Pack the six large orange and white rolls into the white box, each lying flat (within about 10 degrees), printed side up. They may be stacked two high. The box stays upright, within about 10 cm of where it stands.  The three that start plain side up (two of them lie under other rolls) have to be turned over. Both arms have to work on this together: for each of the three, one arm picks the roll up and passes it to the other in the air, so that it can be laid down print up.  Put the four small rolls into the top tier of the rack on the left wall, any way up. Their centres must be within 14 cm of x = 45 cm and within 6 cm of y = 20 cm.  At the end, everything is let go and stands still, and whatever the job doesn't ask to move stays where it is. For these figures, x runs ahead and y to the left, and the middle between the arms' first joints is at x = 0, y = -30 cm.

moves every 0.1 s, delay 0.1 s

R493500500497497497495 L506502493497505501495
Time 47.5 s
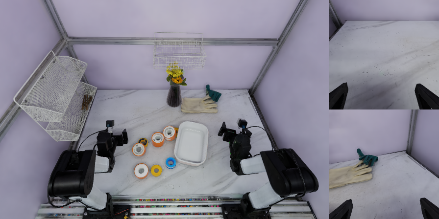C552 R595689375523516596597503476095 L436702375498540592600501502095

R486500500494494494495 L511504485493510502495
R473502497487488487500 L525501473489521505493
R461502494482482482500 L535497464486530507493
R448502490476476475500 L549496447481541508493
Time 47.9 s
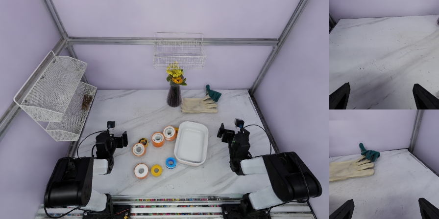C552 R589689374517522596599493484091 L441699370509544589599504488086

R441507485470472470500 L559500431475549509493
R437507482468469467500 L561496426475552511493
R438507480467469466500 L560491425476552511493
R439510478467469465500 L559497425477551512495
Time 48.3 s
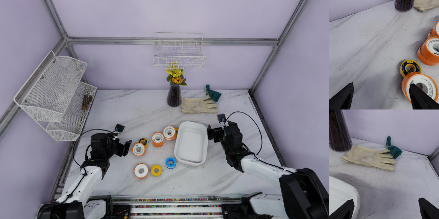C552 R571684373499538592595470513091 L453692356534557575587511452077

R440512477467468465500 L557501425477550513500
R442515477467468464500 L554505427478549513500
R444518476467469464500 L550504430480547513500
R445518473468468464500 L543504440483541511500
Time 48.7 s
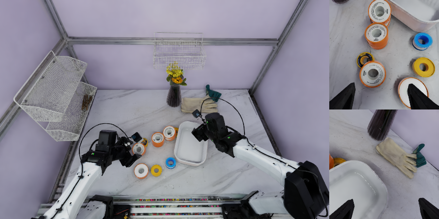C552 R549680371487562577572453550091 L471690338554574540551509415074

R446516471469468465500 L538502449486535509500
R450515470468468465500 L529505466490524506500
R453515468467468464500 L523509480495515503500
R461514470470472467500 L515511493498507500500
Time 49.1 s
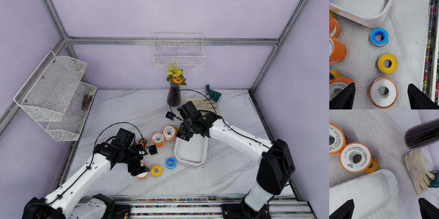C552 R526680369488583554536453580091 L484692324555583511518501402074

R468513469472474469500 L512512501501503498500
R481515475477481475500 L507511501
R488514482482486480500 L505509498499501499500
R499518488487493486500 L503504497
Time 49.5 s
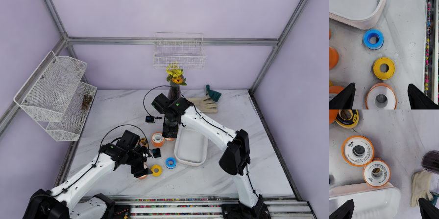C552 R509680368496593537506464593091 L487696324556582509514501401074

R503519495491497491500 L502503496497500500500
R507518494493499493500 L501503495497500501500
R505513495495499496500 L501503494497500501500
R504510496495499497500 L501503494497500500500
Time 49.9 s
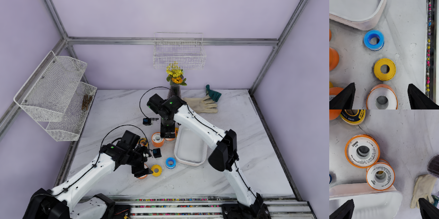C552 R507684369501595531501469595091 L487696324556582509513502401074

R504509495496499497500 L500503495497500500500
R503509495496499497500 L500503495497500500500
R503509495496499497500 L501502496
R504509495496499497500 L501502496
R503509495496499497500 L500502496
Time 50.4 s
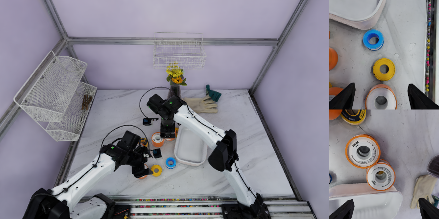C552 R507684368501595531500469595091 L487696324556582509514501401074

R503507496496499497500 L500501497
R502506497497500498500 L500500497
R501501499 L500500498
R500497499
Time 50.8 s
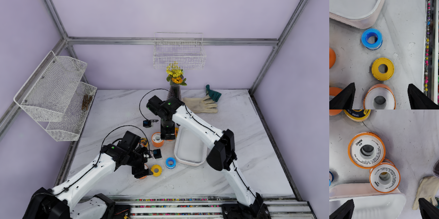C552 R508687367504596527499473596091 L487697323556583508514500401074

R500495500
R499495501
R499495501
R499496501
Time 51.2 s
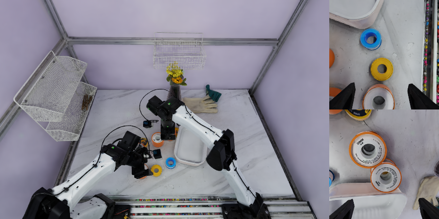C552 R508687367504596527499473596091 L487697323556583507513499401074

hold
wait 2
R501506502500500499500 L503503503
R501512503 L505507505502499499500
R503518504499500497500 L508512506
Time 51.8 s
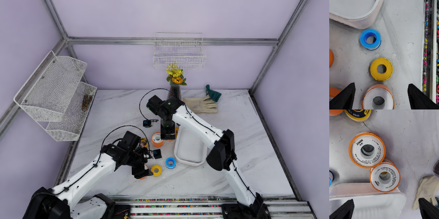C552 R508687367504596527499473596091 L488698323556583506513498401074

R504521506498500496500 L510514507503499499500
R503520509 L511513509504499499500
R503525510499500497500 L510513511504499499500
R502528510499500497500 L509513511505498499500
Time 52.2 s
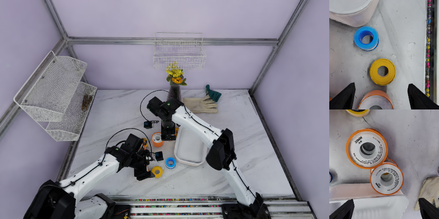C552 R509690368506597525499475597091 L490703322556583504513497401074

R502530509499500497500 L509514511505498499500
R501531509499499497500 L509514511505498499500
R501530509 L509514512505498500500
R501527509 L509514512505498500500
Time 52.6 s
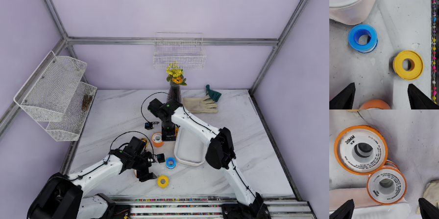C552 R510696370507597524499476597091 L492709322557582504512496401074

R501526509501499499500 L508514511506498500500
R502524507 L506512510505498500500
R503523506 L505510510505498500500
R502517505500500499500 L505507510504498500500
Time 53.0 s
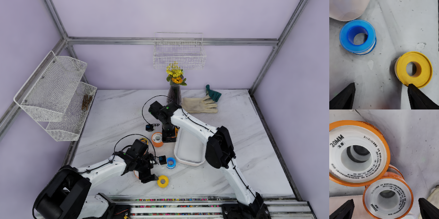C552 R511703371509597523498477597091 L493714322557582504512496401074

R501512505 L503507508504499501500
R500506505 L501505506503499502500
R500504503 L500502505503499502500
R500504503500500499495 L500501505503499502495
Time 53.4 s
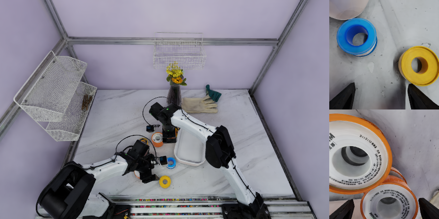C552 R511704371508597523498477597091 L494716323557582504512496401074

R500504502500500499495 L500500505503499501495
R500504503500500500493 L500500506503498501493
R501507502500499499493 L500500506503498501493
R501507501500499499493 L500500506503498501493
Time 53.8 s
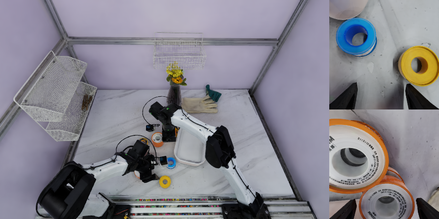C552 R510703372508597524499476597081 L494716323557582504512497401065

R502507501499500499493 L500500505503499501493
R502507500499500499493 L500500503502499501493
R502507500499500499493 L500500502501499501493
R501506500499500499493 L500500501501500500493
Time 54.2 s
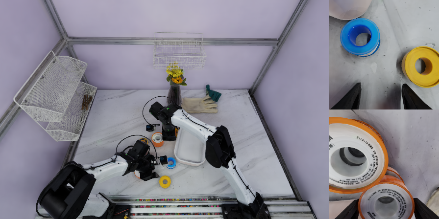C552 R511704372508597524499476597072 L494716324556583506513499401056

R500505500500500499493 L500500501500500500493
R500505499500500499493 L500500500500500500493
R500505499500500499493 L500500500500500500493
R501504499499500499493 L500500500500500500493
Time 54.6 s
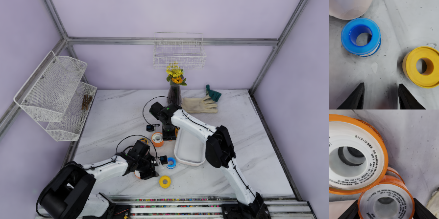C552 R511704372508597524499476597068 L494716324556583507514499401046

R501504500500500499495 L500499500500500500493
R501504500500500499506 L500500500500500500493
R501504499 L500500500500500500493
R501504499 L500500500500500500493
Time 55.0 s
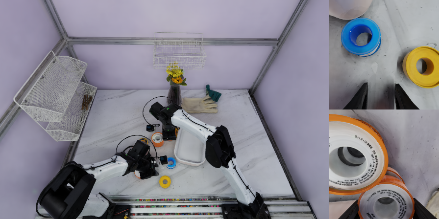C552 R511704372508597524499476597067 L494716324556583507514499401036

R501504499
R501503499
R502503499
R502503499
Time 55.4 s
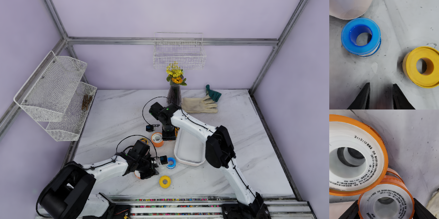C552 R510704372507597524498476597067 L494716324556583507514499401031

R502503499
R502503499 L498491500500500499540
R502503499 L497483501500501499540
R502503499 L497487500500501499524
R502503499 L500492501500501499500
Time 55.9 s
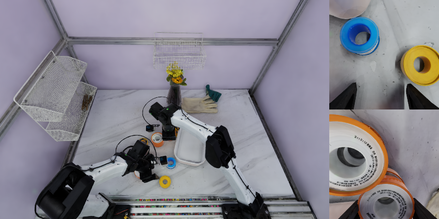C552 R510704372507597524498476597067 L493714323555583507514499401071

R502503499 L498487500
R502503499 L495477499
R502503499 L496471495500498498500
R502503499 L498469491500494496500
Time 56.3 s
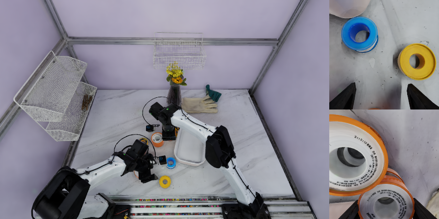C552 R510704372507597524498476597067 L492712322555583507514499401072

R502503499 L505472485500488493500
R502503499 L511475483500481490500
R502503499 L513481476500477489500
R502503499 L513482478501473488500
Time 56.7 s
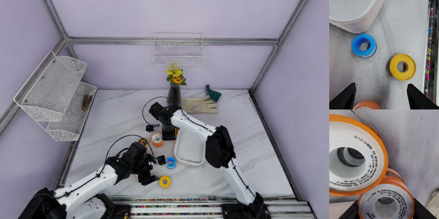C552 R510704372507597524498476597067 L494703317561578515523501403072

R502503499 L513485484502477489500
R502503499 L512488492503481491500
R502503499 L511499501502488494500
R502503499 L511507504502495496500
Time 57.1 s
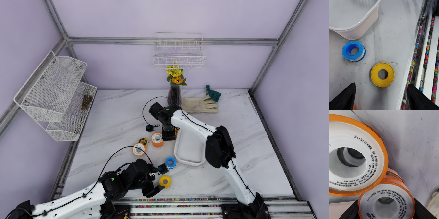C552 R510704372507597525498476597067 L499699308565571525535500406072

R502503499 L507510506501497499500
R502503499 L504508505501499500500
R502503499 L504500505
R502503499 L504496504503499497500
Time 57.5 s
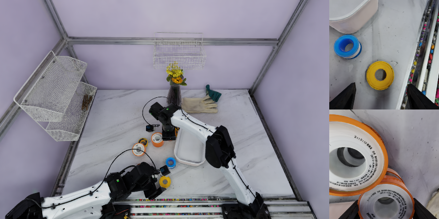C552 R510704372507597525498476597067 L500705308563574524538499407072

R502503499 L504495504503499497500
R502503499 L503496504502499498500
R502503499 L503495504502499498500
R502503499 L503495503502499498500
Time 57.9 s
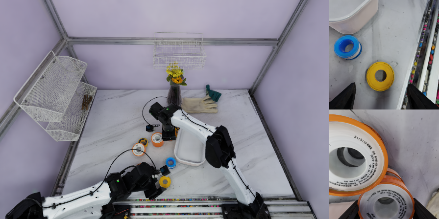C552 R510704372507597525498476597067 L500704308563573525538499407072

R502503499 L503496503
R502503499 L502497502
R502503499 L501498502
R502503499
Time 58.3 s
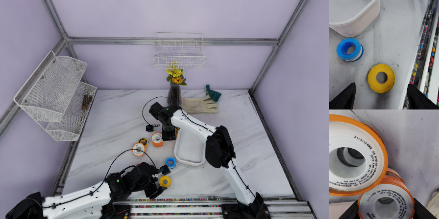C552 R510704372507597525498476597067 L501704309564572527538500408072

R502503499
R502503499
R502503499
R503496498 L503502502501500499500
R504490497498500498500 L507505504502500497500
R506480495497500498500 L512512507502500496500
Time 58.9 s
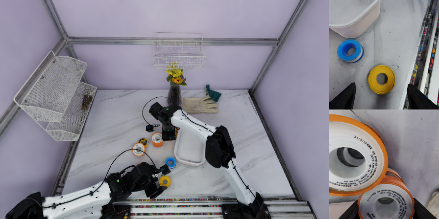C552 R510704372507597524498476597067 L501703309565571527539500408072

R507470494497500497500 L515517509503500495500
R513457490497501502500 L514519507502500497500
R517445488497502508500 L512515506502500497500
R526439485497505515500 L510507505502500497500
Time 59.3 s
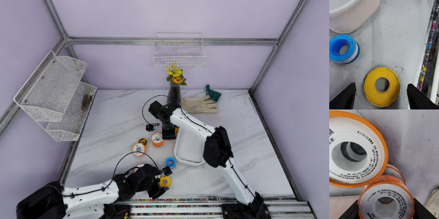C552 R512703371511598519498481598067 L503713310564572527539500408072

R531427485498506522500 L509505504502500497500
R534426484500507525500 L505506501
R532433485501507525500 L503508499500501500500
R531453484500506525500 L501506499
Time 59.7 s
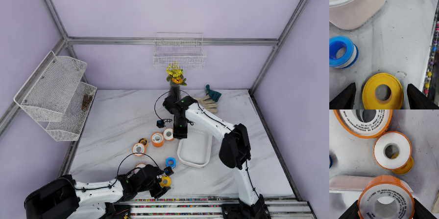C552 R527690365499599512511488599067 L505715311565571528539500408072

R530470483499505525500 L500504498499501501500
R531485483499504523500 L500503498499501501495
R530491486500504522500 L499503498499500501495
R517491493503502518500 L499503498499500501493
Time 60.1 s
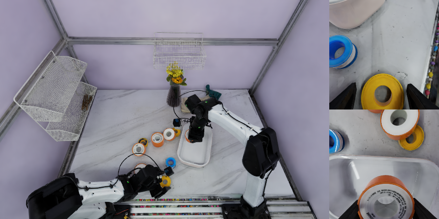C552 R543693357485599503521500598067 L505715311565571528539500408068

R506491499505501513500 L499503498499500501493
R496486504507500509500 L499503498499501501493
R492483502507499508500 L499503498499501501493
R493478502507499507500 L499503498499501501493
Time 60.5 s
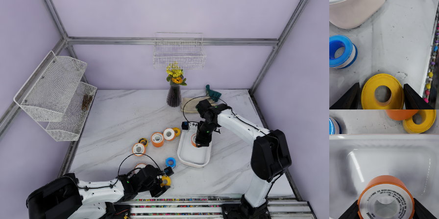C552 R547698356481598502524503597067 L505715311565571527539500408059

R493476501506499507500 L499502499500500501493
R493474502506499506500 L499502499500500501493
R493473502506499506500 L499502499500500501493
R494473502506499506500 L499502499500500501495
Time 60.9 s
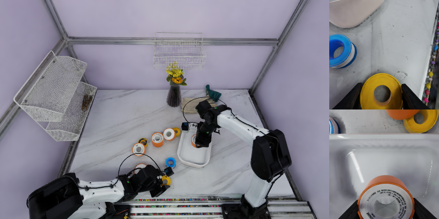C552 R547698356481598502524503597067 L505715311565571527539500408055

R494473502506499506500 L499502499500500501495
R494475503506499506500 L499502499500500501506
R495480503505499505500 L499502499
R496488503503500503500 L499502499
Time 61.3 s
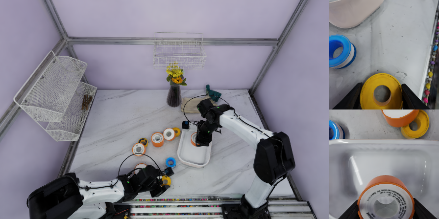C552 R546694356477597506524500597067 L505715311565571527538500408054

R499496501 L499501500
L499501500
L499501499
L499501500
L499501500
hold
R502505500 L499495500
R503508500501501500500 L499488500
R507517499501502501500 L497480499498500502500
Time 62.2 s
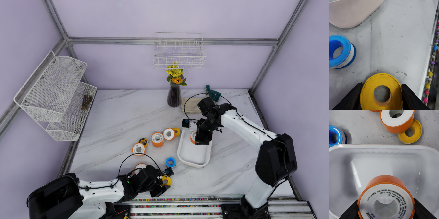C552 R545692357475596508523498597067 L505715310564572527538500408054

R511525497501503501500 L496472499498500502500
R512534498501503501500 L493461506500498500500
R509538501502503502500 L487456512500496498500
R504536503502501502500 L474452522501492496500
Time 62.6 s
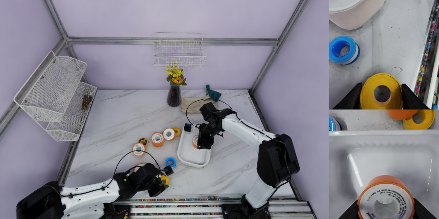C552 R549701354476597506526501597067 L502706311562574527540500409054

R501532504 L464448530502489495500
R499526504502500501500 L458442537503487494500
R500527501 L456437539504487492500
R501525499498500499500 L456436543505486492500
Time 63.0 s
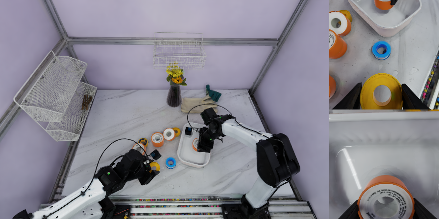C552 R550707354474596508527499596067 L490693323559570540557499418054

R501524498497500499500 L456437543505486492500
R501521498497500499500 L457436544506486491500
R502520497 L456432547508485491500
R502515496 L454433548508484491500
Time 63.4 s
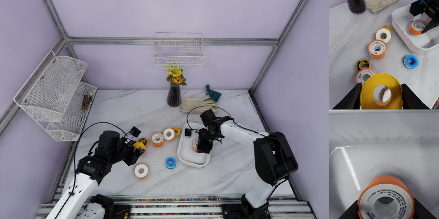C552 R550710355474596509527499596067 L472674339551564557576497435054

R502511496498500499500 L454431548508484492500
R502510496498500499523 L452430549509483492500
R502510496498500499523 L451430549509482492500
R502504496498500499514 L449429547510480493500
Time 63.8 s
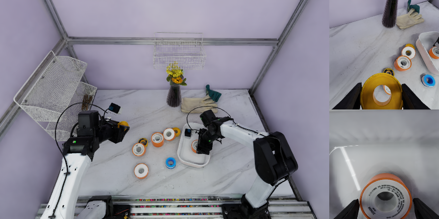C552 R550710355474596509527499596082 L455658357540560569589493455054

R502498496 L447429548509478493500
R503489495497500499500 L446431547508477493500
R503480494497500499500 L443433547507476493500
R496469495499502499500 L439437546507475493500
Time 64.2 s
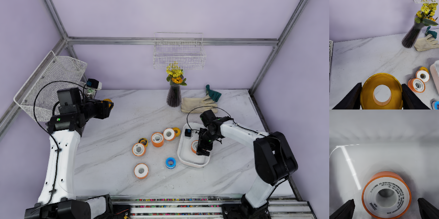C552 R550709354475596507527500596089 L438639374526554580596490476054

R490462495501504500500 L436440545507474493500
R472458497506512502500 L430450545508474494500
R455458498510519504500 L424460546509474494500
R441457496513525505500 L420474544508475494500
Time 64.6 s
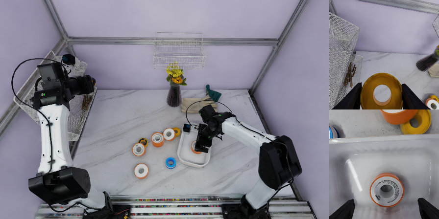C552 R544698354473595512531497595089 L418623390508549587599484500054

R435455498516530506500 L418482542507475494500
R431458501518532507500 L432487535506480496500
R429462503520533507500 L447487528506484497500
R427476506520533509500 L467488518507490500500
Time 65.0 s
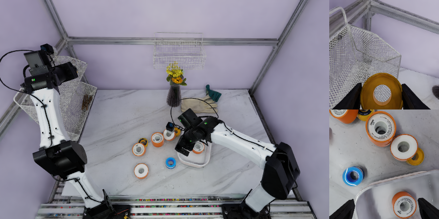C552 R521686348471591528547487588089 L395623406490548587595478522054

R425494508520532510500 L479486513509494502500
R425516507520532510500 L487489507508497503500
R425525506521532510500 L489491507507498503500
R428526504521530510500 L491489503506498503500
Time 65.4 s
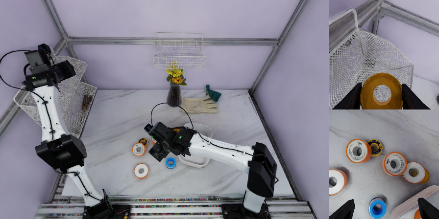C552 R495686344474584548565479573089 L390626410487548587593476527054

R432524503521528510500 L492484501507498503500
R449520505517523508500 L492483501507498503500
R464518506514518506500 L493481500507499503500
R482514513510512504500 L493477500508499504500
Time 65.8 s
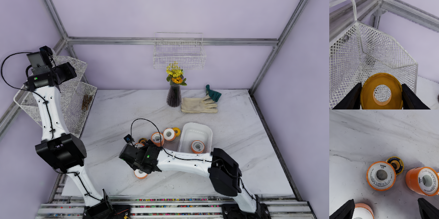C552 R473696340479575563578474557089 L390628410488549586593476527054

R491511517508507503500 L493477500508499504500
R497509516506505502500 L492477500508498504500
R498508514505504501500 L493479499507498503500
R500509512505504500500 L495482498505499503500
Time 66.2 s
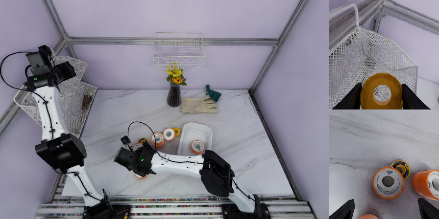C552 R469699341480573566581474553089 L389627411486547587593476527055

R501509511505503499500 L499486498504500502500
R500509510505503499500 L501488498503500501500
R501509509505503498500 L502489498
R501510508504503498500 L502491497
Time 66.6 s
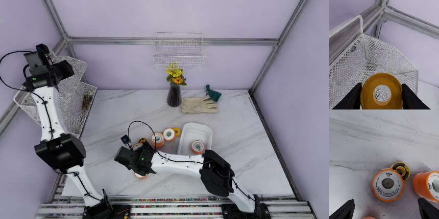C552 R469699342479572566581475553089 L388625411485544589593476527055

R502510508504503498500 L502493497
R501508507504503498500 L502496498
R501503506503502499500
R501499504 L500503500
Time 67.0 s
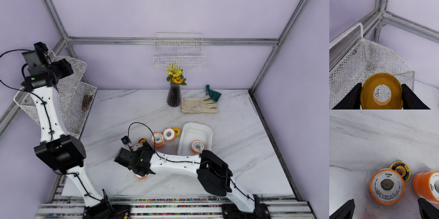C552 R469702343483571568582472550089 L388622410485542590593477527055

R500496502 L500505501
R499497501 L500505501
R499498500 L500505501
R499498499 L500505501
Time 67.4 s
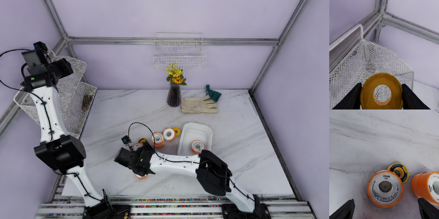C552 R469702344483570569582471549089 L388622410485542590593477527055

R499498499 L500505501
R499498499 L500505501
R499498499 L500505501
R499498499 L500505501
L500504501
L500504501
L500504501
L500503501
L500503501
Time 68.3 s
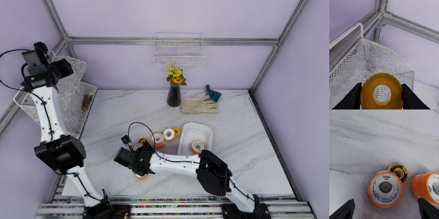C552 R469701344483570569582471549089 L388622410485542589593477527055

L500503501
L500503501
L500503501
L500503501
L499503501
L499503501
L499503501
L500502501
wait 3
R499503503501500500500 L500511504497500499500
R498507506502500500500 L500522507495501498500
R496515510503500500500 L501531510493501497500
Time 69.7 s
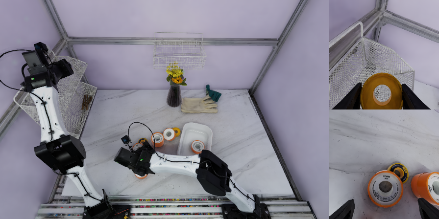C552 R469701344483570569582471550089 L388623410485543589593476527055

R494522515504500500500 L501537510491501497500
R496529516 L501534509492501497500
R498533514501500498500 L502529507493501498500
R500528511 L504521505494501498500
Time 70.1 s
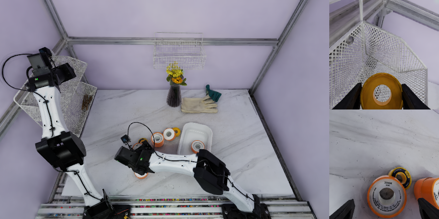C552 R468705348482569570582471550089 L387632413486549586593475529055

R501523508 L504516504495501499500
R501520505 L504512504496501499500
R502520503 L503507503
R503520502500500498500 L502496501500500501500
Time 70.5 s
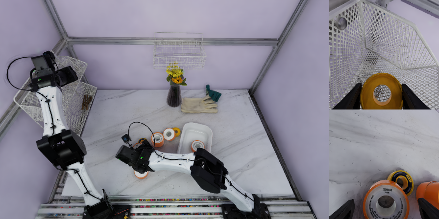C552 R467707350482568571582471549089 L387637414487554584592475530055

R504519502 L500487498503500502500
R504518501500501497495 L500487498503500502500
R504517501500501498495 L501487498503500502500
R504517501500501498493 L501487498503500502500
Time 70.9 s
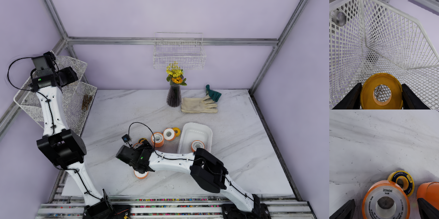C552 R468708350482568571582470550086 L387638414487554583592475530055

R504516501500501498493 L500487498503500502500
R504515501500501498493 L501487498503500502500
R503510501500501498493 L501487498503500502500
R502504501500501499493 L501487498503500502500
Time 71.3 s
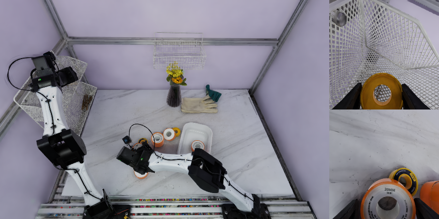C552 R468713350483569570581469550075 L387638414487554583592475531055

R500498501501501500493 L501488498
R500496501501500501493 L501489498
R500496501501500501493 L501490498
R500496501501500501493 L501492498
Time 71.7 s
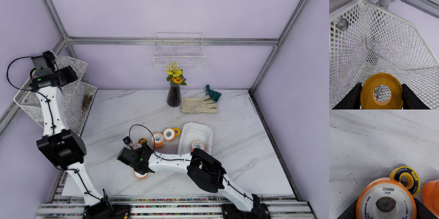C552 R469713350484569570581469550069 L387636414486553584592476530055

R500497500500500500495 L501496499
R500497500500500500506
R500497500 L500500501500500500514
R500497500 L500502501499500500514
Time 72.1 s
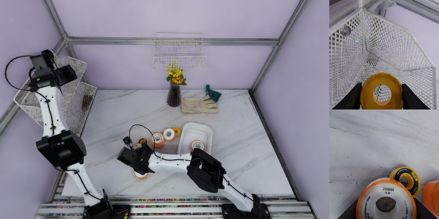C552 R468713351483569571581469549068 L387635413486551585592476530057

R500497500 L500491498502501501510
R500497500 L500480496505501502500
R500497500 L500471493507500503500
R500497500 L500463491510500504500
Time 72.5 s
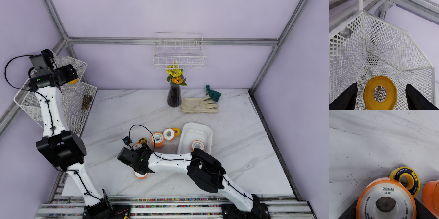C552 R468713351483569571581469549068 L387633413486550585592476530068

R500487500 L506458488510502505500
R499476501501500501500 L511458487509503506500
R500468500 L523476481501506505500
R500461500501500502500 L534493476493508505500
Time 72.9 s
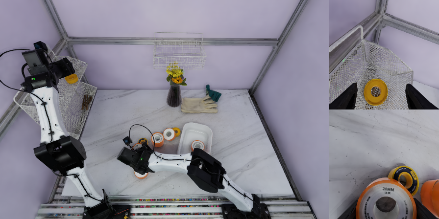C552 R469713350485570570580467550068 L389619409483540590594479527068

R506450502500502503500 L547509466484511504521
R511442504499504505500 L560522460478513504521
R530439508496508507500 L567534452472515505511
R546441511493512508500 L569542446469516507500
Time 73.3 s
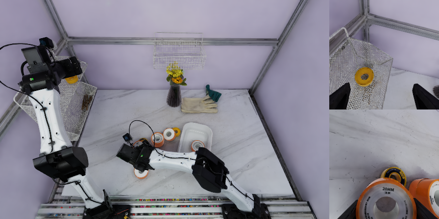C552 R472704351487570570581467549068 L404613399490545589598487517088

R561442513490515508500 L564551445469517508500
R569445513488516507500 L558559446471518509500
R570448512487516508500 L549571446471517509500
R569449510487515509500 L544577446472517509500
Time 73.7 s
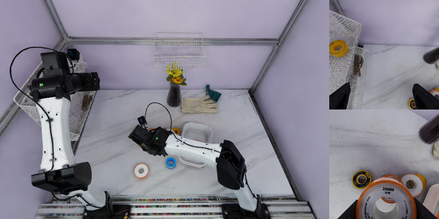C552 R493682359493574567591477535068 L428624380502566575600499498088

R565467510488514509500 L542580445472516509500
R561484510488513509500 L541579445472516509500
R560507514489512510500 L541577444473516509500
R559521519490511512500 L540577443473515509500
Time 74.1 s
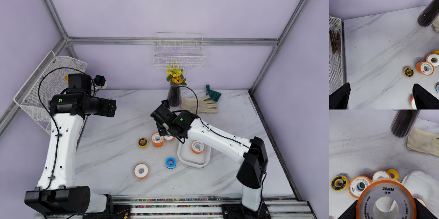C552 R513672365498578562597486521068 L441644365508581559598505481088

R559530521491511512500 L540577442473514509500
R555530523492511513500 L540575441473514509500
R543522520495508512500 L540575442473513509500
R533516516497506511500 L540576443473511509500
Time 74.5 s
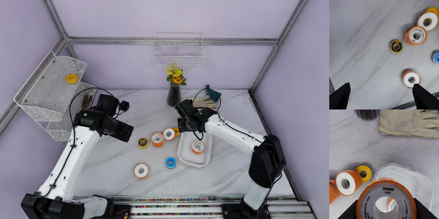C552 R538685372506586551600491504068 L457666348510592537591506459088

R515510511500502509500 L539573444473510509500
R501507506502500507500 L538570446474509508500
R493503503503498506500 L529562458479507507500
R492502501502498505500 L520557467483504507500
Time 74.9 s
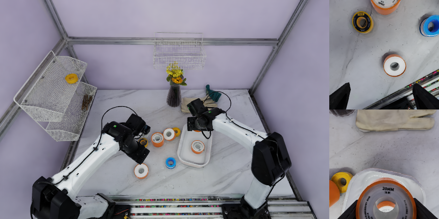C552 R548691375507588547600494497068 L471686331507599514581502442088

R492499500502498505500 L509545479489501505500
R492497500501497504500 L503538485492500504500
R493497499501498504500 L495529486492498505500
R493496499501498504500 L492524483490498506500
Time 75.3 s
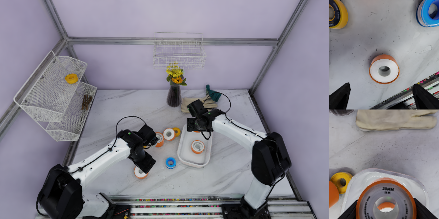C552 R548693375506588548600495497068 L476699327504600507578501438088

R493496499501498504500 L491518483490498506500
R493496500501498504500 L491515483490498506500
R494496500501498503500 L491513484491498505500
R495496500501498503500 L491513484491499505500
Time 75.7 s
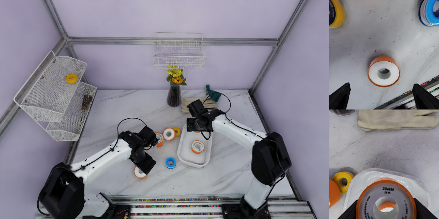C552 R547693375504588547600496498068 L476700327504600507579501438088

R497496500 L491513484491499505500
R498498500 L491512484491499505500
L493510486492498505500
L495506489494499503500
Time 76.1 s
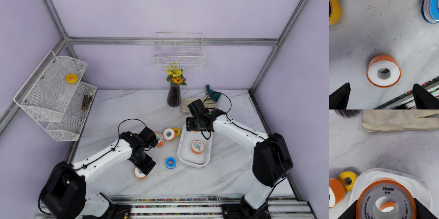C552 R546691375501587548600499499068 L475702326502600504579501438088

L497503492496499502500
L498501495
L499500497
hold
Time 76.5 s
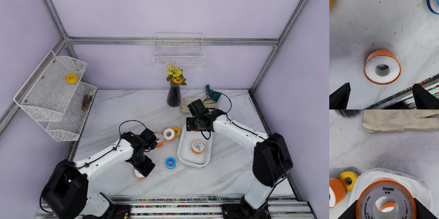C552 R546691375501587548600499499068 L474703323500600500580500439088

hold
hold
hold
R500509501 L501505502
R499517502 L502511504501500499500
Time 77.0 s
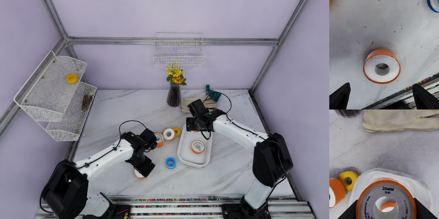C552 R546692375501587549600499499068 L474703323499600499580500439088

R497529503 L504520506502500498500
R495537506501501501500 L506526509504500497500
R495544506 L506525509504500497500
R495549505 L506521509504500497500
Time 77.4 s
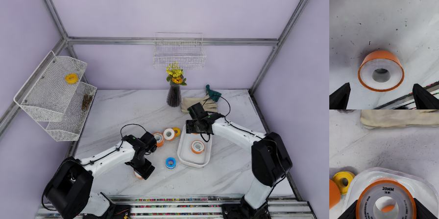C552 R546698375501587549600499499068 L473710322498600498580500439088

R496542503500501500500 L505515509504500497500
R496534501500500500500 L504511507503500498500
R496525499 L504508507
R497520497500500499500 L503506506
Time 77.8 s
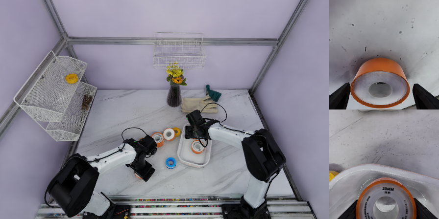C552 R546710374501588548600499499068 L473715322499600498580500439088

R497518497 L503504505
R498517497 L502502504501500499500
R500512498 L502500504501500499495
R502507499 L502500505501500499495
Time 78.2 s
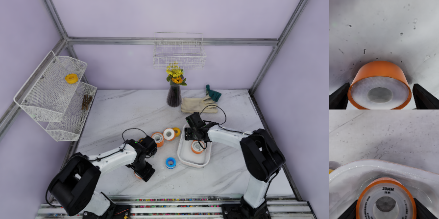C552 R546712373501587549600499500068 L473716322499600498580500439088

R502506500499501499517 L502499505502500499493
R502506500499501499517 L502499505502500499493
R500500499499501499510 L502499505502500499493
R499494499 L502499504501500499493
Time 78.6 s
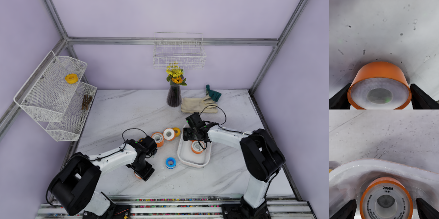C552 R546712373500587549600500500084 L473717322499600498580500439078

R500485497497501498500 L501499503501500499493
R501476496497501497500 L501499503501501500493
R499467495500497498500 L501491502501501500493
R499463493504494498500 L502483502501501499493
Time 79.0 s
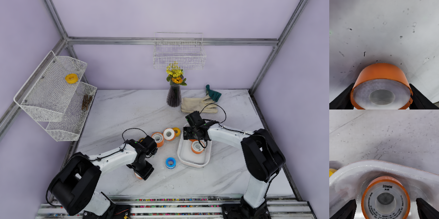C552 R546709373501588548600499500084 L474717322499600499580500439070

R490457495516483501500 L500473501500500500495
R480453498528473503500 L497466498500500500495
R476455493535465503508 L503465501501498496506
R470451492540460504508 L508468504502496491500
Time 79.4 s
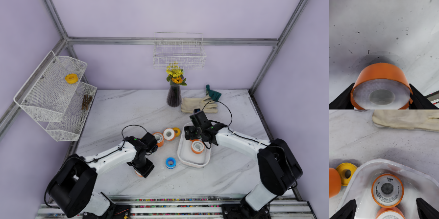C552 R544697370491579560599499516086 L475710324500600500580500439069

R469449491542458505500 L524473515504493479500
R470448489543457505500 L538476524507490469500
R470447486543456506500 L550467535510488458500
R470447481543456506500 L559457542513489450500
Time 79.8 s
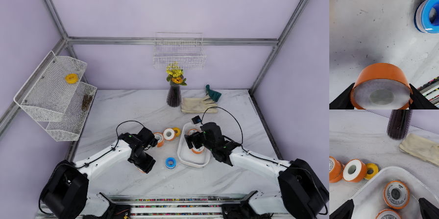C552 R539688363462555574585489551092 L481704327518598504582487445069

R471451478543455506500 L556443542514492446500
R471454473542454506500 L552433538515496444500
R473455470542454506500 L543418531517503444500
R475456466542454506500 L536407524519508444500
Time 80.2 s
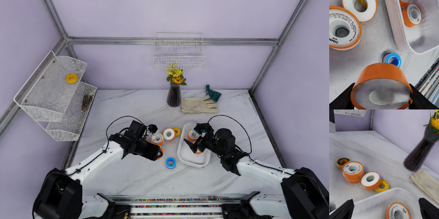C552 R534678357428523565557467575092 L495689340564574519571451450069

R476457465543454506500 L524401512522514448500
R478460465542454505500 L516401500524518452500
R481464464541454504500 L509410490526521459500
R484464464541455504500 L506420484527523464500
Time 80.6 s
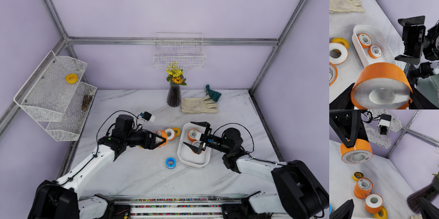C552 R529669351408503539531444577092 L500669345589539523544435438069

R486466465539457504500 L507442482529525471500
R487472465536459503500 L507459481531525475500
R487481474526469502500 L505480484524520483500
R486488482518478501500 L501492487517514489500
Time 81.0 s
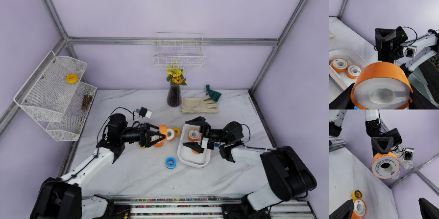C552 R524658343400491499507418557092 L502657343599508509512440421069

R483498493506489499500 L499491489514508494500
R479505501498496498500 L498492492511505496500
R483507504495499498500 L498494495507503497500
R487506505495500498500 L498498497504501498500
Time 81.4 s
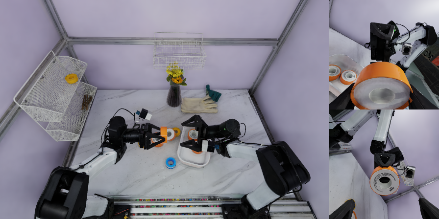C552 R519655339402491484500411546092 L503656340600501501501447415069

R492505507495501499500 L498499498503500499500
R494504508495501499500 L498498498503500499500
R495504508495502499500 L498497499503500499500
R495504508495501499500 L498497499503500499500
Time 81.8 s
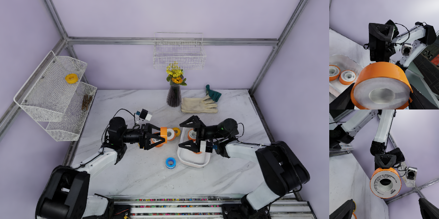C552 R519655339402491483500411546092 L503657340600501500501446416069

R495504508495501499500 L498497499503500499500
R495504507495501499500 L498497499503500499500
R496505506495501499500 L498497499503500499500
R497505504495501499500 L498498499
R498503503496501499500 L499498499
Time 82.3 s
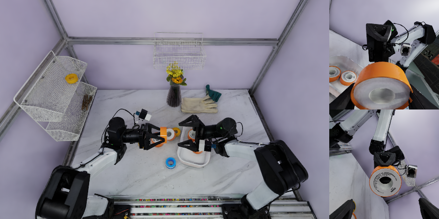C552 R518656340402491484500412548092 L503656340600501500501448415069

R499501502
hold
hold
hold
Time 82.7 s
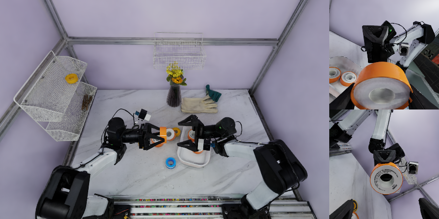C552 R517656341401491485500414550092 L502656340600500500500449414069

hold
R495501500
R490502501500501499500
R480502502500503498500
R472503504500504497500
R469503503500504498500
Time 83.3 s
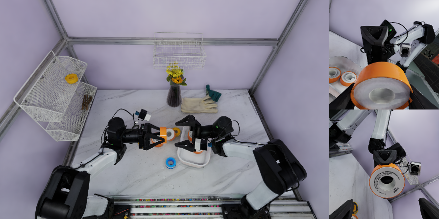C552 R513657341401492485499415552092 L502656340600500500500449414069

R470503503501503498500
R476504503
R481504502501502499500
R487502501
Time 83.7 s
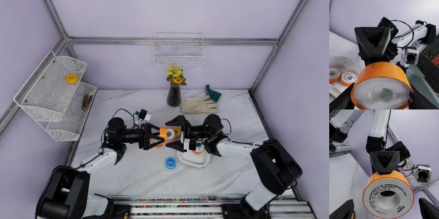C552 R504657341401494487498415553092 L502656340600500500500449414069

R490501500
R492500500503500501500
R494500500503499501500
R497496499504499501495
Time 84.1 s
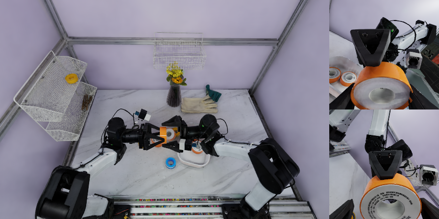C552 R500657341401494487498416554092 L502656340600500500500449414069

R500492497505499502495
R500492497505499502493
R501492496505499502493
R501492496505499502493
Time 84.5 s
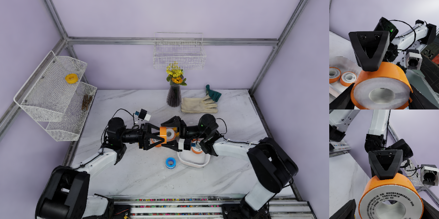C552 R500657341401494487498416554084 L502656340600500500500449414069

R501493497505499502493
R501493497505499502493
R501493496505499502493
R501494496504499502493
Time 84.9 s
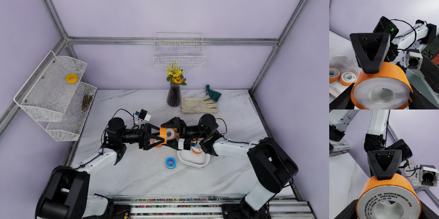C552 R500657341401494488499415553074 L502656340600500500500448414069

R501494495503499502493
R501495496503499501493
R501495496503499501493
R501495496502499501493
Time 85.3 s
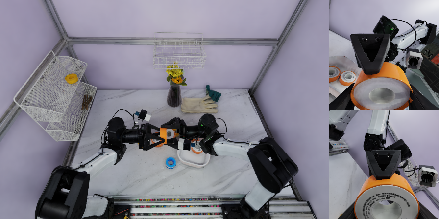C552 R500657341401494488499415552068 L502656340600500500500448414069

R501495497502499501495
R501496497502499501506
R501497497
R501497497
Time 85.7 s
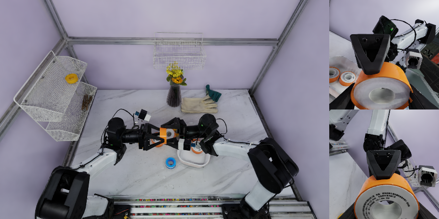C552 R500656341401494488499414551067 L502656339600500499500449414069

R501498498
R501498498
R501498498
R501498498
R501498498
R501499498
R501499498
R501499498
L500501501
L500501502
L500501502
L500501502499499501519
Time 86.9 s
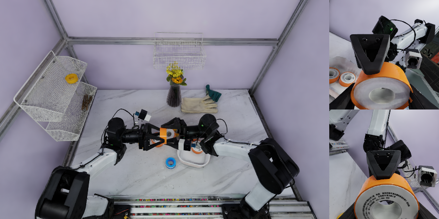C552 R500656341401493488499414551067 L502656339600500499499450414069

L500501502499499501519
L500501501500500500512
R499503503
R499503503
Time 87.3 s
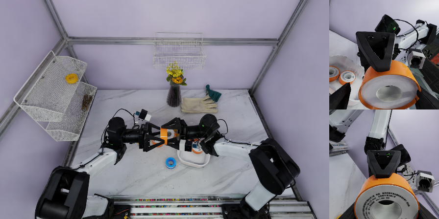C552 R500655340401493486500413549067 L502656340600501499500448415087

R499503503
R510502501 L490498496
R522501499499499500500 L480497493502503500500
R530507501496502497500 L471501495501500500500
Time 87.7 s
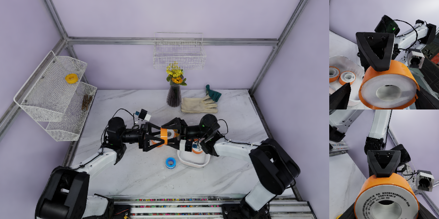C552 R502655339401493486500413549067 L501655340600500500500449414087

R531510502494504495500 L468507497500497501500
R528532508484515484500 L472526501496488506500
R527555513475524473500 L476540507494479511500
R529566512472528462500 L475555511491471520495
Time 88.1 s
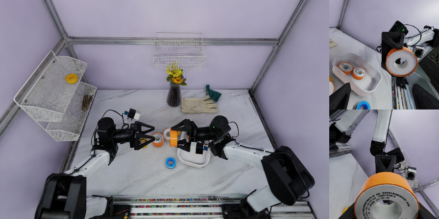C552 R511655337401496489498413550067 L491658344599503513512448415087

R533571511472530455500 L472566516489466527495
R538574506474526447500 L468567518490467535493
R543573500476523440500 L466566518490469542493
R547570497479516435500 L466564516490475548493
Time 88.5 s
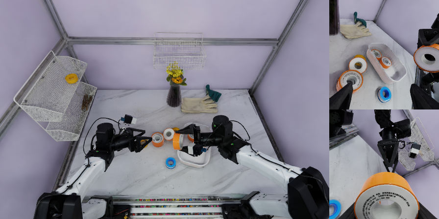C552 R517664338403525509487426566067 L482674350585529544553450431080

R551569493480510431500 L466556516490480551495
R553566488480502430500 L468548516491486551500
R554567485479497430500 L468546515491489550500
R556563482479491433500 L476538511492494541500
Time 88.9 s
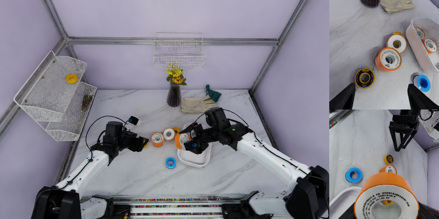C552 R524672342428568514463445575067 L474691356551568553583478449074

R557554479480487436500 L483529509494498531500
R549542482482486447500 L495519509498500516500
R541534484484486456500 L506513510501502504500
R530531489488490470500 L510508507502503499500
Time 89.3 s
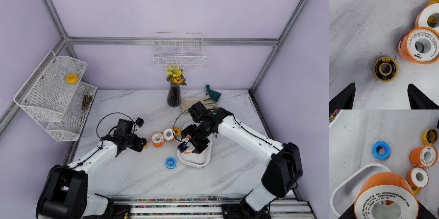C552 R531684342467594499437479575067 L468701359525584548588501453074

R520529492491494480500 L512505506503503497500
R517524491492496486500 L511502502502503497500
R516521489492497488500 L510502498501503498500
R516519489492498489500 L509503496500503498500
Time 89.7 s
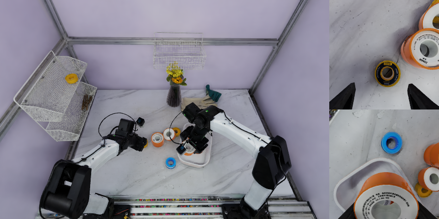C552 R533688342478597495432489572067 L469703361525583549588502453074

R516519489492498489500 L509503496500503498500
R516518489492498489500 L508503496500503498500
R516517489492498489500 L508503496500503498500
R516517488492498489500 L508503496500503498500
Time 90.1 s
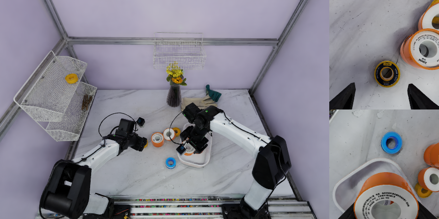C552 R532688342478597495432488572067 L469703361525583549588502452074

R516517488492498489500 L507502497500502498500
R516515488492498490500 L506500499
R513510489494499492500 L504499499
R510503491496499495500 L503500499
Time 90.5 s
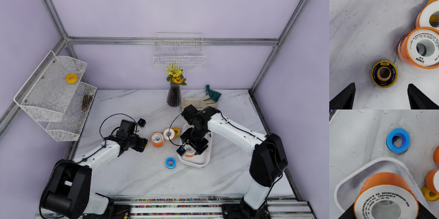C552 R534692341484598491431495572067 L470704360526583549587501451074

R506500494497500497500 L502500499
R503499496
R501499498
hold
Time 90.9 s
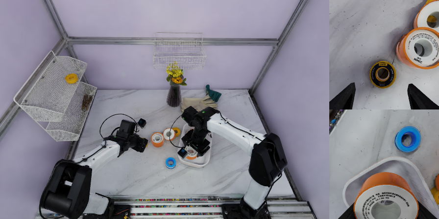C552 R537693339488599488430500571067 L471704360527583549587501450074

R499499501
R498499502
R498499502
R498499502
R498499502
R499499502
R498499502
R499499501
R500503504501500501500 L502503504
R501508507502501501500 L503507507501500499500
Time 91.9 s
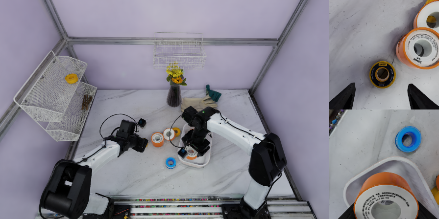C552 R537693339488598487430501571067 L471704360528583549587500451074

R501519510503501501500 L505515512502500499500
R501529511504500501500 L507519515504500499500
R502540511503500501500 L506522512503500499500
R502545512504500501500 L504522508
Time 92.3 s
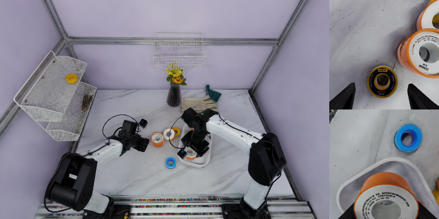C552 R536697340488599488430500572067 L473709362528583549587500450074

R501541510503500501500 L502516506501499500500
R501535508503500501500 L501512505
R501525507 L501509504
R503520506502500501500 L499508503
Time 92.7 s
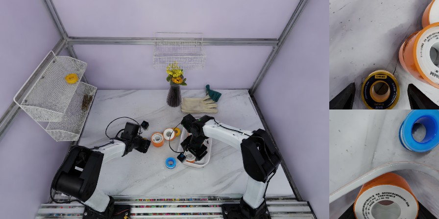C552 R537709341488599488430500572067 L474714364528583549587499450074

R505516505 L498507500500500501500
R506514504 L498506499
R506512502 L498505499499500501495
R505510502500499499500 L498505499499500501495
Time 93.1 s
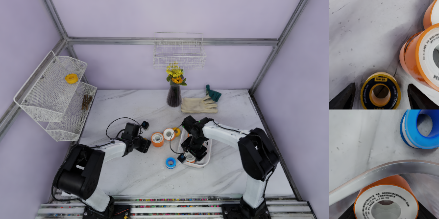C552 R538713342487599489431499572067 L474715364529582549587499450072

R503508500 L498505499499500501493
R502507499 L498504499500500501493
R502505499501499499523 L498503499500500501493
R502504500501499500523 L498503499500500501493
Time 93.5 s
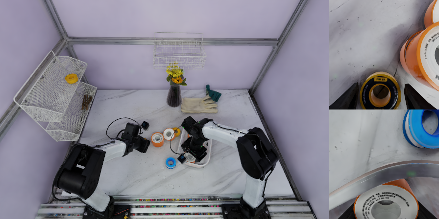C552 R538714342488599488430500572076 L474715364529583548587499450062

R504495502501500500514 L498502500500500501493
R505486503502501500500 L498501500500500501493
R505476501501501500500 L499492501501500501493
R506467499500500499500 L499484502501500501493
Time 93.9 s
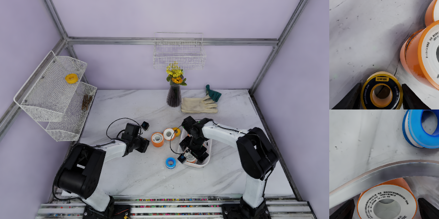C552 R538714342488599488430500572089 L474716364528583548587499450055

R506453495499501499500 L498474499500500501495
R506443491498502499500 L497466498499500501495
R497445495498510500500 L490450503501497500506
R488453499497517501500 L481442506502493500500
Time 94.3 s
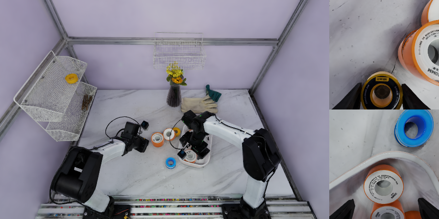C552 R537702343488599488431500572089 L473711363528584547587499450055

R478460504496526502500 L469432510503488500500
R469465506495532504500 L457427513504484499500
R457470512492542505500 L451422515505481498500
R449474517491550506500 L449420514505480498500
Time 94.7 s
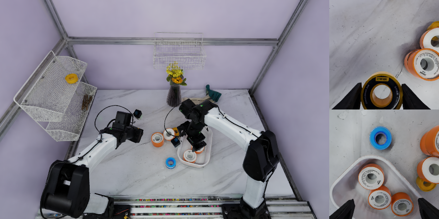C552 R529687348481598494449496586089 L465691368524580555591500460055

R438486528493554509500 L449422514504479497500
R432497534495555511500 L450424514504479497500
R437510533496550511500 L449424513504478497500
R441516533497545511500 L450426513504478497500
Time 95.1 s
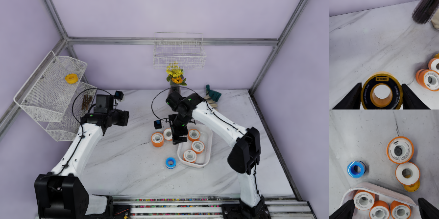C552 R511683357472596501494497600089 L449665377514574566598500480055

R456519527499532508500 L449429513503478496500
R466518523502521506500 L449431511502478496500
R478519516503511504500 L447433510502478496500
R485520512504504503500 L447435508502478496500
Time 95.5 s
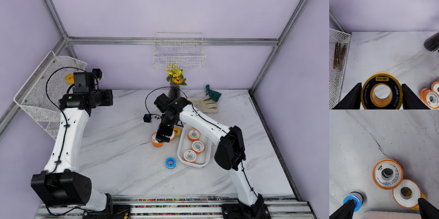C552 R499690362469595505522502597089 L433640385501567574600498501055

R490516508504502502500 L442448508504479495500
R494516505503501501500 L438459509506481495500
R495511504 L426476508507481495500
R495507504 L419482512509481496500
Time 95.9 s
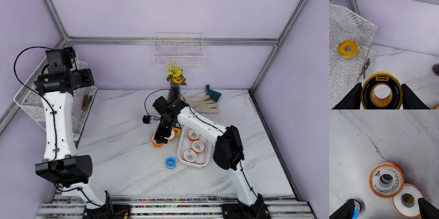C552 R497695363469595506524502597089 L414621392486560578597494522055

R495503505503501501500 L428491509508484497500
R495501505503501502500 L442492508508487497500
R495501505503501502500 L467494507507493499500
R495501505503501502500 L483491508508497500500
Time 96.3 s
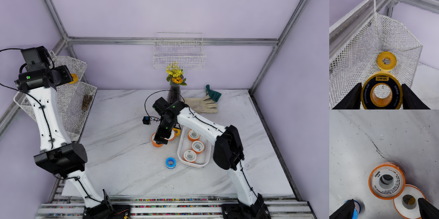C552 R497696363469595506524502597089 L389623395473559576591491540055

R496501504 L494495506506499500500
R497500503 L497502503503500499500
R498499502 L499496499504500499500
L500487497505500500500
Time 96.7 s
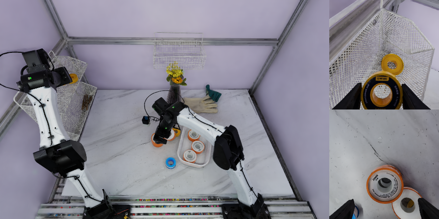C552 R496696364468594508525500597089 L387629398473561575591490541055

L500480496507500501500
L500476495507499502500
L500477494507499501500
L500477494506499501500
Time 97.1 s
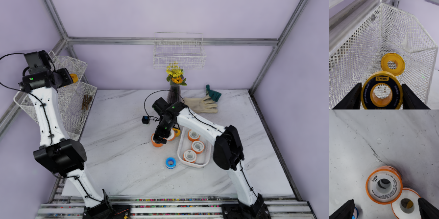C552 R496696364468594509525499597089 L387629398473560575591490541055

L500479494506499501500
L500483496505500501500
L501488498503500501500
L501495500
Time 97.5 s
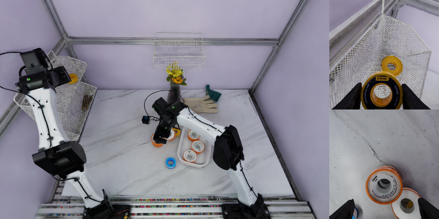C552 R496696364468594509525499597089 L387624396472556578590488541055

hold
L500504501
L500505501
L500505501
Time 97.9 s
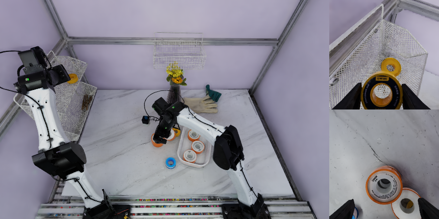C552 R496696364468594509525499597089 L387623396472555579590488541055

L500505501
L500505501
L500505501
L500504501
L500504501
R498504500 L500513502496500498500
R495508501 L500520504492500497500
R492518502501500501500 L500529506489500496500
R490526503 L501536506487500495500
R491532503 L499531506491500497500
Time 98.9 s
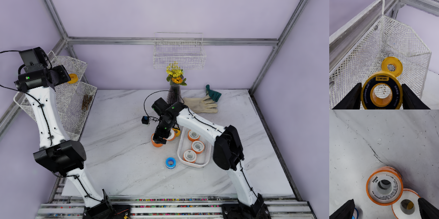C552 R496697364468594509525499597089 L386626398473559576590488542055

R492530503 L499520507497500499500
R493526504 L500513507
R494522504500501500500 L500511506
R494518504 L502501502502500502500
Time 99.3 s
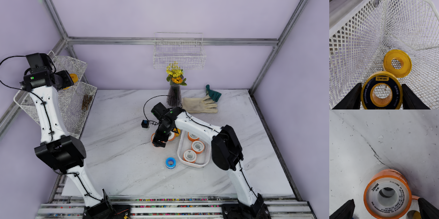C552 R494704363468594509525500597089 L385637400475566571590488542055

R495516503 L503494499503500502500
R496513502 L502495497
R497511502 L501495495501500501500
R498512501500500499495 L501495495
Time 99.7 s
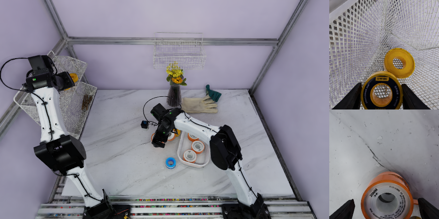C552 R494706364468594509525500597089 L385638400475565572590488542055

R499511501500500499495 L501495495
R499511502500500499493 L502495496
R499510501500500499493 L502495496
R499508501499500499493 L502495496
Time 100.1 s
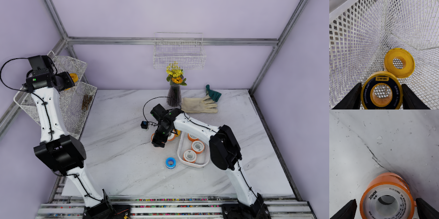C552 R494707364468594509525499597082 L385638400475565572590488542055

R500503500500500500493 L502495496
R499500500500500500493 L502495496
R499497501500500501493 L502495496
R499496501500500501493 L501496496
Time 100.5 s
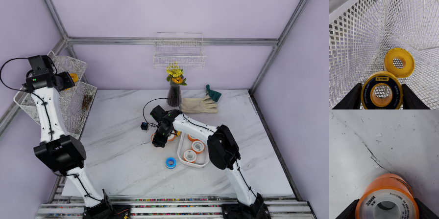C552 R494710364469595508525500597072 L385637400475565572590488542055

R499496501500500501493 L501498498
R499496500500500501493
R499496500500500501495 L500504501
R499496500500500501506 L499505501
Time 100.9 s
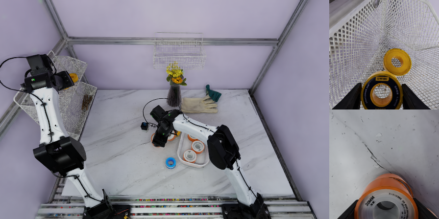C552 R494710364469595508525500597069 L386635399474564573590488542055

R499497500 L499504501499499500514
R499497501 L499504501499500500513
R499496500 L499498500501500501508
R499497500 L499493499502500501500
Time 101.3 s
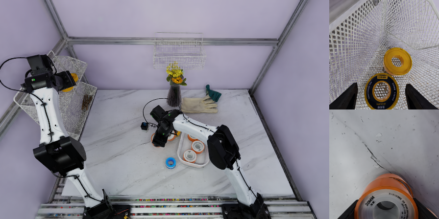C552 R494710364469595508525500597069 L386636399475564572590488542067

R499497500 L500481497505500502500
R499497500 L500468496508500504500
R499486500 L507464493509501505500
R500476500501500501500 L514462492510503505500
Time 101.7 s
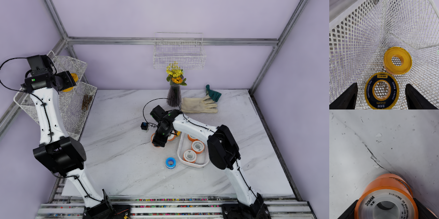C552 R494709364469595508525500597069 L386634398474563573590488542067

R502469498 L529466487508506506500
R506467494499500499500 L543475484505509505500
R517466493 L563487480501513505522
R526463493 L573494476499515504522
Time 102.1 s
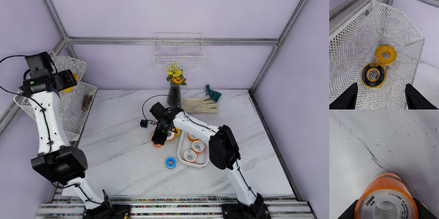C552 R493703364469595508525500597069 L395627392477559577592489537072

R546462492501499501500 L577497472498515504512
R562461491503498503500 L576496471498514504500
R580466490503497502500 L574502472497514504500
R584468491504496503500 L572508474496513504500
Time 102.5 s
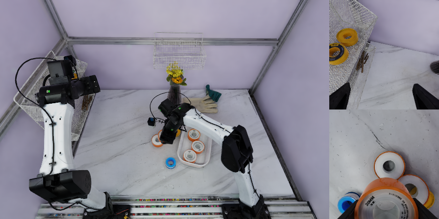C552 R507694360469595507526501597069 L422626383490560579598492518088

R584479488504495503500 L564521481498513504500
R584489484503494502500 L558530487500513503500
R573500483501495500500 L551544492502513503500
R561505485500495499500 L549548497504514502500
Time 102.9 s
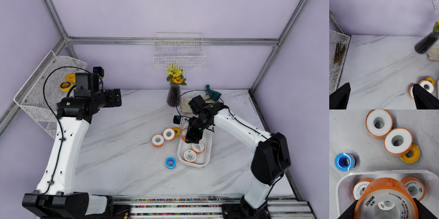C552 R536687357468594509528500596069 L446635374503564577600496498088

R536510490500496500500 L549551499505514502500
R518514494501497500500 L549551499505515501500
R505512495501497501500 L550550500506515501500
R501509497 L550551499506515501500
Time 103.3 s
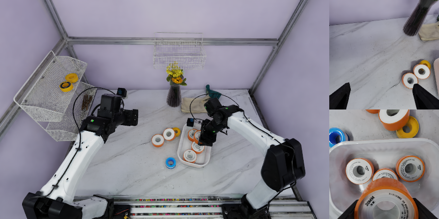C552 R549691355469595509529501596069 L464661368516569571598498479088

R501504497501498501500 L552553500505515501500
R502502496 L553556500505516500500
R502500496 L553556501504515500500
R502500496 L553558500503515500500
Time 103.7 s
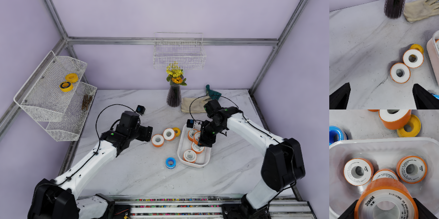C552 R549692355469595509528500596069 L478681363526571566593499464088

R502501496 L545548501503512499500
R502501496 L536540502503510499500
R502500496 L523524506504506498500
R501498498 L516516509504503498500
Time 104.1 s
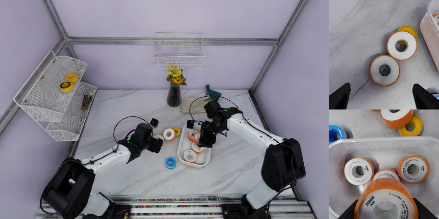C552 R549693354469595508527500596069 L490701360533574559587500451088

R500498499 L510509508504502499500
L507508506502501499500
L505506502
L504506501
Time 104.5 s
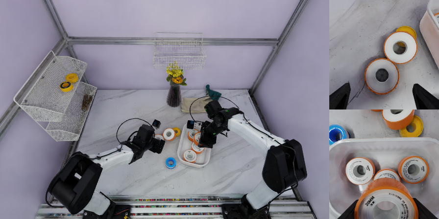C552 R549692354468594509526500596069 L492702362534572560587500451088

L504505501
L503506500
L503506500
L503506500
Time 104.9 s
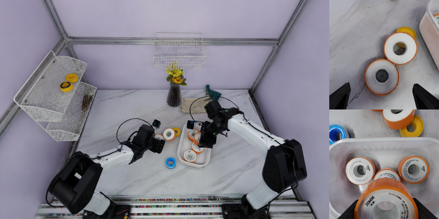C552 R549692354468594509526500596069 L492702362534572561587500451088

L503505500
L502503500
hold
hold
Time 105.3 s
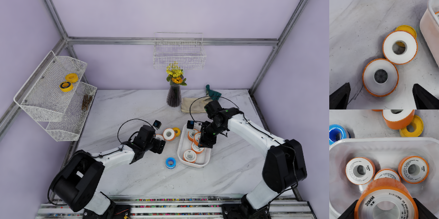C552 R549692354468594509526500596069 L492704362534572560587500451088

hold
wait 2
R501508502 L500504505
R501515503499500499500 L500507509502499500500
R501524505500500499500 L502513514
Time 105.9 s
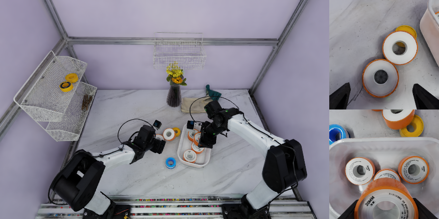C552 R549693354468594509526500596069 L493705362534572560587500450088

R501530508501500499500 L503515518504499498500
R501535507 L503516516503499498500
R501536507 L502515513
R501531506500500498500 L500509511502499499500
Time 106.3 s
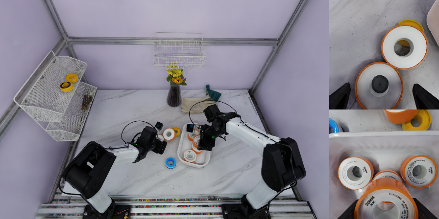C552 R549700354468594509526500596069 L494712365534572560587501450088

R502526505 L499507510
R502521504499500498500 L499503509
R503519502 L499501509
R503517502 L500500505500499499500
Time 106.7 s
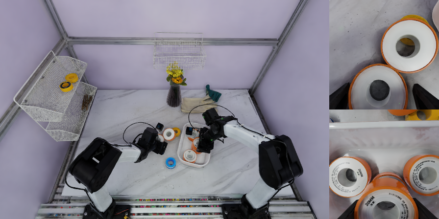C552 R549706354468594509526499596069 L495716366534572560586501450088

R503516501 L500500503
R503510501 L500499503500500499495
R502506501499500499500 L500498503500500499495
R502505500499500499516 L500498503500500499493
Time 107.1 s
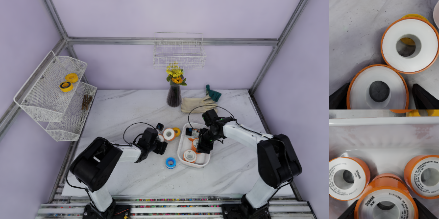C552 R549707354468594509526499596069 L495716366534572560586501450085

R502505500499500499516 L500498503500500499493
R503499500499500498511 L500498503500500499493
R503494500 L500498503500500499493
R504485499498501498500 L500498503500499499493
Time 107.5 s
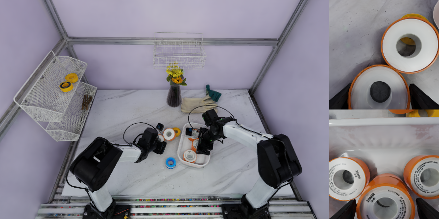C552 R549707354468594510526499596084 L495716366534572560586501449076

R504477498498501498500 L500498503500499499493
R497472502503506503500 L497494500500500500493
R491471504509511509500 L494489498500500500493
R484467507515519519500 L488483494499500500493
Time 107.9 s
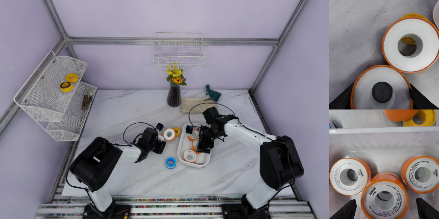C552 R548701355466593514530497595084 L495716366535573559586501449069

R478464510520525528500 L483478490499500501495
R473459510522526537508 L486470490497500496506
R470452513524526543508 L491470488493500492500
R471447512523523548500 L504477485481500484500
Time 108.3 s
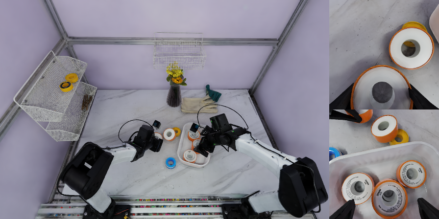C552 R545694352452580536550491586090 L491709366536572560586498450068

R471442512522519551500 L517479484472499475500
R473436509521514554500 L529470487466498466500
R474431506522510556500 L534465486462498461500
R477432503521506555500 L536464487459498460500
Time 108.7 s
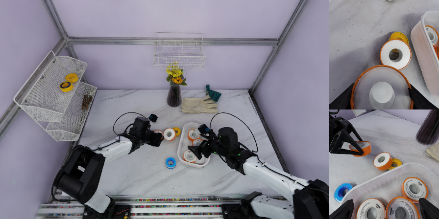C552 R539686350433546558567503574092 L495700365552572545583468454068

R480434500520502553500 L536464488458499459500
R483452505515501541500 L536461490459499459500
R485469507510501529500 L536457492460500458500
R486478511507501517500 L535456493461500459500
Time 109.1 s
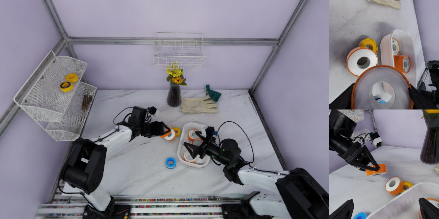C552 R533680350424512564565522573092 L505690366577559523563426477068

R488482515506503509500 L535455495462500459500
R491484515505503505500 L529458498469500464500
R492486514504503504500 L525460500476500469500
R496489510503503503500 L517473497483501478500
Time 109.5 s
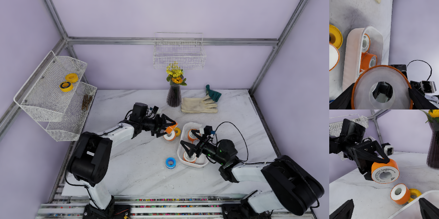C552 R529678352422505562561525575092 L514681367594533511533406508068

R497491508503503503500 L511484496487501485500
R498492508502503503500 L507493495492501492500
R499492508502503503500 L505499493495501495500
R499492509502503503500 L504501493496502497500
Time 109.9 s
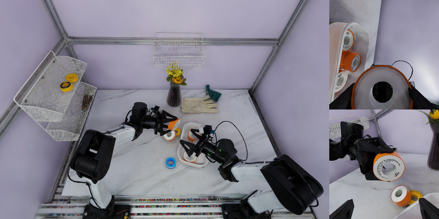C552 R529678352422505562561525575092 L516676368597521510519404519068

R499492508503503503500 L503502493497502498500
R499493507502503502500 L503502493497502499500
R500495504502502502500 L503501493
R500496503 L503501493
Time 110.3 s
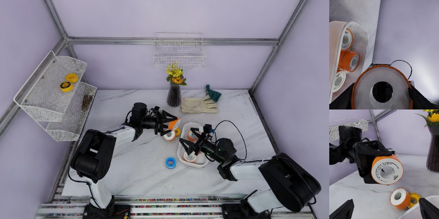C552 R528677354423503564562525574092 L516676368598520509517404520068

R500498502 L503501493
L503501493
L503501495
L502499497
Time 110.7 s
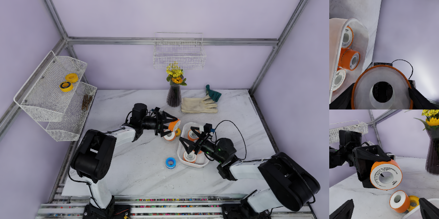C552 R528676354423501564562525574092 L517677366598520508517404522068

hold
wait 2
R497503503499500499500
R493504506
R485504513498500498500
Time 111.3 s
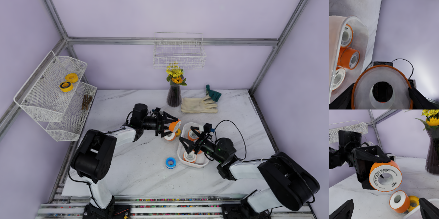C552 R528676355423501564562525574092 L517677366598519507517404522068

R479504517498499498500
R478503519
R479506519498500497500
R483508514497501497500
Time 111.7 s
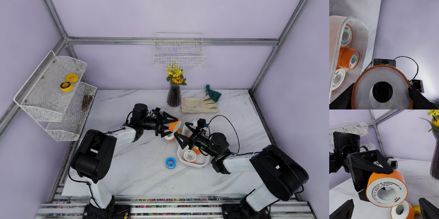C552 R521675361423500563561525575092 L517677366598519507517404522068

R486508511497500497500
R490508508498500497500
R493509507498500497500
R494509504498500498500
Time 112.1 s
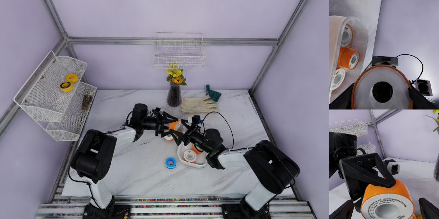C552 R517674364422501563561525575092 L517677366598519507517404522068

R495508503498500498500
R496505501498500498495
R498502501499500499495
R499503500499500499493
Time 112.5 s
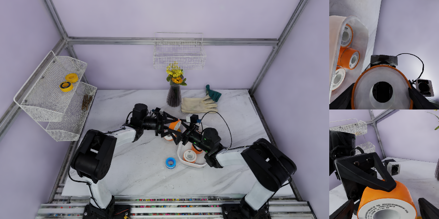C552 R515675366422501563561525575088 L517677366598519507517404522068

R500504500499500499493
R500504500499500499493
R500504500499500498493
R500504500499500499493
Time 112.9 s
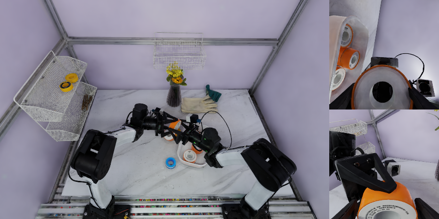C552 R515675366422501563561525575078 L517677366598519507517404522068

R500504500499500499493
R500504500499500499493
R500503499499500499493
R500503499499500499493
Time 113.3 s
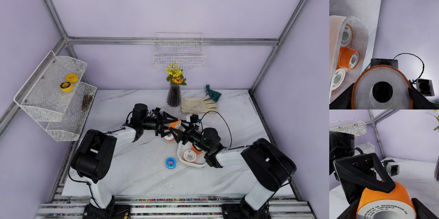C552 R515675366423501564562525575070 L517677366598519507517404522068

R499503499499500499493
R499503499499500499495
R499503499499500499506
R499503499
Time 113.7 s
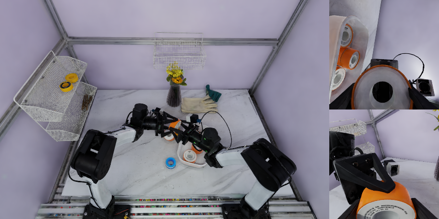C552 R515675366423501564562525575068 L517677366598519507517404522068

R499503499 L500500500501500500519
R499503499 L500500500501500500519
L500500500501500500513
R501497501
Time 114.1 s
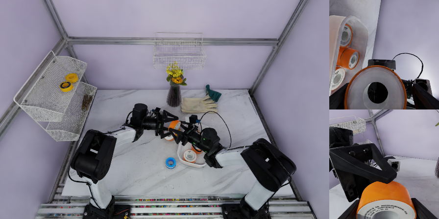C552 R515677365423504563562526574068 L517677366598519507517404522086

R501497500
R501496501
R510494494502500501500 L490495503
R519493487503499502500 L479489506502501500500
R526500483498500499500 L473490504503502501500
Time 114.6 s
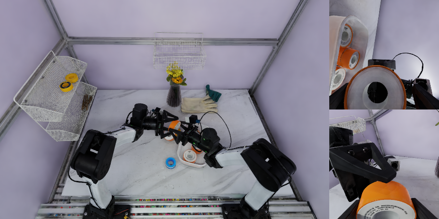C552 R516677364423504563562526574068 L516677365598520506518404521087

R528505483494501496500 L468489505505502502500
R527515492482506488500 L477491492512504509500
R528524498472509482500 L487497477517507516500
R533529501463513475500 L491499461525510525500
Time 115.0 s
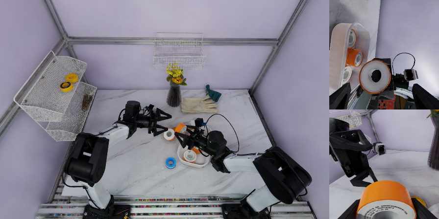C552 R523679360425515564565529570068 L508674366597523508522403512087

R538532502457516471500 L492500453531511532500
R541533500453517470500 L493509453535511535495
R543535496452518469500 L491518458537510536495
R544533494452518469500 L491535471539508536493
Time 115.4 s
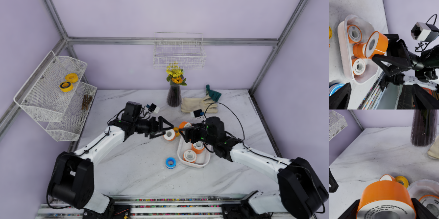C552 R530680364441552562580532550068 L508668352590542510543414474084

R544532492452518469500 L491549479540506536493
R545529489452518469500 L491558485540504536493
R546524487452518470500 L491555489542503535495
R545518485453518470500 L491547492543503533500
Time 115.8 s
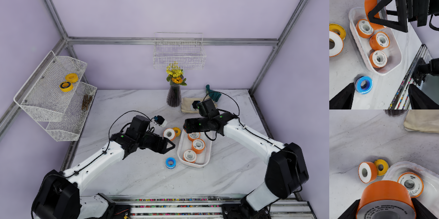C552 R537684369468586541594524524068 L508680340575562521560448439075

R544514483454517470500 L492540495543502530500
R536512483461514474500 L495535498534501524500
R530510485467511479500 L497533499525500519500
R520512490480508487500 L501525505514499511500
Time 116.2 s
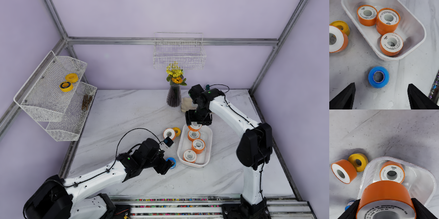C552 R544688374495600507600504504068 L508696330559570539560493420074

R511514499491505494500 L505523506506499505500
R510511496495503497500 L503521507501498503500
R508508496496503498500 L500519504499498503500
R509508495496503498500 L499514503499498503500
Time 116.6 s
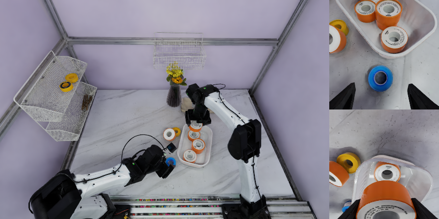C552 R545690375499600502600501502068 L509701331557571542559499420074

R508507495496503498500 L498510502500498503500
R508507496496503498500 L498510502499498503500
R508505496497503498500 L497510501499498503500
R508505496497503498500 L497510501499498503500
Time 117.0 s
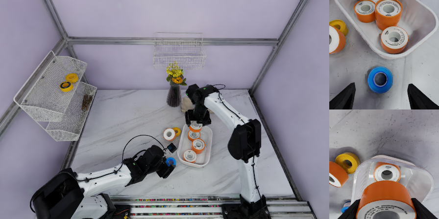C552 R545691375499600502600501502068 L509701331558570542559499420074

R508505496497503498500 L497510501499498503500
R507504497497502498500 L497509501499498503500
R505502497498501499500 L498506501
R503502497 L499502501
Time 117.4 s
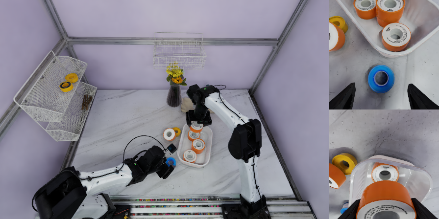C552 R546692375500600501600500500068 L509703331556572542560500420074

R502502496
R501501497
hold
hold
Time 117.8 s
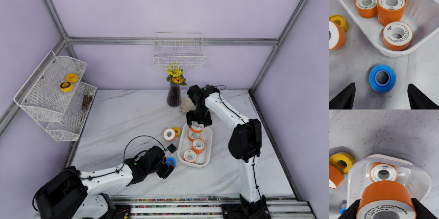C552 R547692374500600499600500500068 L508704331555572543561501420074

hold
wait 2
R499504502 L503503502500500499500
R498508504502500500500 L505506505501500498500
R498519507 L509513509501500497500
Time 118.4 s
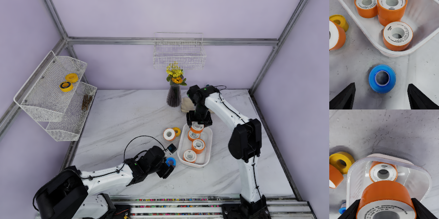C552 R547692374501600499600499500068 L509704332555572543561501421074

R496527511504500501500 L512517511502500496500
R495529512505500502500 L510518510501500497500
R496531512504500502500 L508516508501500497500
R496524510504500502500 L506509506502500497500
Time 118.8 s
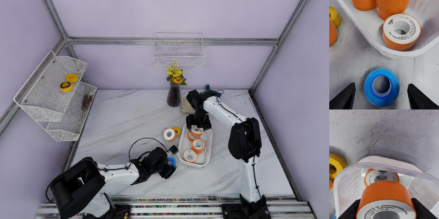C552 R547701373502600497600498500068 L511712333554573542561501421074

R496518509504500502500 L505507505501500498500
R495512507504500502500 L503505504
R495508505504500502500 L502505503
R495505505503499501500 L501503502
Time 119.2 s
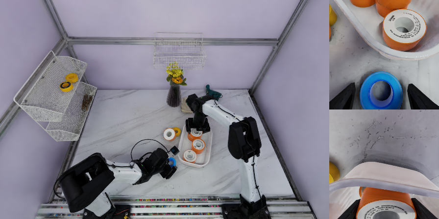C552 R547707373502600497600498500068 L512715334554572542561501421074

R496503504503500501500 L500502501500500500500
R498502505503500501500 L499501501500500500495
R500502505 L499500501500500500495
R499502504502501501522 L500500500500500500493
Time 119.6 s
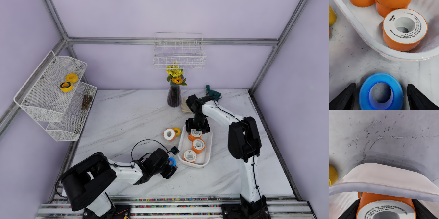C552 R547708373502600497600498500068 L512716334555572543561501421069

R499502503502500501522 L500501500500500500493
R498500504502500501513 L500501500500500500493
R497499505 L500500500500500500493
R497498505503500501500 L500500500500500500493
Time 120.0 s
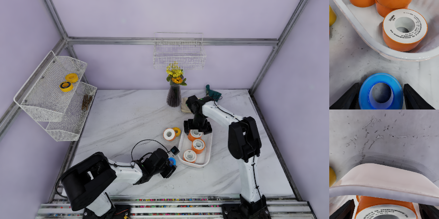C552 R548709372502600497600498500089 L512716334555572543561501421061

R497498505 L499500500500500500493
R499492504 L499491501500500500493
R501486502 L499483502500499500493
R502477499500500500500 L494472502499499501495
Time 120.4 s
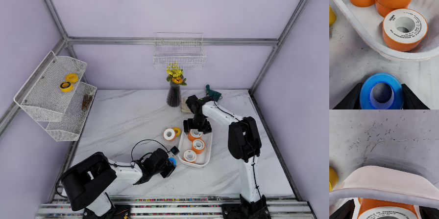C552 R547709373501600499600499500089 L512716334555572542561501421054

R502468497499500500500 L491462503499498502495
R500465495498498498500 L479452508499494502506
R498466492497495497500 L465449512499490503500
R489472492500486494500 L445446516498486504500
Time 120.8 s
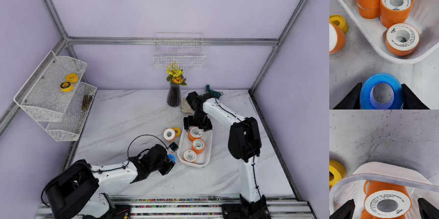C552 R547702375501600500600499500089 L509704336554572545563501423054

R480480491502478491500 L433444518497483504500
R466488487503466487500 L426439521497481504500
R457493486504459484500 L425437520498482503500
R453497487504455482500 L427439520497483503500
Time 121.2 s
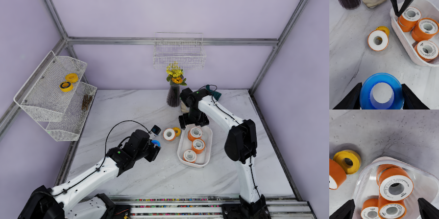C552 R536694373508599508596490525089 L486681348540570559582502442054

R452497488505452481500 L428442519497483503500
R452498490506452481500 L430440519497483502500
R453499489506452481500 L432439519498484501500
R459499491506459483500 L432438520498483501500
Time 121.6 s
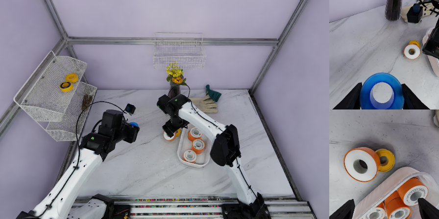C552 R517693370516596522572474565089 L461659359523568569594503466054

R465499492505465486500 L433439520498483501500
R478504498505476491500 L433439519498482500500
R486509504504485495500 L432440519498481499500
R494515507503492497500 L429446517498481499500
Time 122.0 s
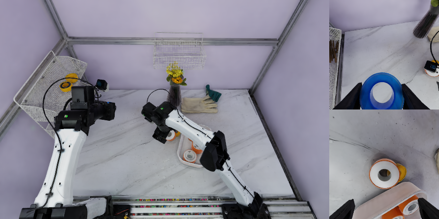C552 R508694367517594530549465580089 L439640369507567574599503487054

R496514510503496500500 L427451515498481499500
R500513507 L421466513499481499500
R501507505501499500500 L416476512500481499500
R500498503 L420490507500483499500
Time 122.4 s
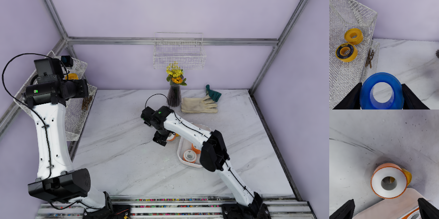C552 R508701368519593530545464582089 L412623379488564576599504513054

R499491504 L427495506501486499500
R500491503 L452502506501492500500
R501491503 L472503508503497501500
R501490502 L491504506502500501500
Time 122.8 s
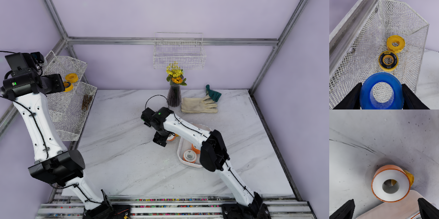C552 R507703368519593530545464582089 L387623382474564572595503532054

R501488503 L498504504502502501500
R500488502 L501498502502502501500
R500488502 L502493500503502501500
R500489502 L503486499504502502500
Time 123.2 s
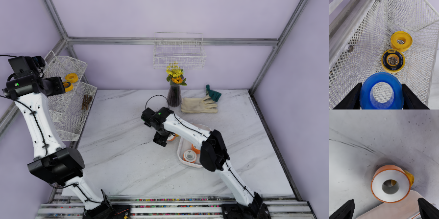C552 R508703368519593531545464582089 L385628384475566570595502532054

R500490501 L503486498504502502500
R500493501 L504487498504502502500
R500498500 L504487498504502502500
L504488498504502502500
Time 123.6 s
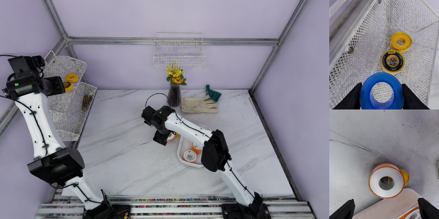C552 R508699369517593533545463581089 L385628384475566571595502532054

R500503500 L503490497503502501500
R500503500 L503493497
R500503500 L501497499
R500503500
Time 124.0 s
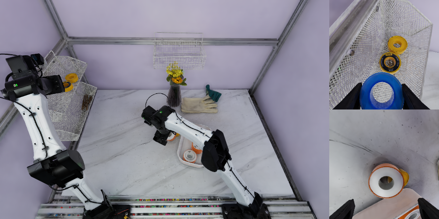C552 R508699369517593533545463581089 L387625383476563574595502530054

R500503500
R500503500
R500503500
R500503500
R501511502499500498500 L499507501497498499500
R502519504 L499513502494496497500
R503527508 L497522501490492495500
R504535511 L494532500485488492500
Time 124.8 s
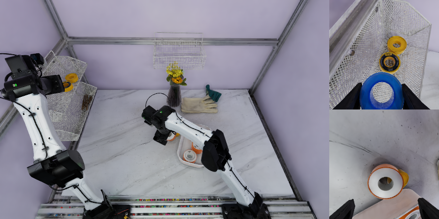C552 R508701369518593533545463581089 L386624383475563573595502531054

R504534511 L493540502484487491500
R503533509 L494542504485488491500
R502530504498500498500 L497534504491492495500
R501527502498500497500 L498523506497495498500
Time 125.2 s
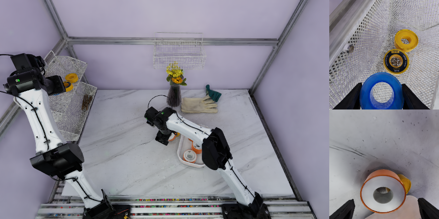C552 R510706372518593532545463581089 L384632385473572564592500538054

R501523501498500498500 L499517506499497500500
R502522500498499497500 L501509504500498501500
R503515500 L502500502502498501500
R502509500499500498500 L503499500
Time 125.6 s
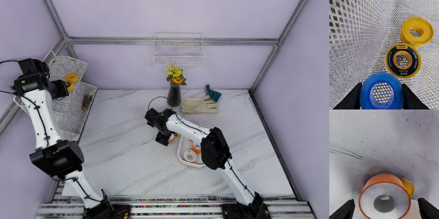C552 R510709373518593532545463581089 L383640386474575561592500540054

R501508499499500499495 L501499498501497501500
R501508499499500499495 L499500497500497500500
R501508499499500499493 L499500497500497500500
R501507499499500499493 L500500497499497500500
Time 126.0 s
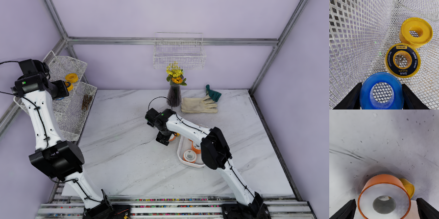C552 R510709373518593532545463581084 L383640386474574561592500540054

R501507499499500499493 L501500498499497500514
R501507499499500498493 L501500498499497500513
R501507499499500498493 L500492497501497501509
R501506499499500499493 L500484496504497502500
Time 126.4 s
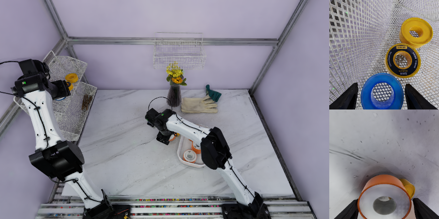C552 R510710373518593532545463581072 L383640386473574561592500540066

R501496499500500500493 L502473495507498503500
R500485499501500501493 L504464493509498504500
R501477498501500501493 L512457494513500502500
R501468498502500501493 L518455495515501500500
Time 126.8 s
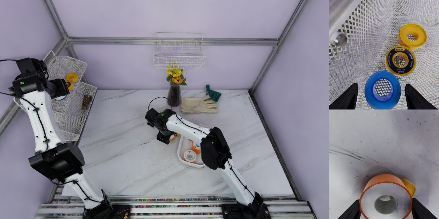C552 R511710373519593532545463581068 L383634385471571564591500541066

R500455498503501504493 L533459496518504493500
R500445497504502508495 L547465499520508486500
R495444497507504521506 L569474501521514476525
R488442497510506533500 L583476502522519469525
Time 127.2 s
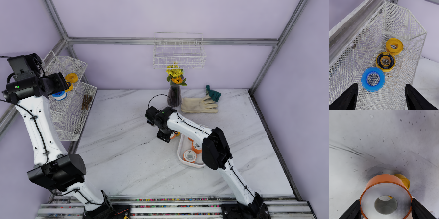C552 R511704372518593533545463581066 L392622381477560577592488537072

R488441494512507545500 L597477500520524461513
R483440496514508554500 L606475497519527457500
R485441493515505559500 L605483493516531456500
R483438491517503562500 L601492488513533458500
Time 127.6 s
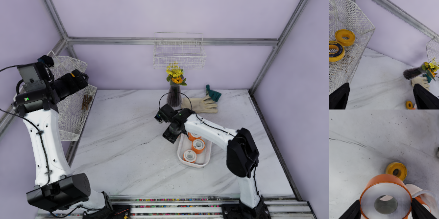C552 R516694366492592538561474575066 L420616379513546588587452512090

R485435488519499563500 L594510480508536459500
R486430486521495564500 L591522475506539461500
R488425483524490563500 L589533469500542463500
R492420480527486562500 L587536466497543466500
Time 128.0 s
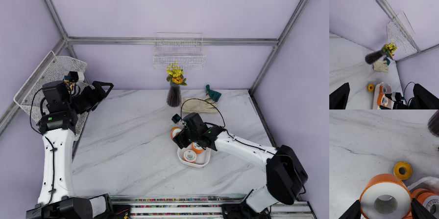C552 R522688358453573549571499570066 L448625372556528578559421485090

R495417473532481558500 L585538466493545469500
R499413467537477556500 L582543464490545473500
R503415461540473550500 L580543463487546478500
R507417456543471545500 L578546462486547482500
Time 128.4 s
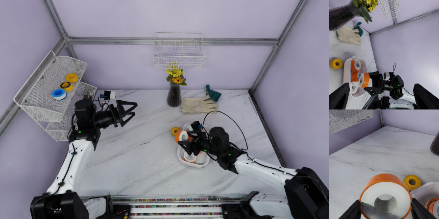C552 R526680350423534554561516578066 L475643361589512544523405479090

R509429458541473536500 L573545463485544487500
R510441460537476528500 L567545463485542491500
R508458469528481519500 L557532470488531494500
R506468476521487512500 L550524477491522497500
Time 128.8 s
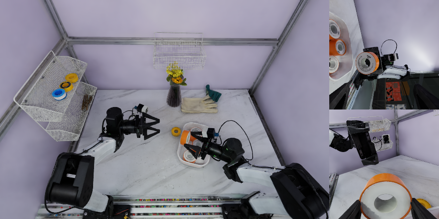C552 R530672344410497544543510590066 L500660352600502499502400494090

R502472483516491508500 L539514483494512499500
R502480488511494506500 L532509489496505500500
R501487492507496504500 L522506495497502500500
R500490494505497503500 L516506499
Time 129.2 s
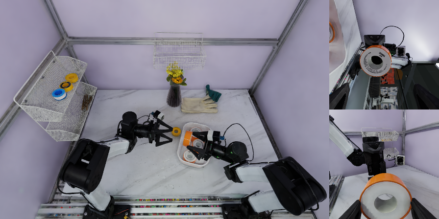C552 R531668341408487537537503593066 L512664344598500483500400499090

R500489493504497503500 L510507502497499501500
R500489494504497503500 L507507503497499501500
R500490494504497502500 L505507504497499501500
R500491494504497502500 L505507503497499501500
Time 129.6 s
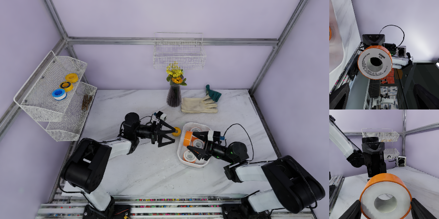C552 R531668341408486536536502593066 L514664344598500482500400499090

R500492495503498502500 L505507503497500501500
R500493496503499502500 L505507503497500501500
R500495498 L504505503
R500498499 L503502502
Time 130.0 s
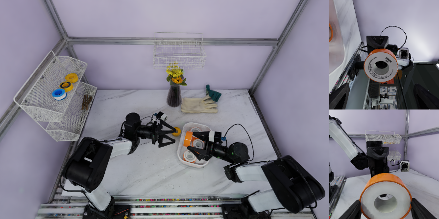C552 R531666339407484534534500594066 L515666344598500482501400501090

hold
hold
hold
hold
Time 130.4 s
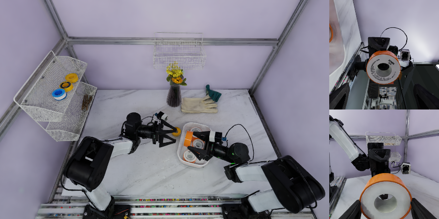C552 R531665339407483534534499594066 L515666345598500483500400501090

L503502498499499500500
L507503497498498499500
L516501495498497498500
L523501495498496497500
L525500494499496498500
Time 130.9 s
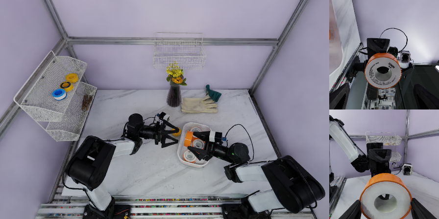C552 R531665339407483534534499594066 L520666343599499483499400502090

L524500496499497499500
L519499498
L515499500
L511500500501498500500
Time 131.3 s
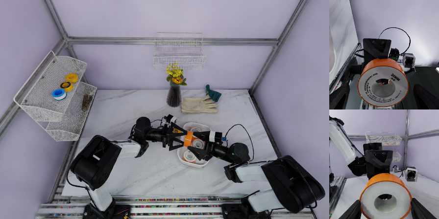C552 R531665339407483534534499594066 L527666341599498484499400503090

L509500500
L507501500
L505501501
L503501501501500500495
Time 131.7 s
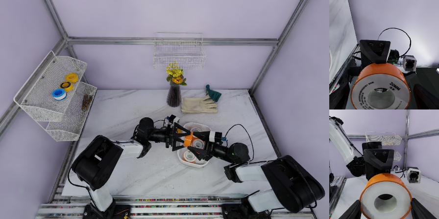C552 R531665339407483534534499594066 L530665340599498485499400503090

L501500501501500500495
L500500500501500500493
L500500500501500500493
L500500499501500500493
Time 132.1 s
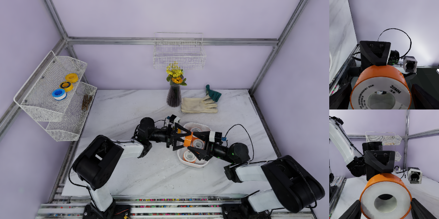C552 R531665339407483534534499594066 L530665341599498485499400503083

L500500499501500500493
L500500500501500500493
L499500500501500500493
L499500500501500500493
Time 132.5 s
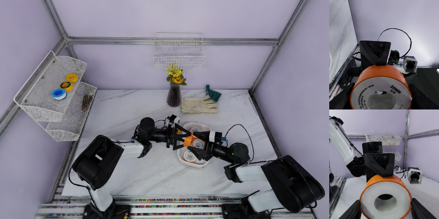C552 R531665339407483534534499594066 L530666340599498485499400504073

L499499500502500499493
L499499500502500499493
L499499500502500499495
L499499500502500499495
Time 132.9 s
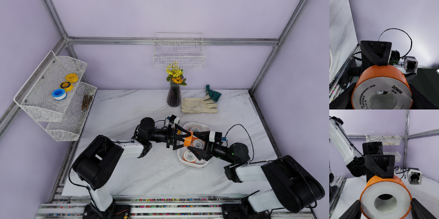C552 R531665339407483534534499594066 L530666341599498485499400504069

L499499500502500499506
hold
R500500500499500500522
R500500500499500500522
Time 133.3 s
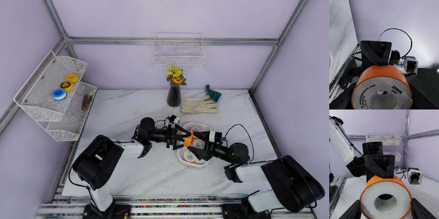C552 R531665339407483534534499594071 L530666341599498485499400503069

R507499495500498500514 L489498499
R515497489501497500500 L478499498499502500500
R524501486498498498500 L468501500
R528501483496498497500 L461499502498503501500
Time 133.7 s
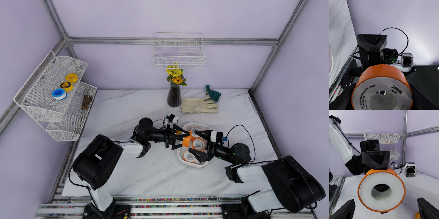C552 R534667340408485536537501593088 L528666341599497485498400500069

R532515490482505490500 L479498511496499503500
R534533498467512484500 L497499517494496505500
R537520502469518482500 L521504527491491510500
R540509506473522482500 L536508537489486515500
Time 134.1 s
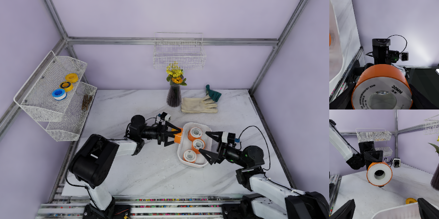C552 R545665337411493546546506589088 L521667347599499488500400502069

R551519504463529475500 L550519540489482525500
R561530496454534468500 L556536539487479534500
R565537495449537467500 L550551528490482542500
R569538494447539466500 L539561517492485547500
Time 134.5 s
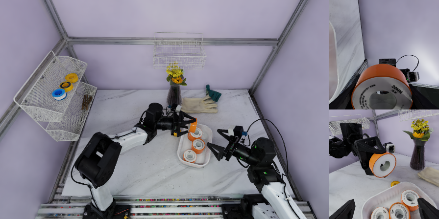C552 R559663342429522567570515570088 L542664360598519504519402504069

R571534492448540467500 L520569501496490553500
R568526489453537468500 L506571490500495557500
R562523488459534472500 L490566476503501559500
R558517488464532475500 L478559468505506559500
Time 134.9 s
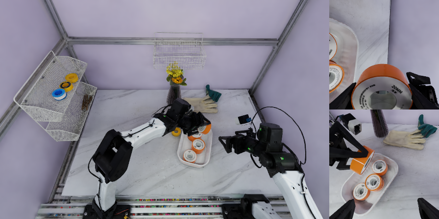C552 R578668344470568567595513529088 L553677360580559512559419501069

R547508492473526480500 L464549462506511558500
R535499496480520485500 L455540459506514557500
R521496497488513491500 L446530459507517556500
R511496499493508495500 L441522458507519555500
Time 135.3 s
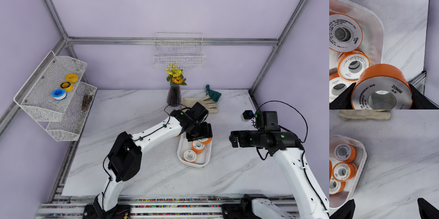C552 R590670345498587550600500504088 L550685351547587512588455483069

R503497499496504498500 L442514461506519550500
R499495501 L445508466505517544500
R497493503 L456509475503512533500
R496492503 L466512483501508524500
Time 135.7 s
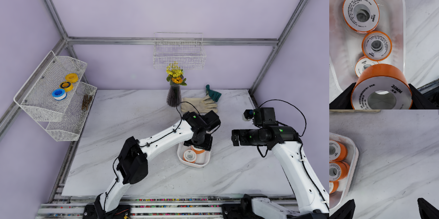C552 R592672344502589545600497501088 L543686342520597515593487465069

R496492502502499502500 L479517491500503514500
R495492502502499502500 L489520496500500508500
R495492502502499502500 L488520495498499507500
R495492502502499502500 L486515493498499507500
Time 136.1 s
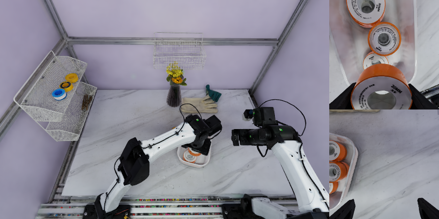C552 R592671345503589545600497500088 L540690341512598516591496460069

R496493502502499502500 L486509493498499507500
R497496501 L486507492498498507500
R498498500 L486504493498498507500
R498499500 L486504493498498507500
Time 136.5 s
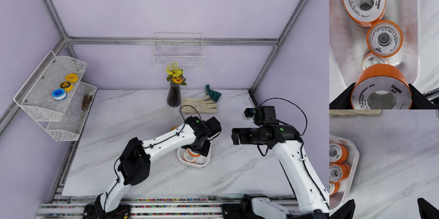C552 R592670345502589546600497500088 L540692341511598516591496459069

R498499500 L486504493498498507500
L486504493498498507500
L487504493498498507500
L489503493498499506500
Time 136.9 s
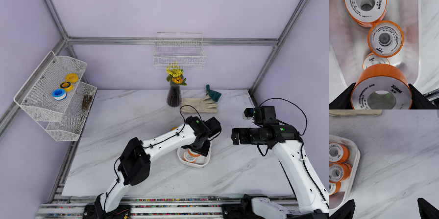C552 R591670345501589546600498501088 L539692341510598517591497459069

L492503495498499504500
L496502498
L498501500
hold
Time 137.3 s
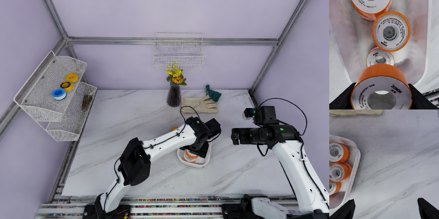C552 R591670345501589546600498501088 L537692339506599515592501460069

hold
hold
hold
hold
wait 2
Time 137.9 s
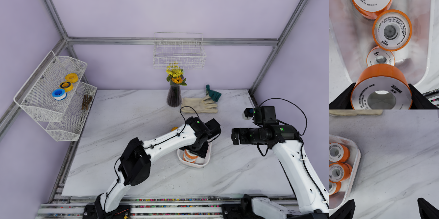C552 R591670345501589546600498501088 L536693339505599515592501460069

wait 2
L502503502501500498500
L503508504
L503518505502500497500
L503525507502500496500
L502531505502501498500
L502528506502500498500
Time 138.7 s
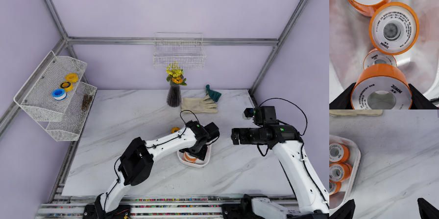C552 R591670345501588547600498501088 L536701339504599514592502460069

L503521506501500498500
L500520505
L498517504
L497515503500501501500
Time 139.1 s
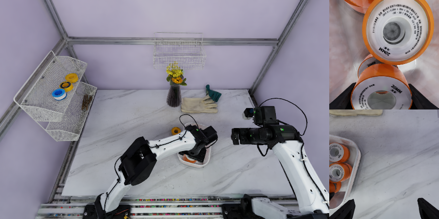C552 R591670345501588547600498501088 L537707339505599515592501460069

L499511503
L499509503
L499503501
L500498499500502499500
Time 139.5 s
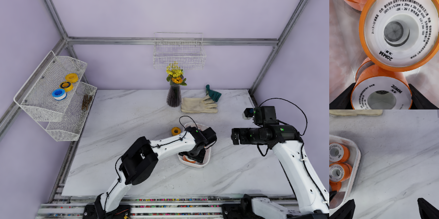C552 R591670345501588547600498501088 L537709340505599515592501461069

L499499498500502500515
L499499499500502500515
L497492500500501500510
L496486502
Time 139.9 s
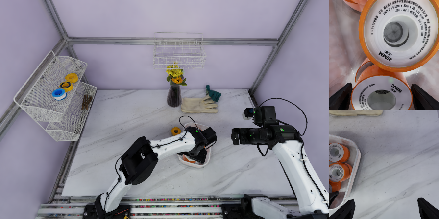C552 R591670345501588547600498501088 L537709340505599515592501461083

L495477501
L495468502500502500500
L495463511503510495500
L494460520507518491500
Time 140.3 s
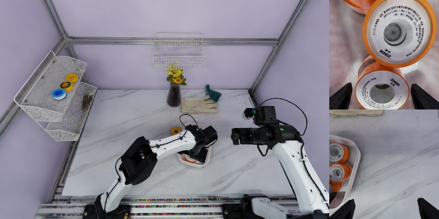C552 R591670345501588547600498501088 L537706340505599515592501460083

L488453532511529486495
L487444540515536481495
L487441545518542477493
L488443547520546474494
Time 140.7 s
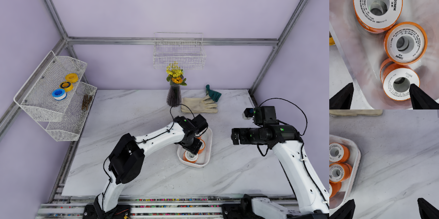C552 R591670345501588547600498501088 L531696350518596519581497441078

L490463547522548474500
L493481547524548473500
L492507544523548474500
L492520542523548474500
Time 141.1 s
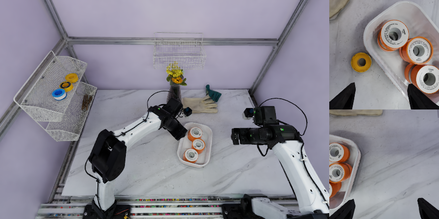C552 R591670345501588547600498501088 L521690367545587522554493416074

L496523535519539478500
L498525525514531483500
L506517510509520488500
L513507503507512491500
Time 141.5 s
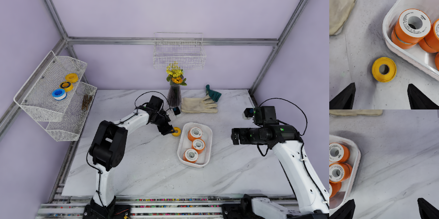C552 R591670345501588547600498501088 L513702380562577515528496404074

L515500499505507493500
L513500497503505494500
L511501494502505495500
L510501493501505495500
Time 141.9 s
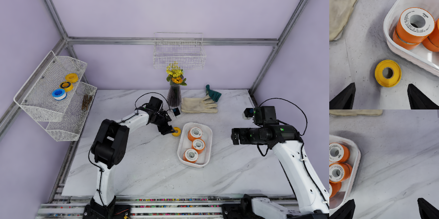C552 R591670345501588547600498501088 L515704382565574516524500403074

L509500493500505496500
L509498494500505496500
L509498494500505496500
L509497494501505495500
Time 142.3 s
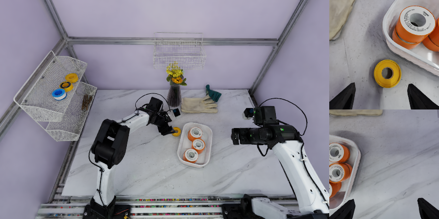C552 R591670345501588547600498501088 L515705382565574516524499403074

L508497494501504496500
L506498496501503497500
L503498497
L501498499
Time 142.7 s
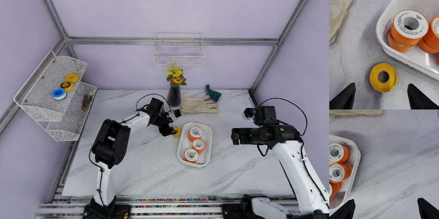C552 R591670345501588547600498501088 L517704380568572513520499402073

hold
hold
L499498501
L499498501
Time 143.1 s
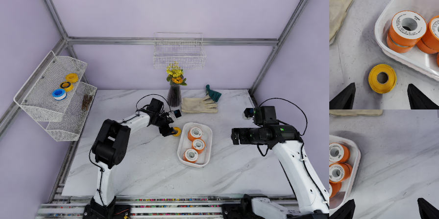C552 R591670345501588547600498501088 L517704380569572513520499402073

L499498501
L501503503
L503507504502499500500
L507515505
L511525505
L511529504
L508531502498498502500
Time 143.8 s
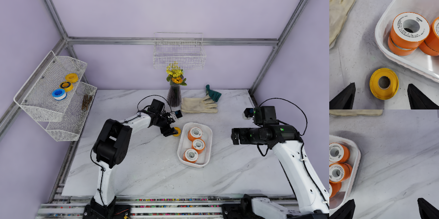C552 R591670345501588547600498501088 L520708381570570514518501402073

L504525502498497502500
L502519503499497502500
L501516504499497502500
L500515503499497502500
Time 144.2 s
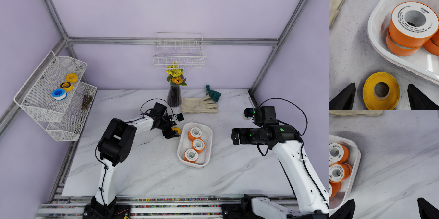C552 R591670345501588547600498501088 L522712381570570513518501402073

L499514502498497502500
L499512500497497502500
L499511500497497502495
L499511500497497502495
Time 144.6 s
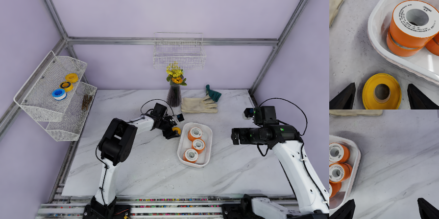C552 R591670345501588547600498501088 L522713381570570513518501402072

L498511500498498502493
L498511500498498502493
L498511500498498503493
L498510500498498502493
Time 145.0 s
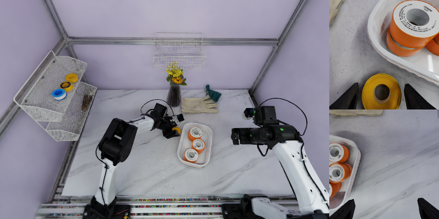C552 R591670345501588547600498501088 L522714381570570513518500402063

L499507501498498502493
L499503501499499501493
L499500501500499501493
L500499501500499500493
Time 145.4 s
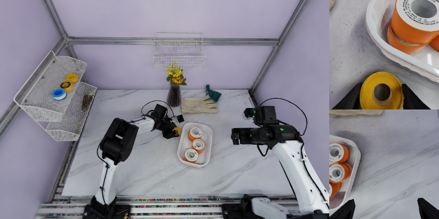C552 R591670345501588547600498501088 L522716381569571513520499402055

L500499501500500500495
L500499501500500500495
L498489503501500500506
L497479505502500500500
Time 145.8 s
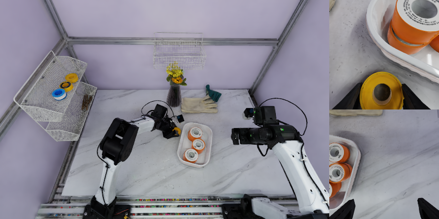C552 R591670345501588547600498501088 L522716381569571513520499402054

L495470504
L493461504501500499500
L487452504502495498500
L483444505504491497500
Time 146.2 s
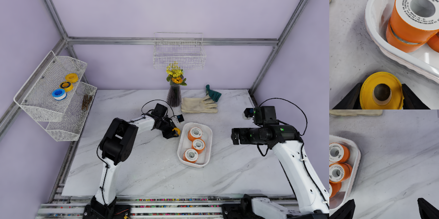C552 R591670345501588547600498501088 L521715380567574511520496402054

L470434509508479494500
L457433510509470493500
L443433506509460492500
L436429508510455491500
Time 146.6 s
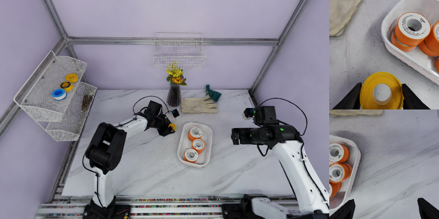C552 R591670345501588547600498501088 L512701378565572525538498408054

L428428503510450491500
L423428500509448492500
L420431496509447493500
L417435492508447493500
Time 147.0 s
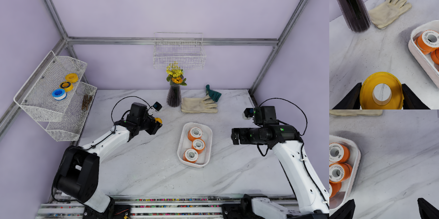C552 R591670345501588547600498501088 L491681376549566558576501435054

L415437488507446493500
L414437486506446493500
L413438483506446494500
L413435482507446494500
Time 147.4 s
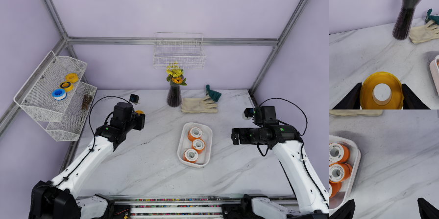C552 R591670345501588547600498501088 L469662373518559579598499479054

L413434481508446495500
L413438479507446495500
L414440476506446495500
L415442473506446495500
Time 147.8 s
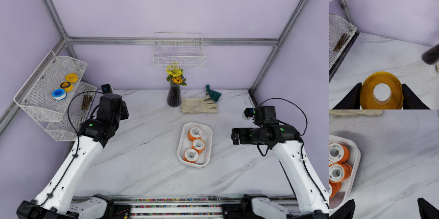C552 R591670345501588547600498501088 L443640369475552581593491535054

L417448472505447496500
L418452471504448496500
L415465478505450495500
L413476485507451495500
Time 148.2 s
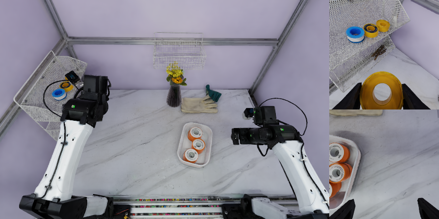C552 R591670345501588547600498501088 L423624367444550566568483571054

L416491488505454496500
L422497491504457496500
L438498491503466497500
L450497489502473498500
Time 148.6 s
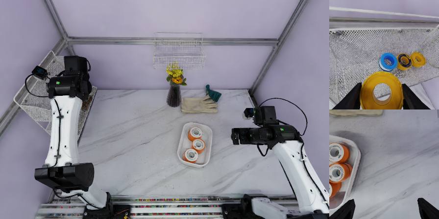C552 R591670345501588547600498501088 L397622370423552537528475593054

L469498491503484500500
L481497495504491502500
L490502493501495503500
L492502493500497503500
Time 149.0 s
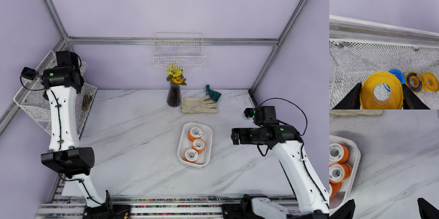C552 R591670345501588547600498501088 L388625372420554526513474596054

L493496490501497503500
L493487488503497503500
L493481486505497504500
L494481486505497504500
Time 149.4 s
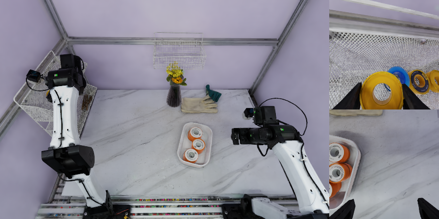C552 R591670345501588547600498501088 L387629373420555524513477596054

L494481486504497504500
L494482486504497503500
L494485488503497503500
L496489492502498502500
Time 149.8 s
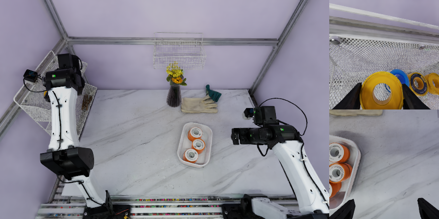C552 R591670345501588547600498501088 L386626370419553524511473596054

L499494496
L500498500
hold
hold
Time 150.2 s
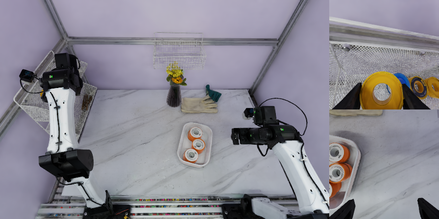C552 R591670345501588547600498501088 L386624369418552524511473596054

hold
hold
L500502501
L500503501
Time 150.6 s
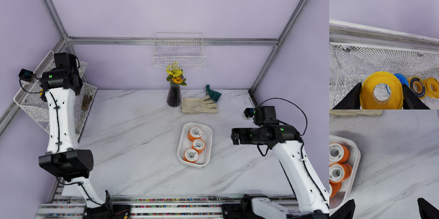C552 R591670345501588547600498501088 L386623369418551525511472595054

L500508501495500498500
L500513502492500497500
L499522501488500494500
L498534499483501491500
L496537501483501490500
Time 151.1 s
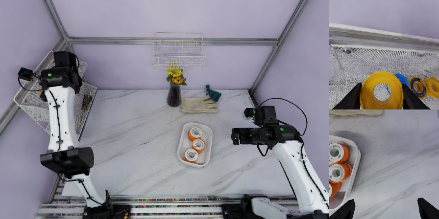C552 R591670345501588547600498501088 L385625369419554521510477597054

L496535503486501491500
L498528504491502493500
L499523504495502495500
L499520503496502495500
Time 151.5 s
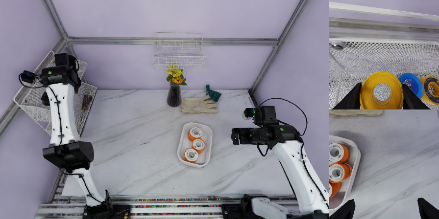C552 R591670345501588547600498501088 L383631369421559515508486599054

L500516503497501496500
L500510501499501497500
L501511502499501497500
L501510501499501497500
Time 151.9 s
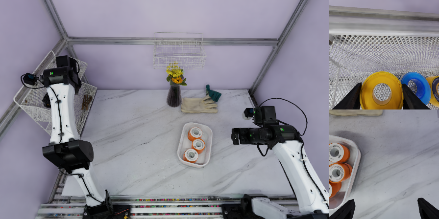C552 R591670345501588547600498501088 L382635370422561513508490599054

L502506500499501497500
L502505500500501497500
L502505500500501497500
L502505500500501497519
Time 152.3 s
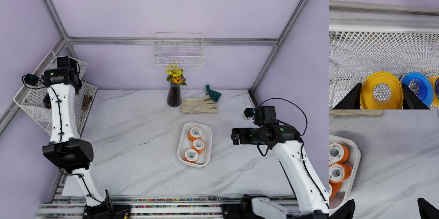C552 R591670345501588547600498501088 L382635370422562513508490599054

L502504500500501498519
L503497500502501500512
L505488501505501502500
L506479501508500504500
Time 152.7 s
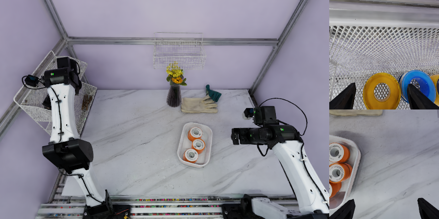C552 R591670345501588547600498501088 L383636370423563513509490599072

L507473500510500505500
L510470500510500507500
L515468500510501509500
L529471497507506510500
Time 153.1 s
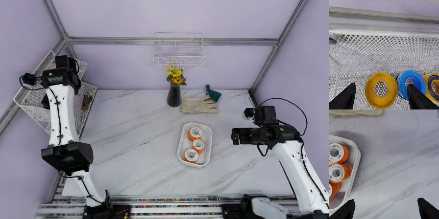C552 R591670345501588547600498501088 L384632369422560518510484598072

L540476494504509511500
L554485490498513512500
L561490489494515512500
L559496492493515512500
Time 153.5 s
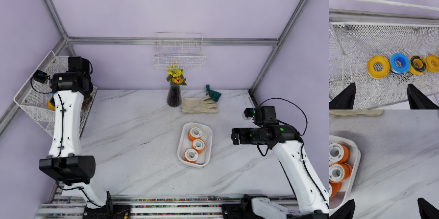C552 R591670345501588547600498501088 L399626367421554530524483595072

L552501494493513511500
L545509503494513510500
L543513511495513510500
L536517520497513509500
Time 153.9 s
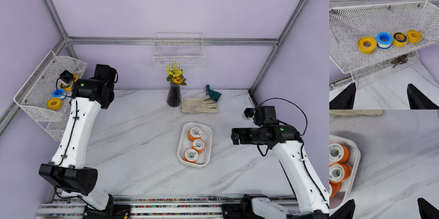C552 R591670345501588547600498501088 L418628367424550542544492590072

L531519526498513508500
L519515521499509507500
L512509514500506506500
L507503508501503505500
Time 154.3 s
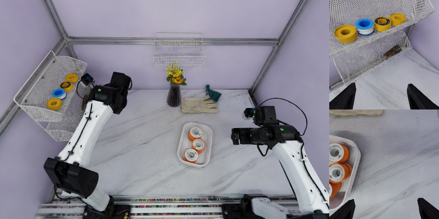C552 R591670345501588547600498501088 L427636372427549548555500583072

L505500503500502504500
L504497501501501503500
L503496500501500503500
L502496500501500503500
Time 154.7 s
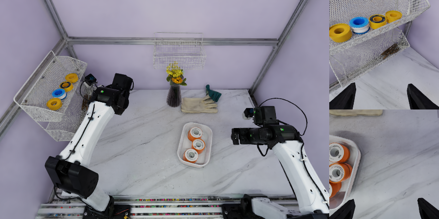C552 R591670345501588547600498501088 L428638374428549549557501582072

L502496500501500503500
L502496500501500503500
L502496500501500503500
L501497499
L500498499
hold
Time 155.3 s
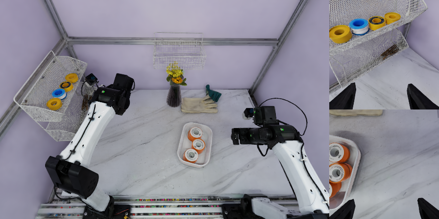C552 R591670345501588547600498501088 L429637374427547550557501582072

hold
hold
hold
hold
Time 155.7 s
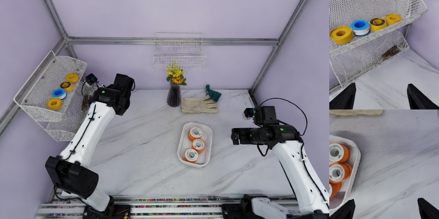C552 R591670345501588547600498501088 L429637374427546550557502582072

hold
hold
hold
hold
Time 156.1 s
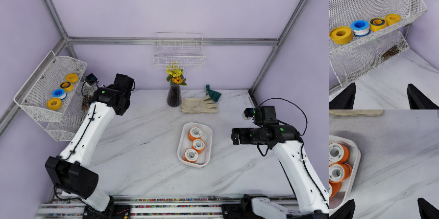C552 R591670345501588547600498501088 L429637373427546550557502582072

hold
hold
hold
hold
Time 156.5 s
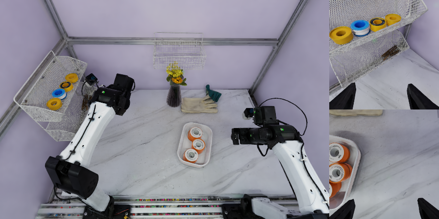C552 R591670345501588547600498501088 L429637373427546550557502582072

hold
hold
hold
hold
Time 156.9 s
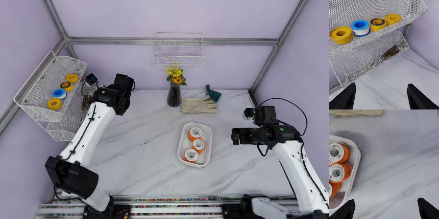C552 R591670345501588547600498501088 L429637373427546550557502582072

done
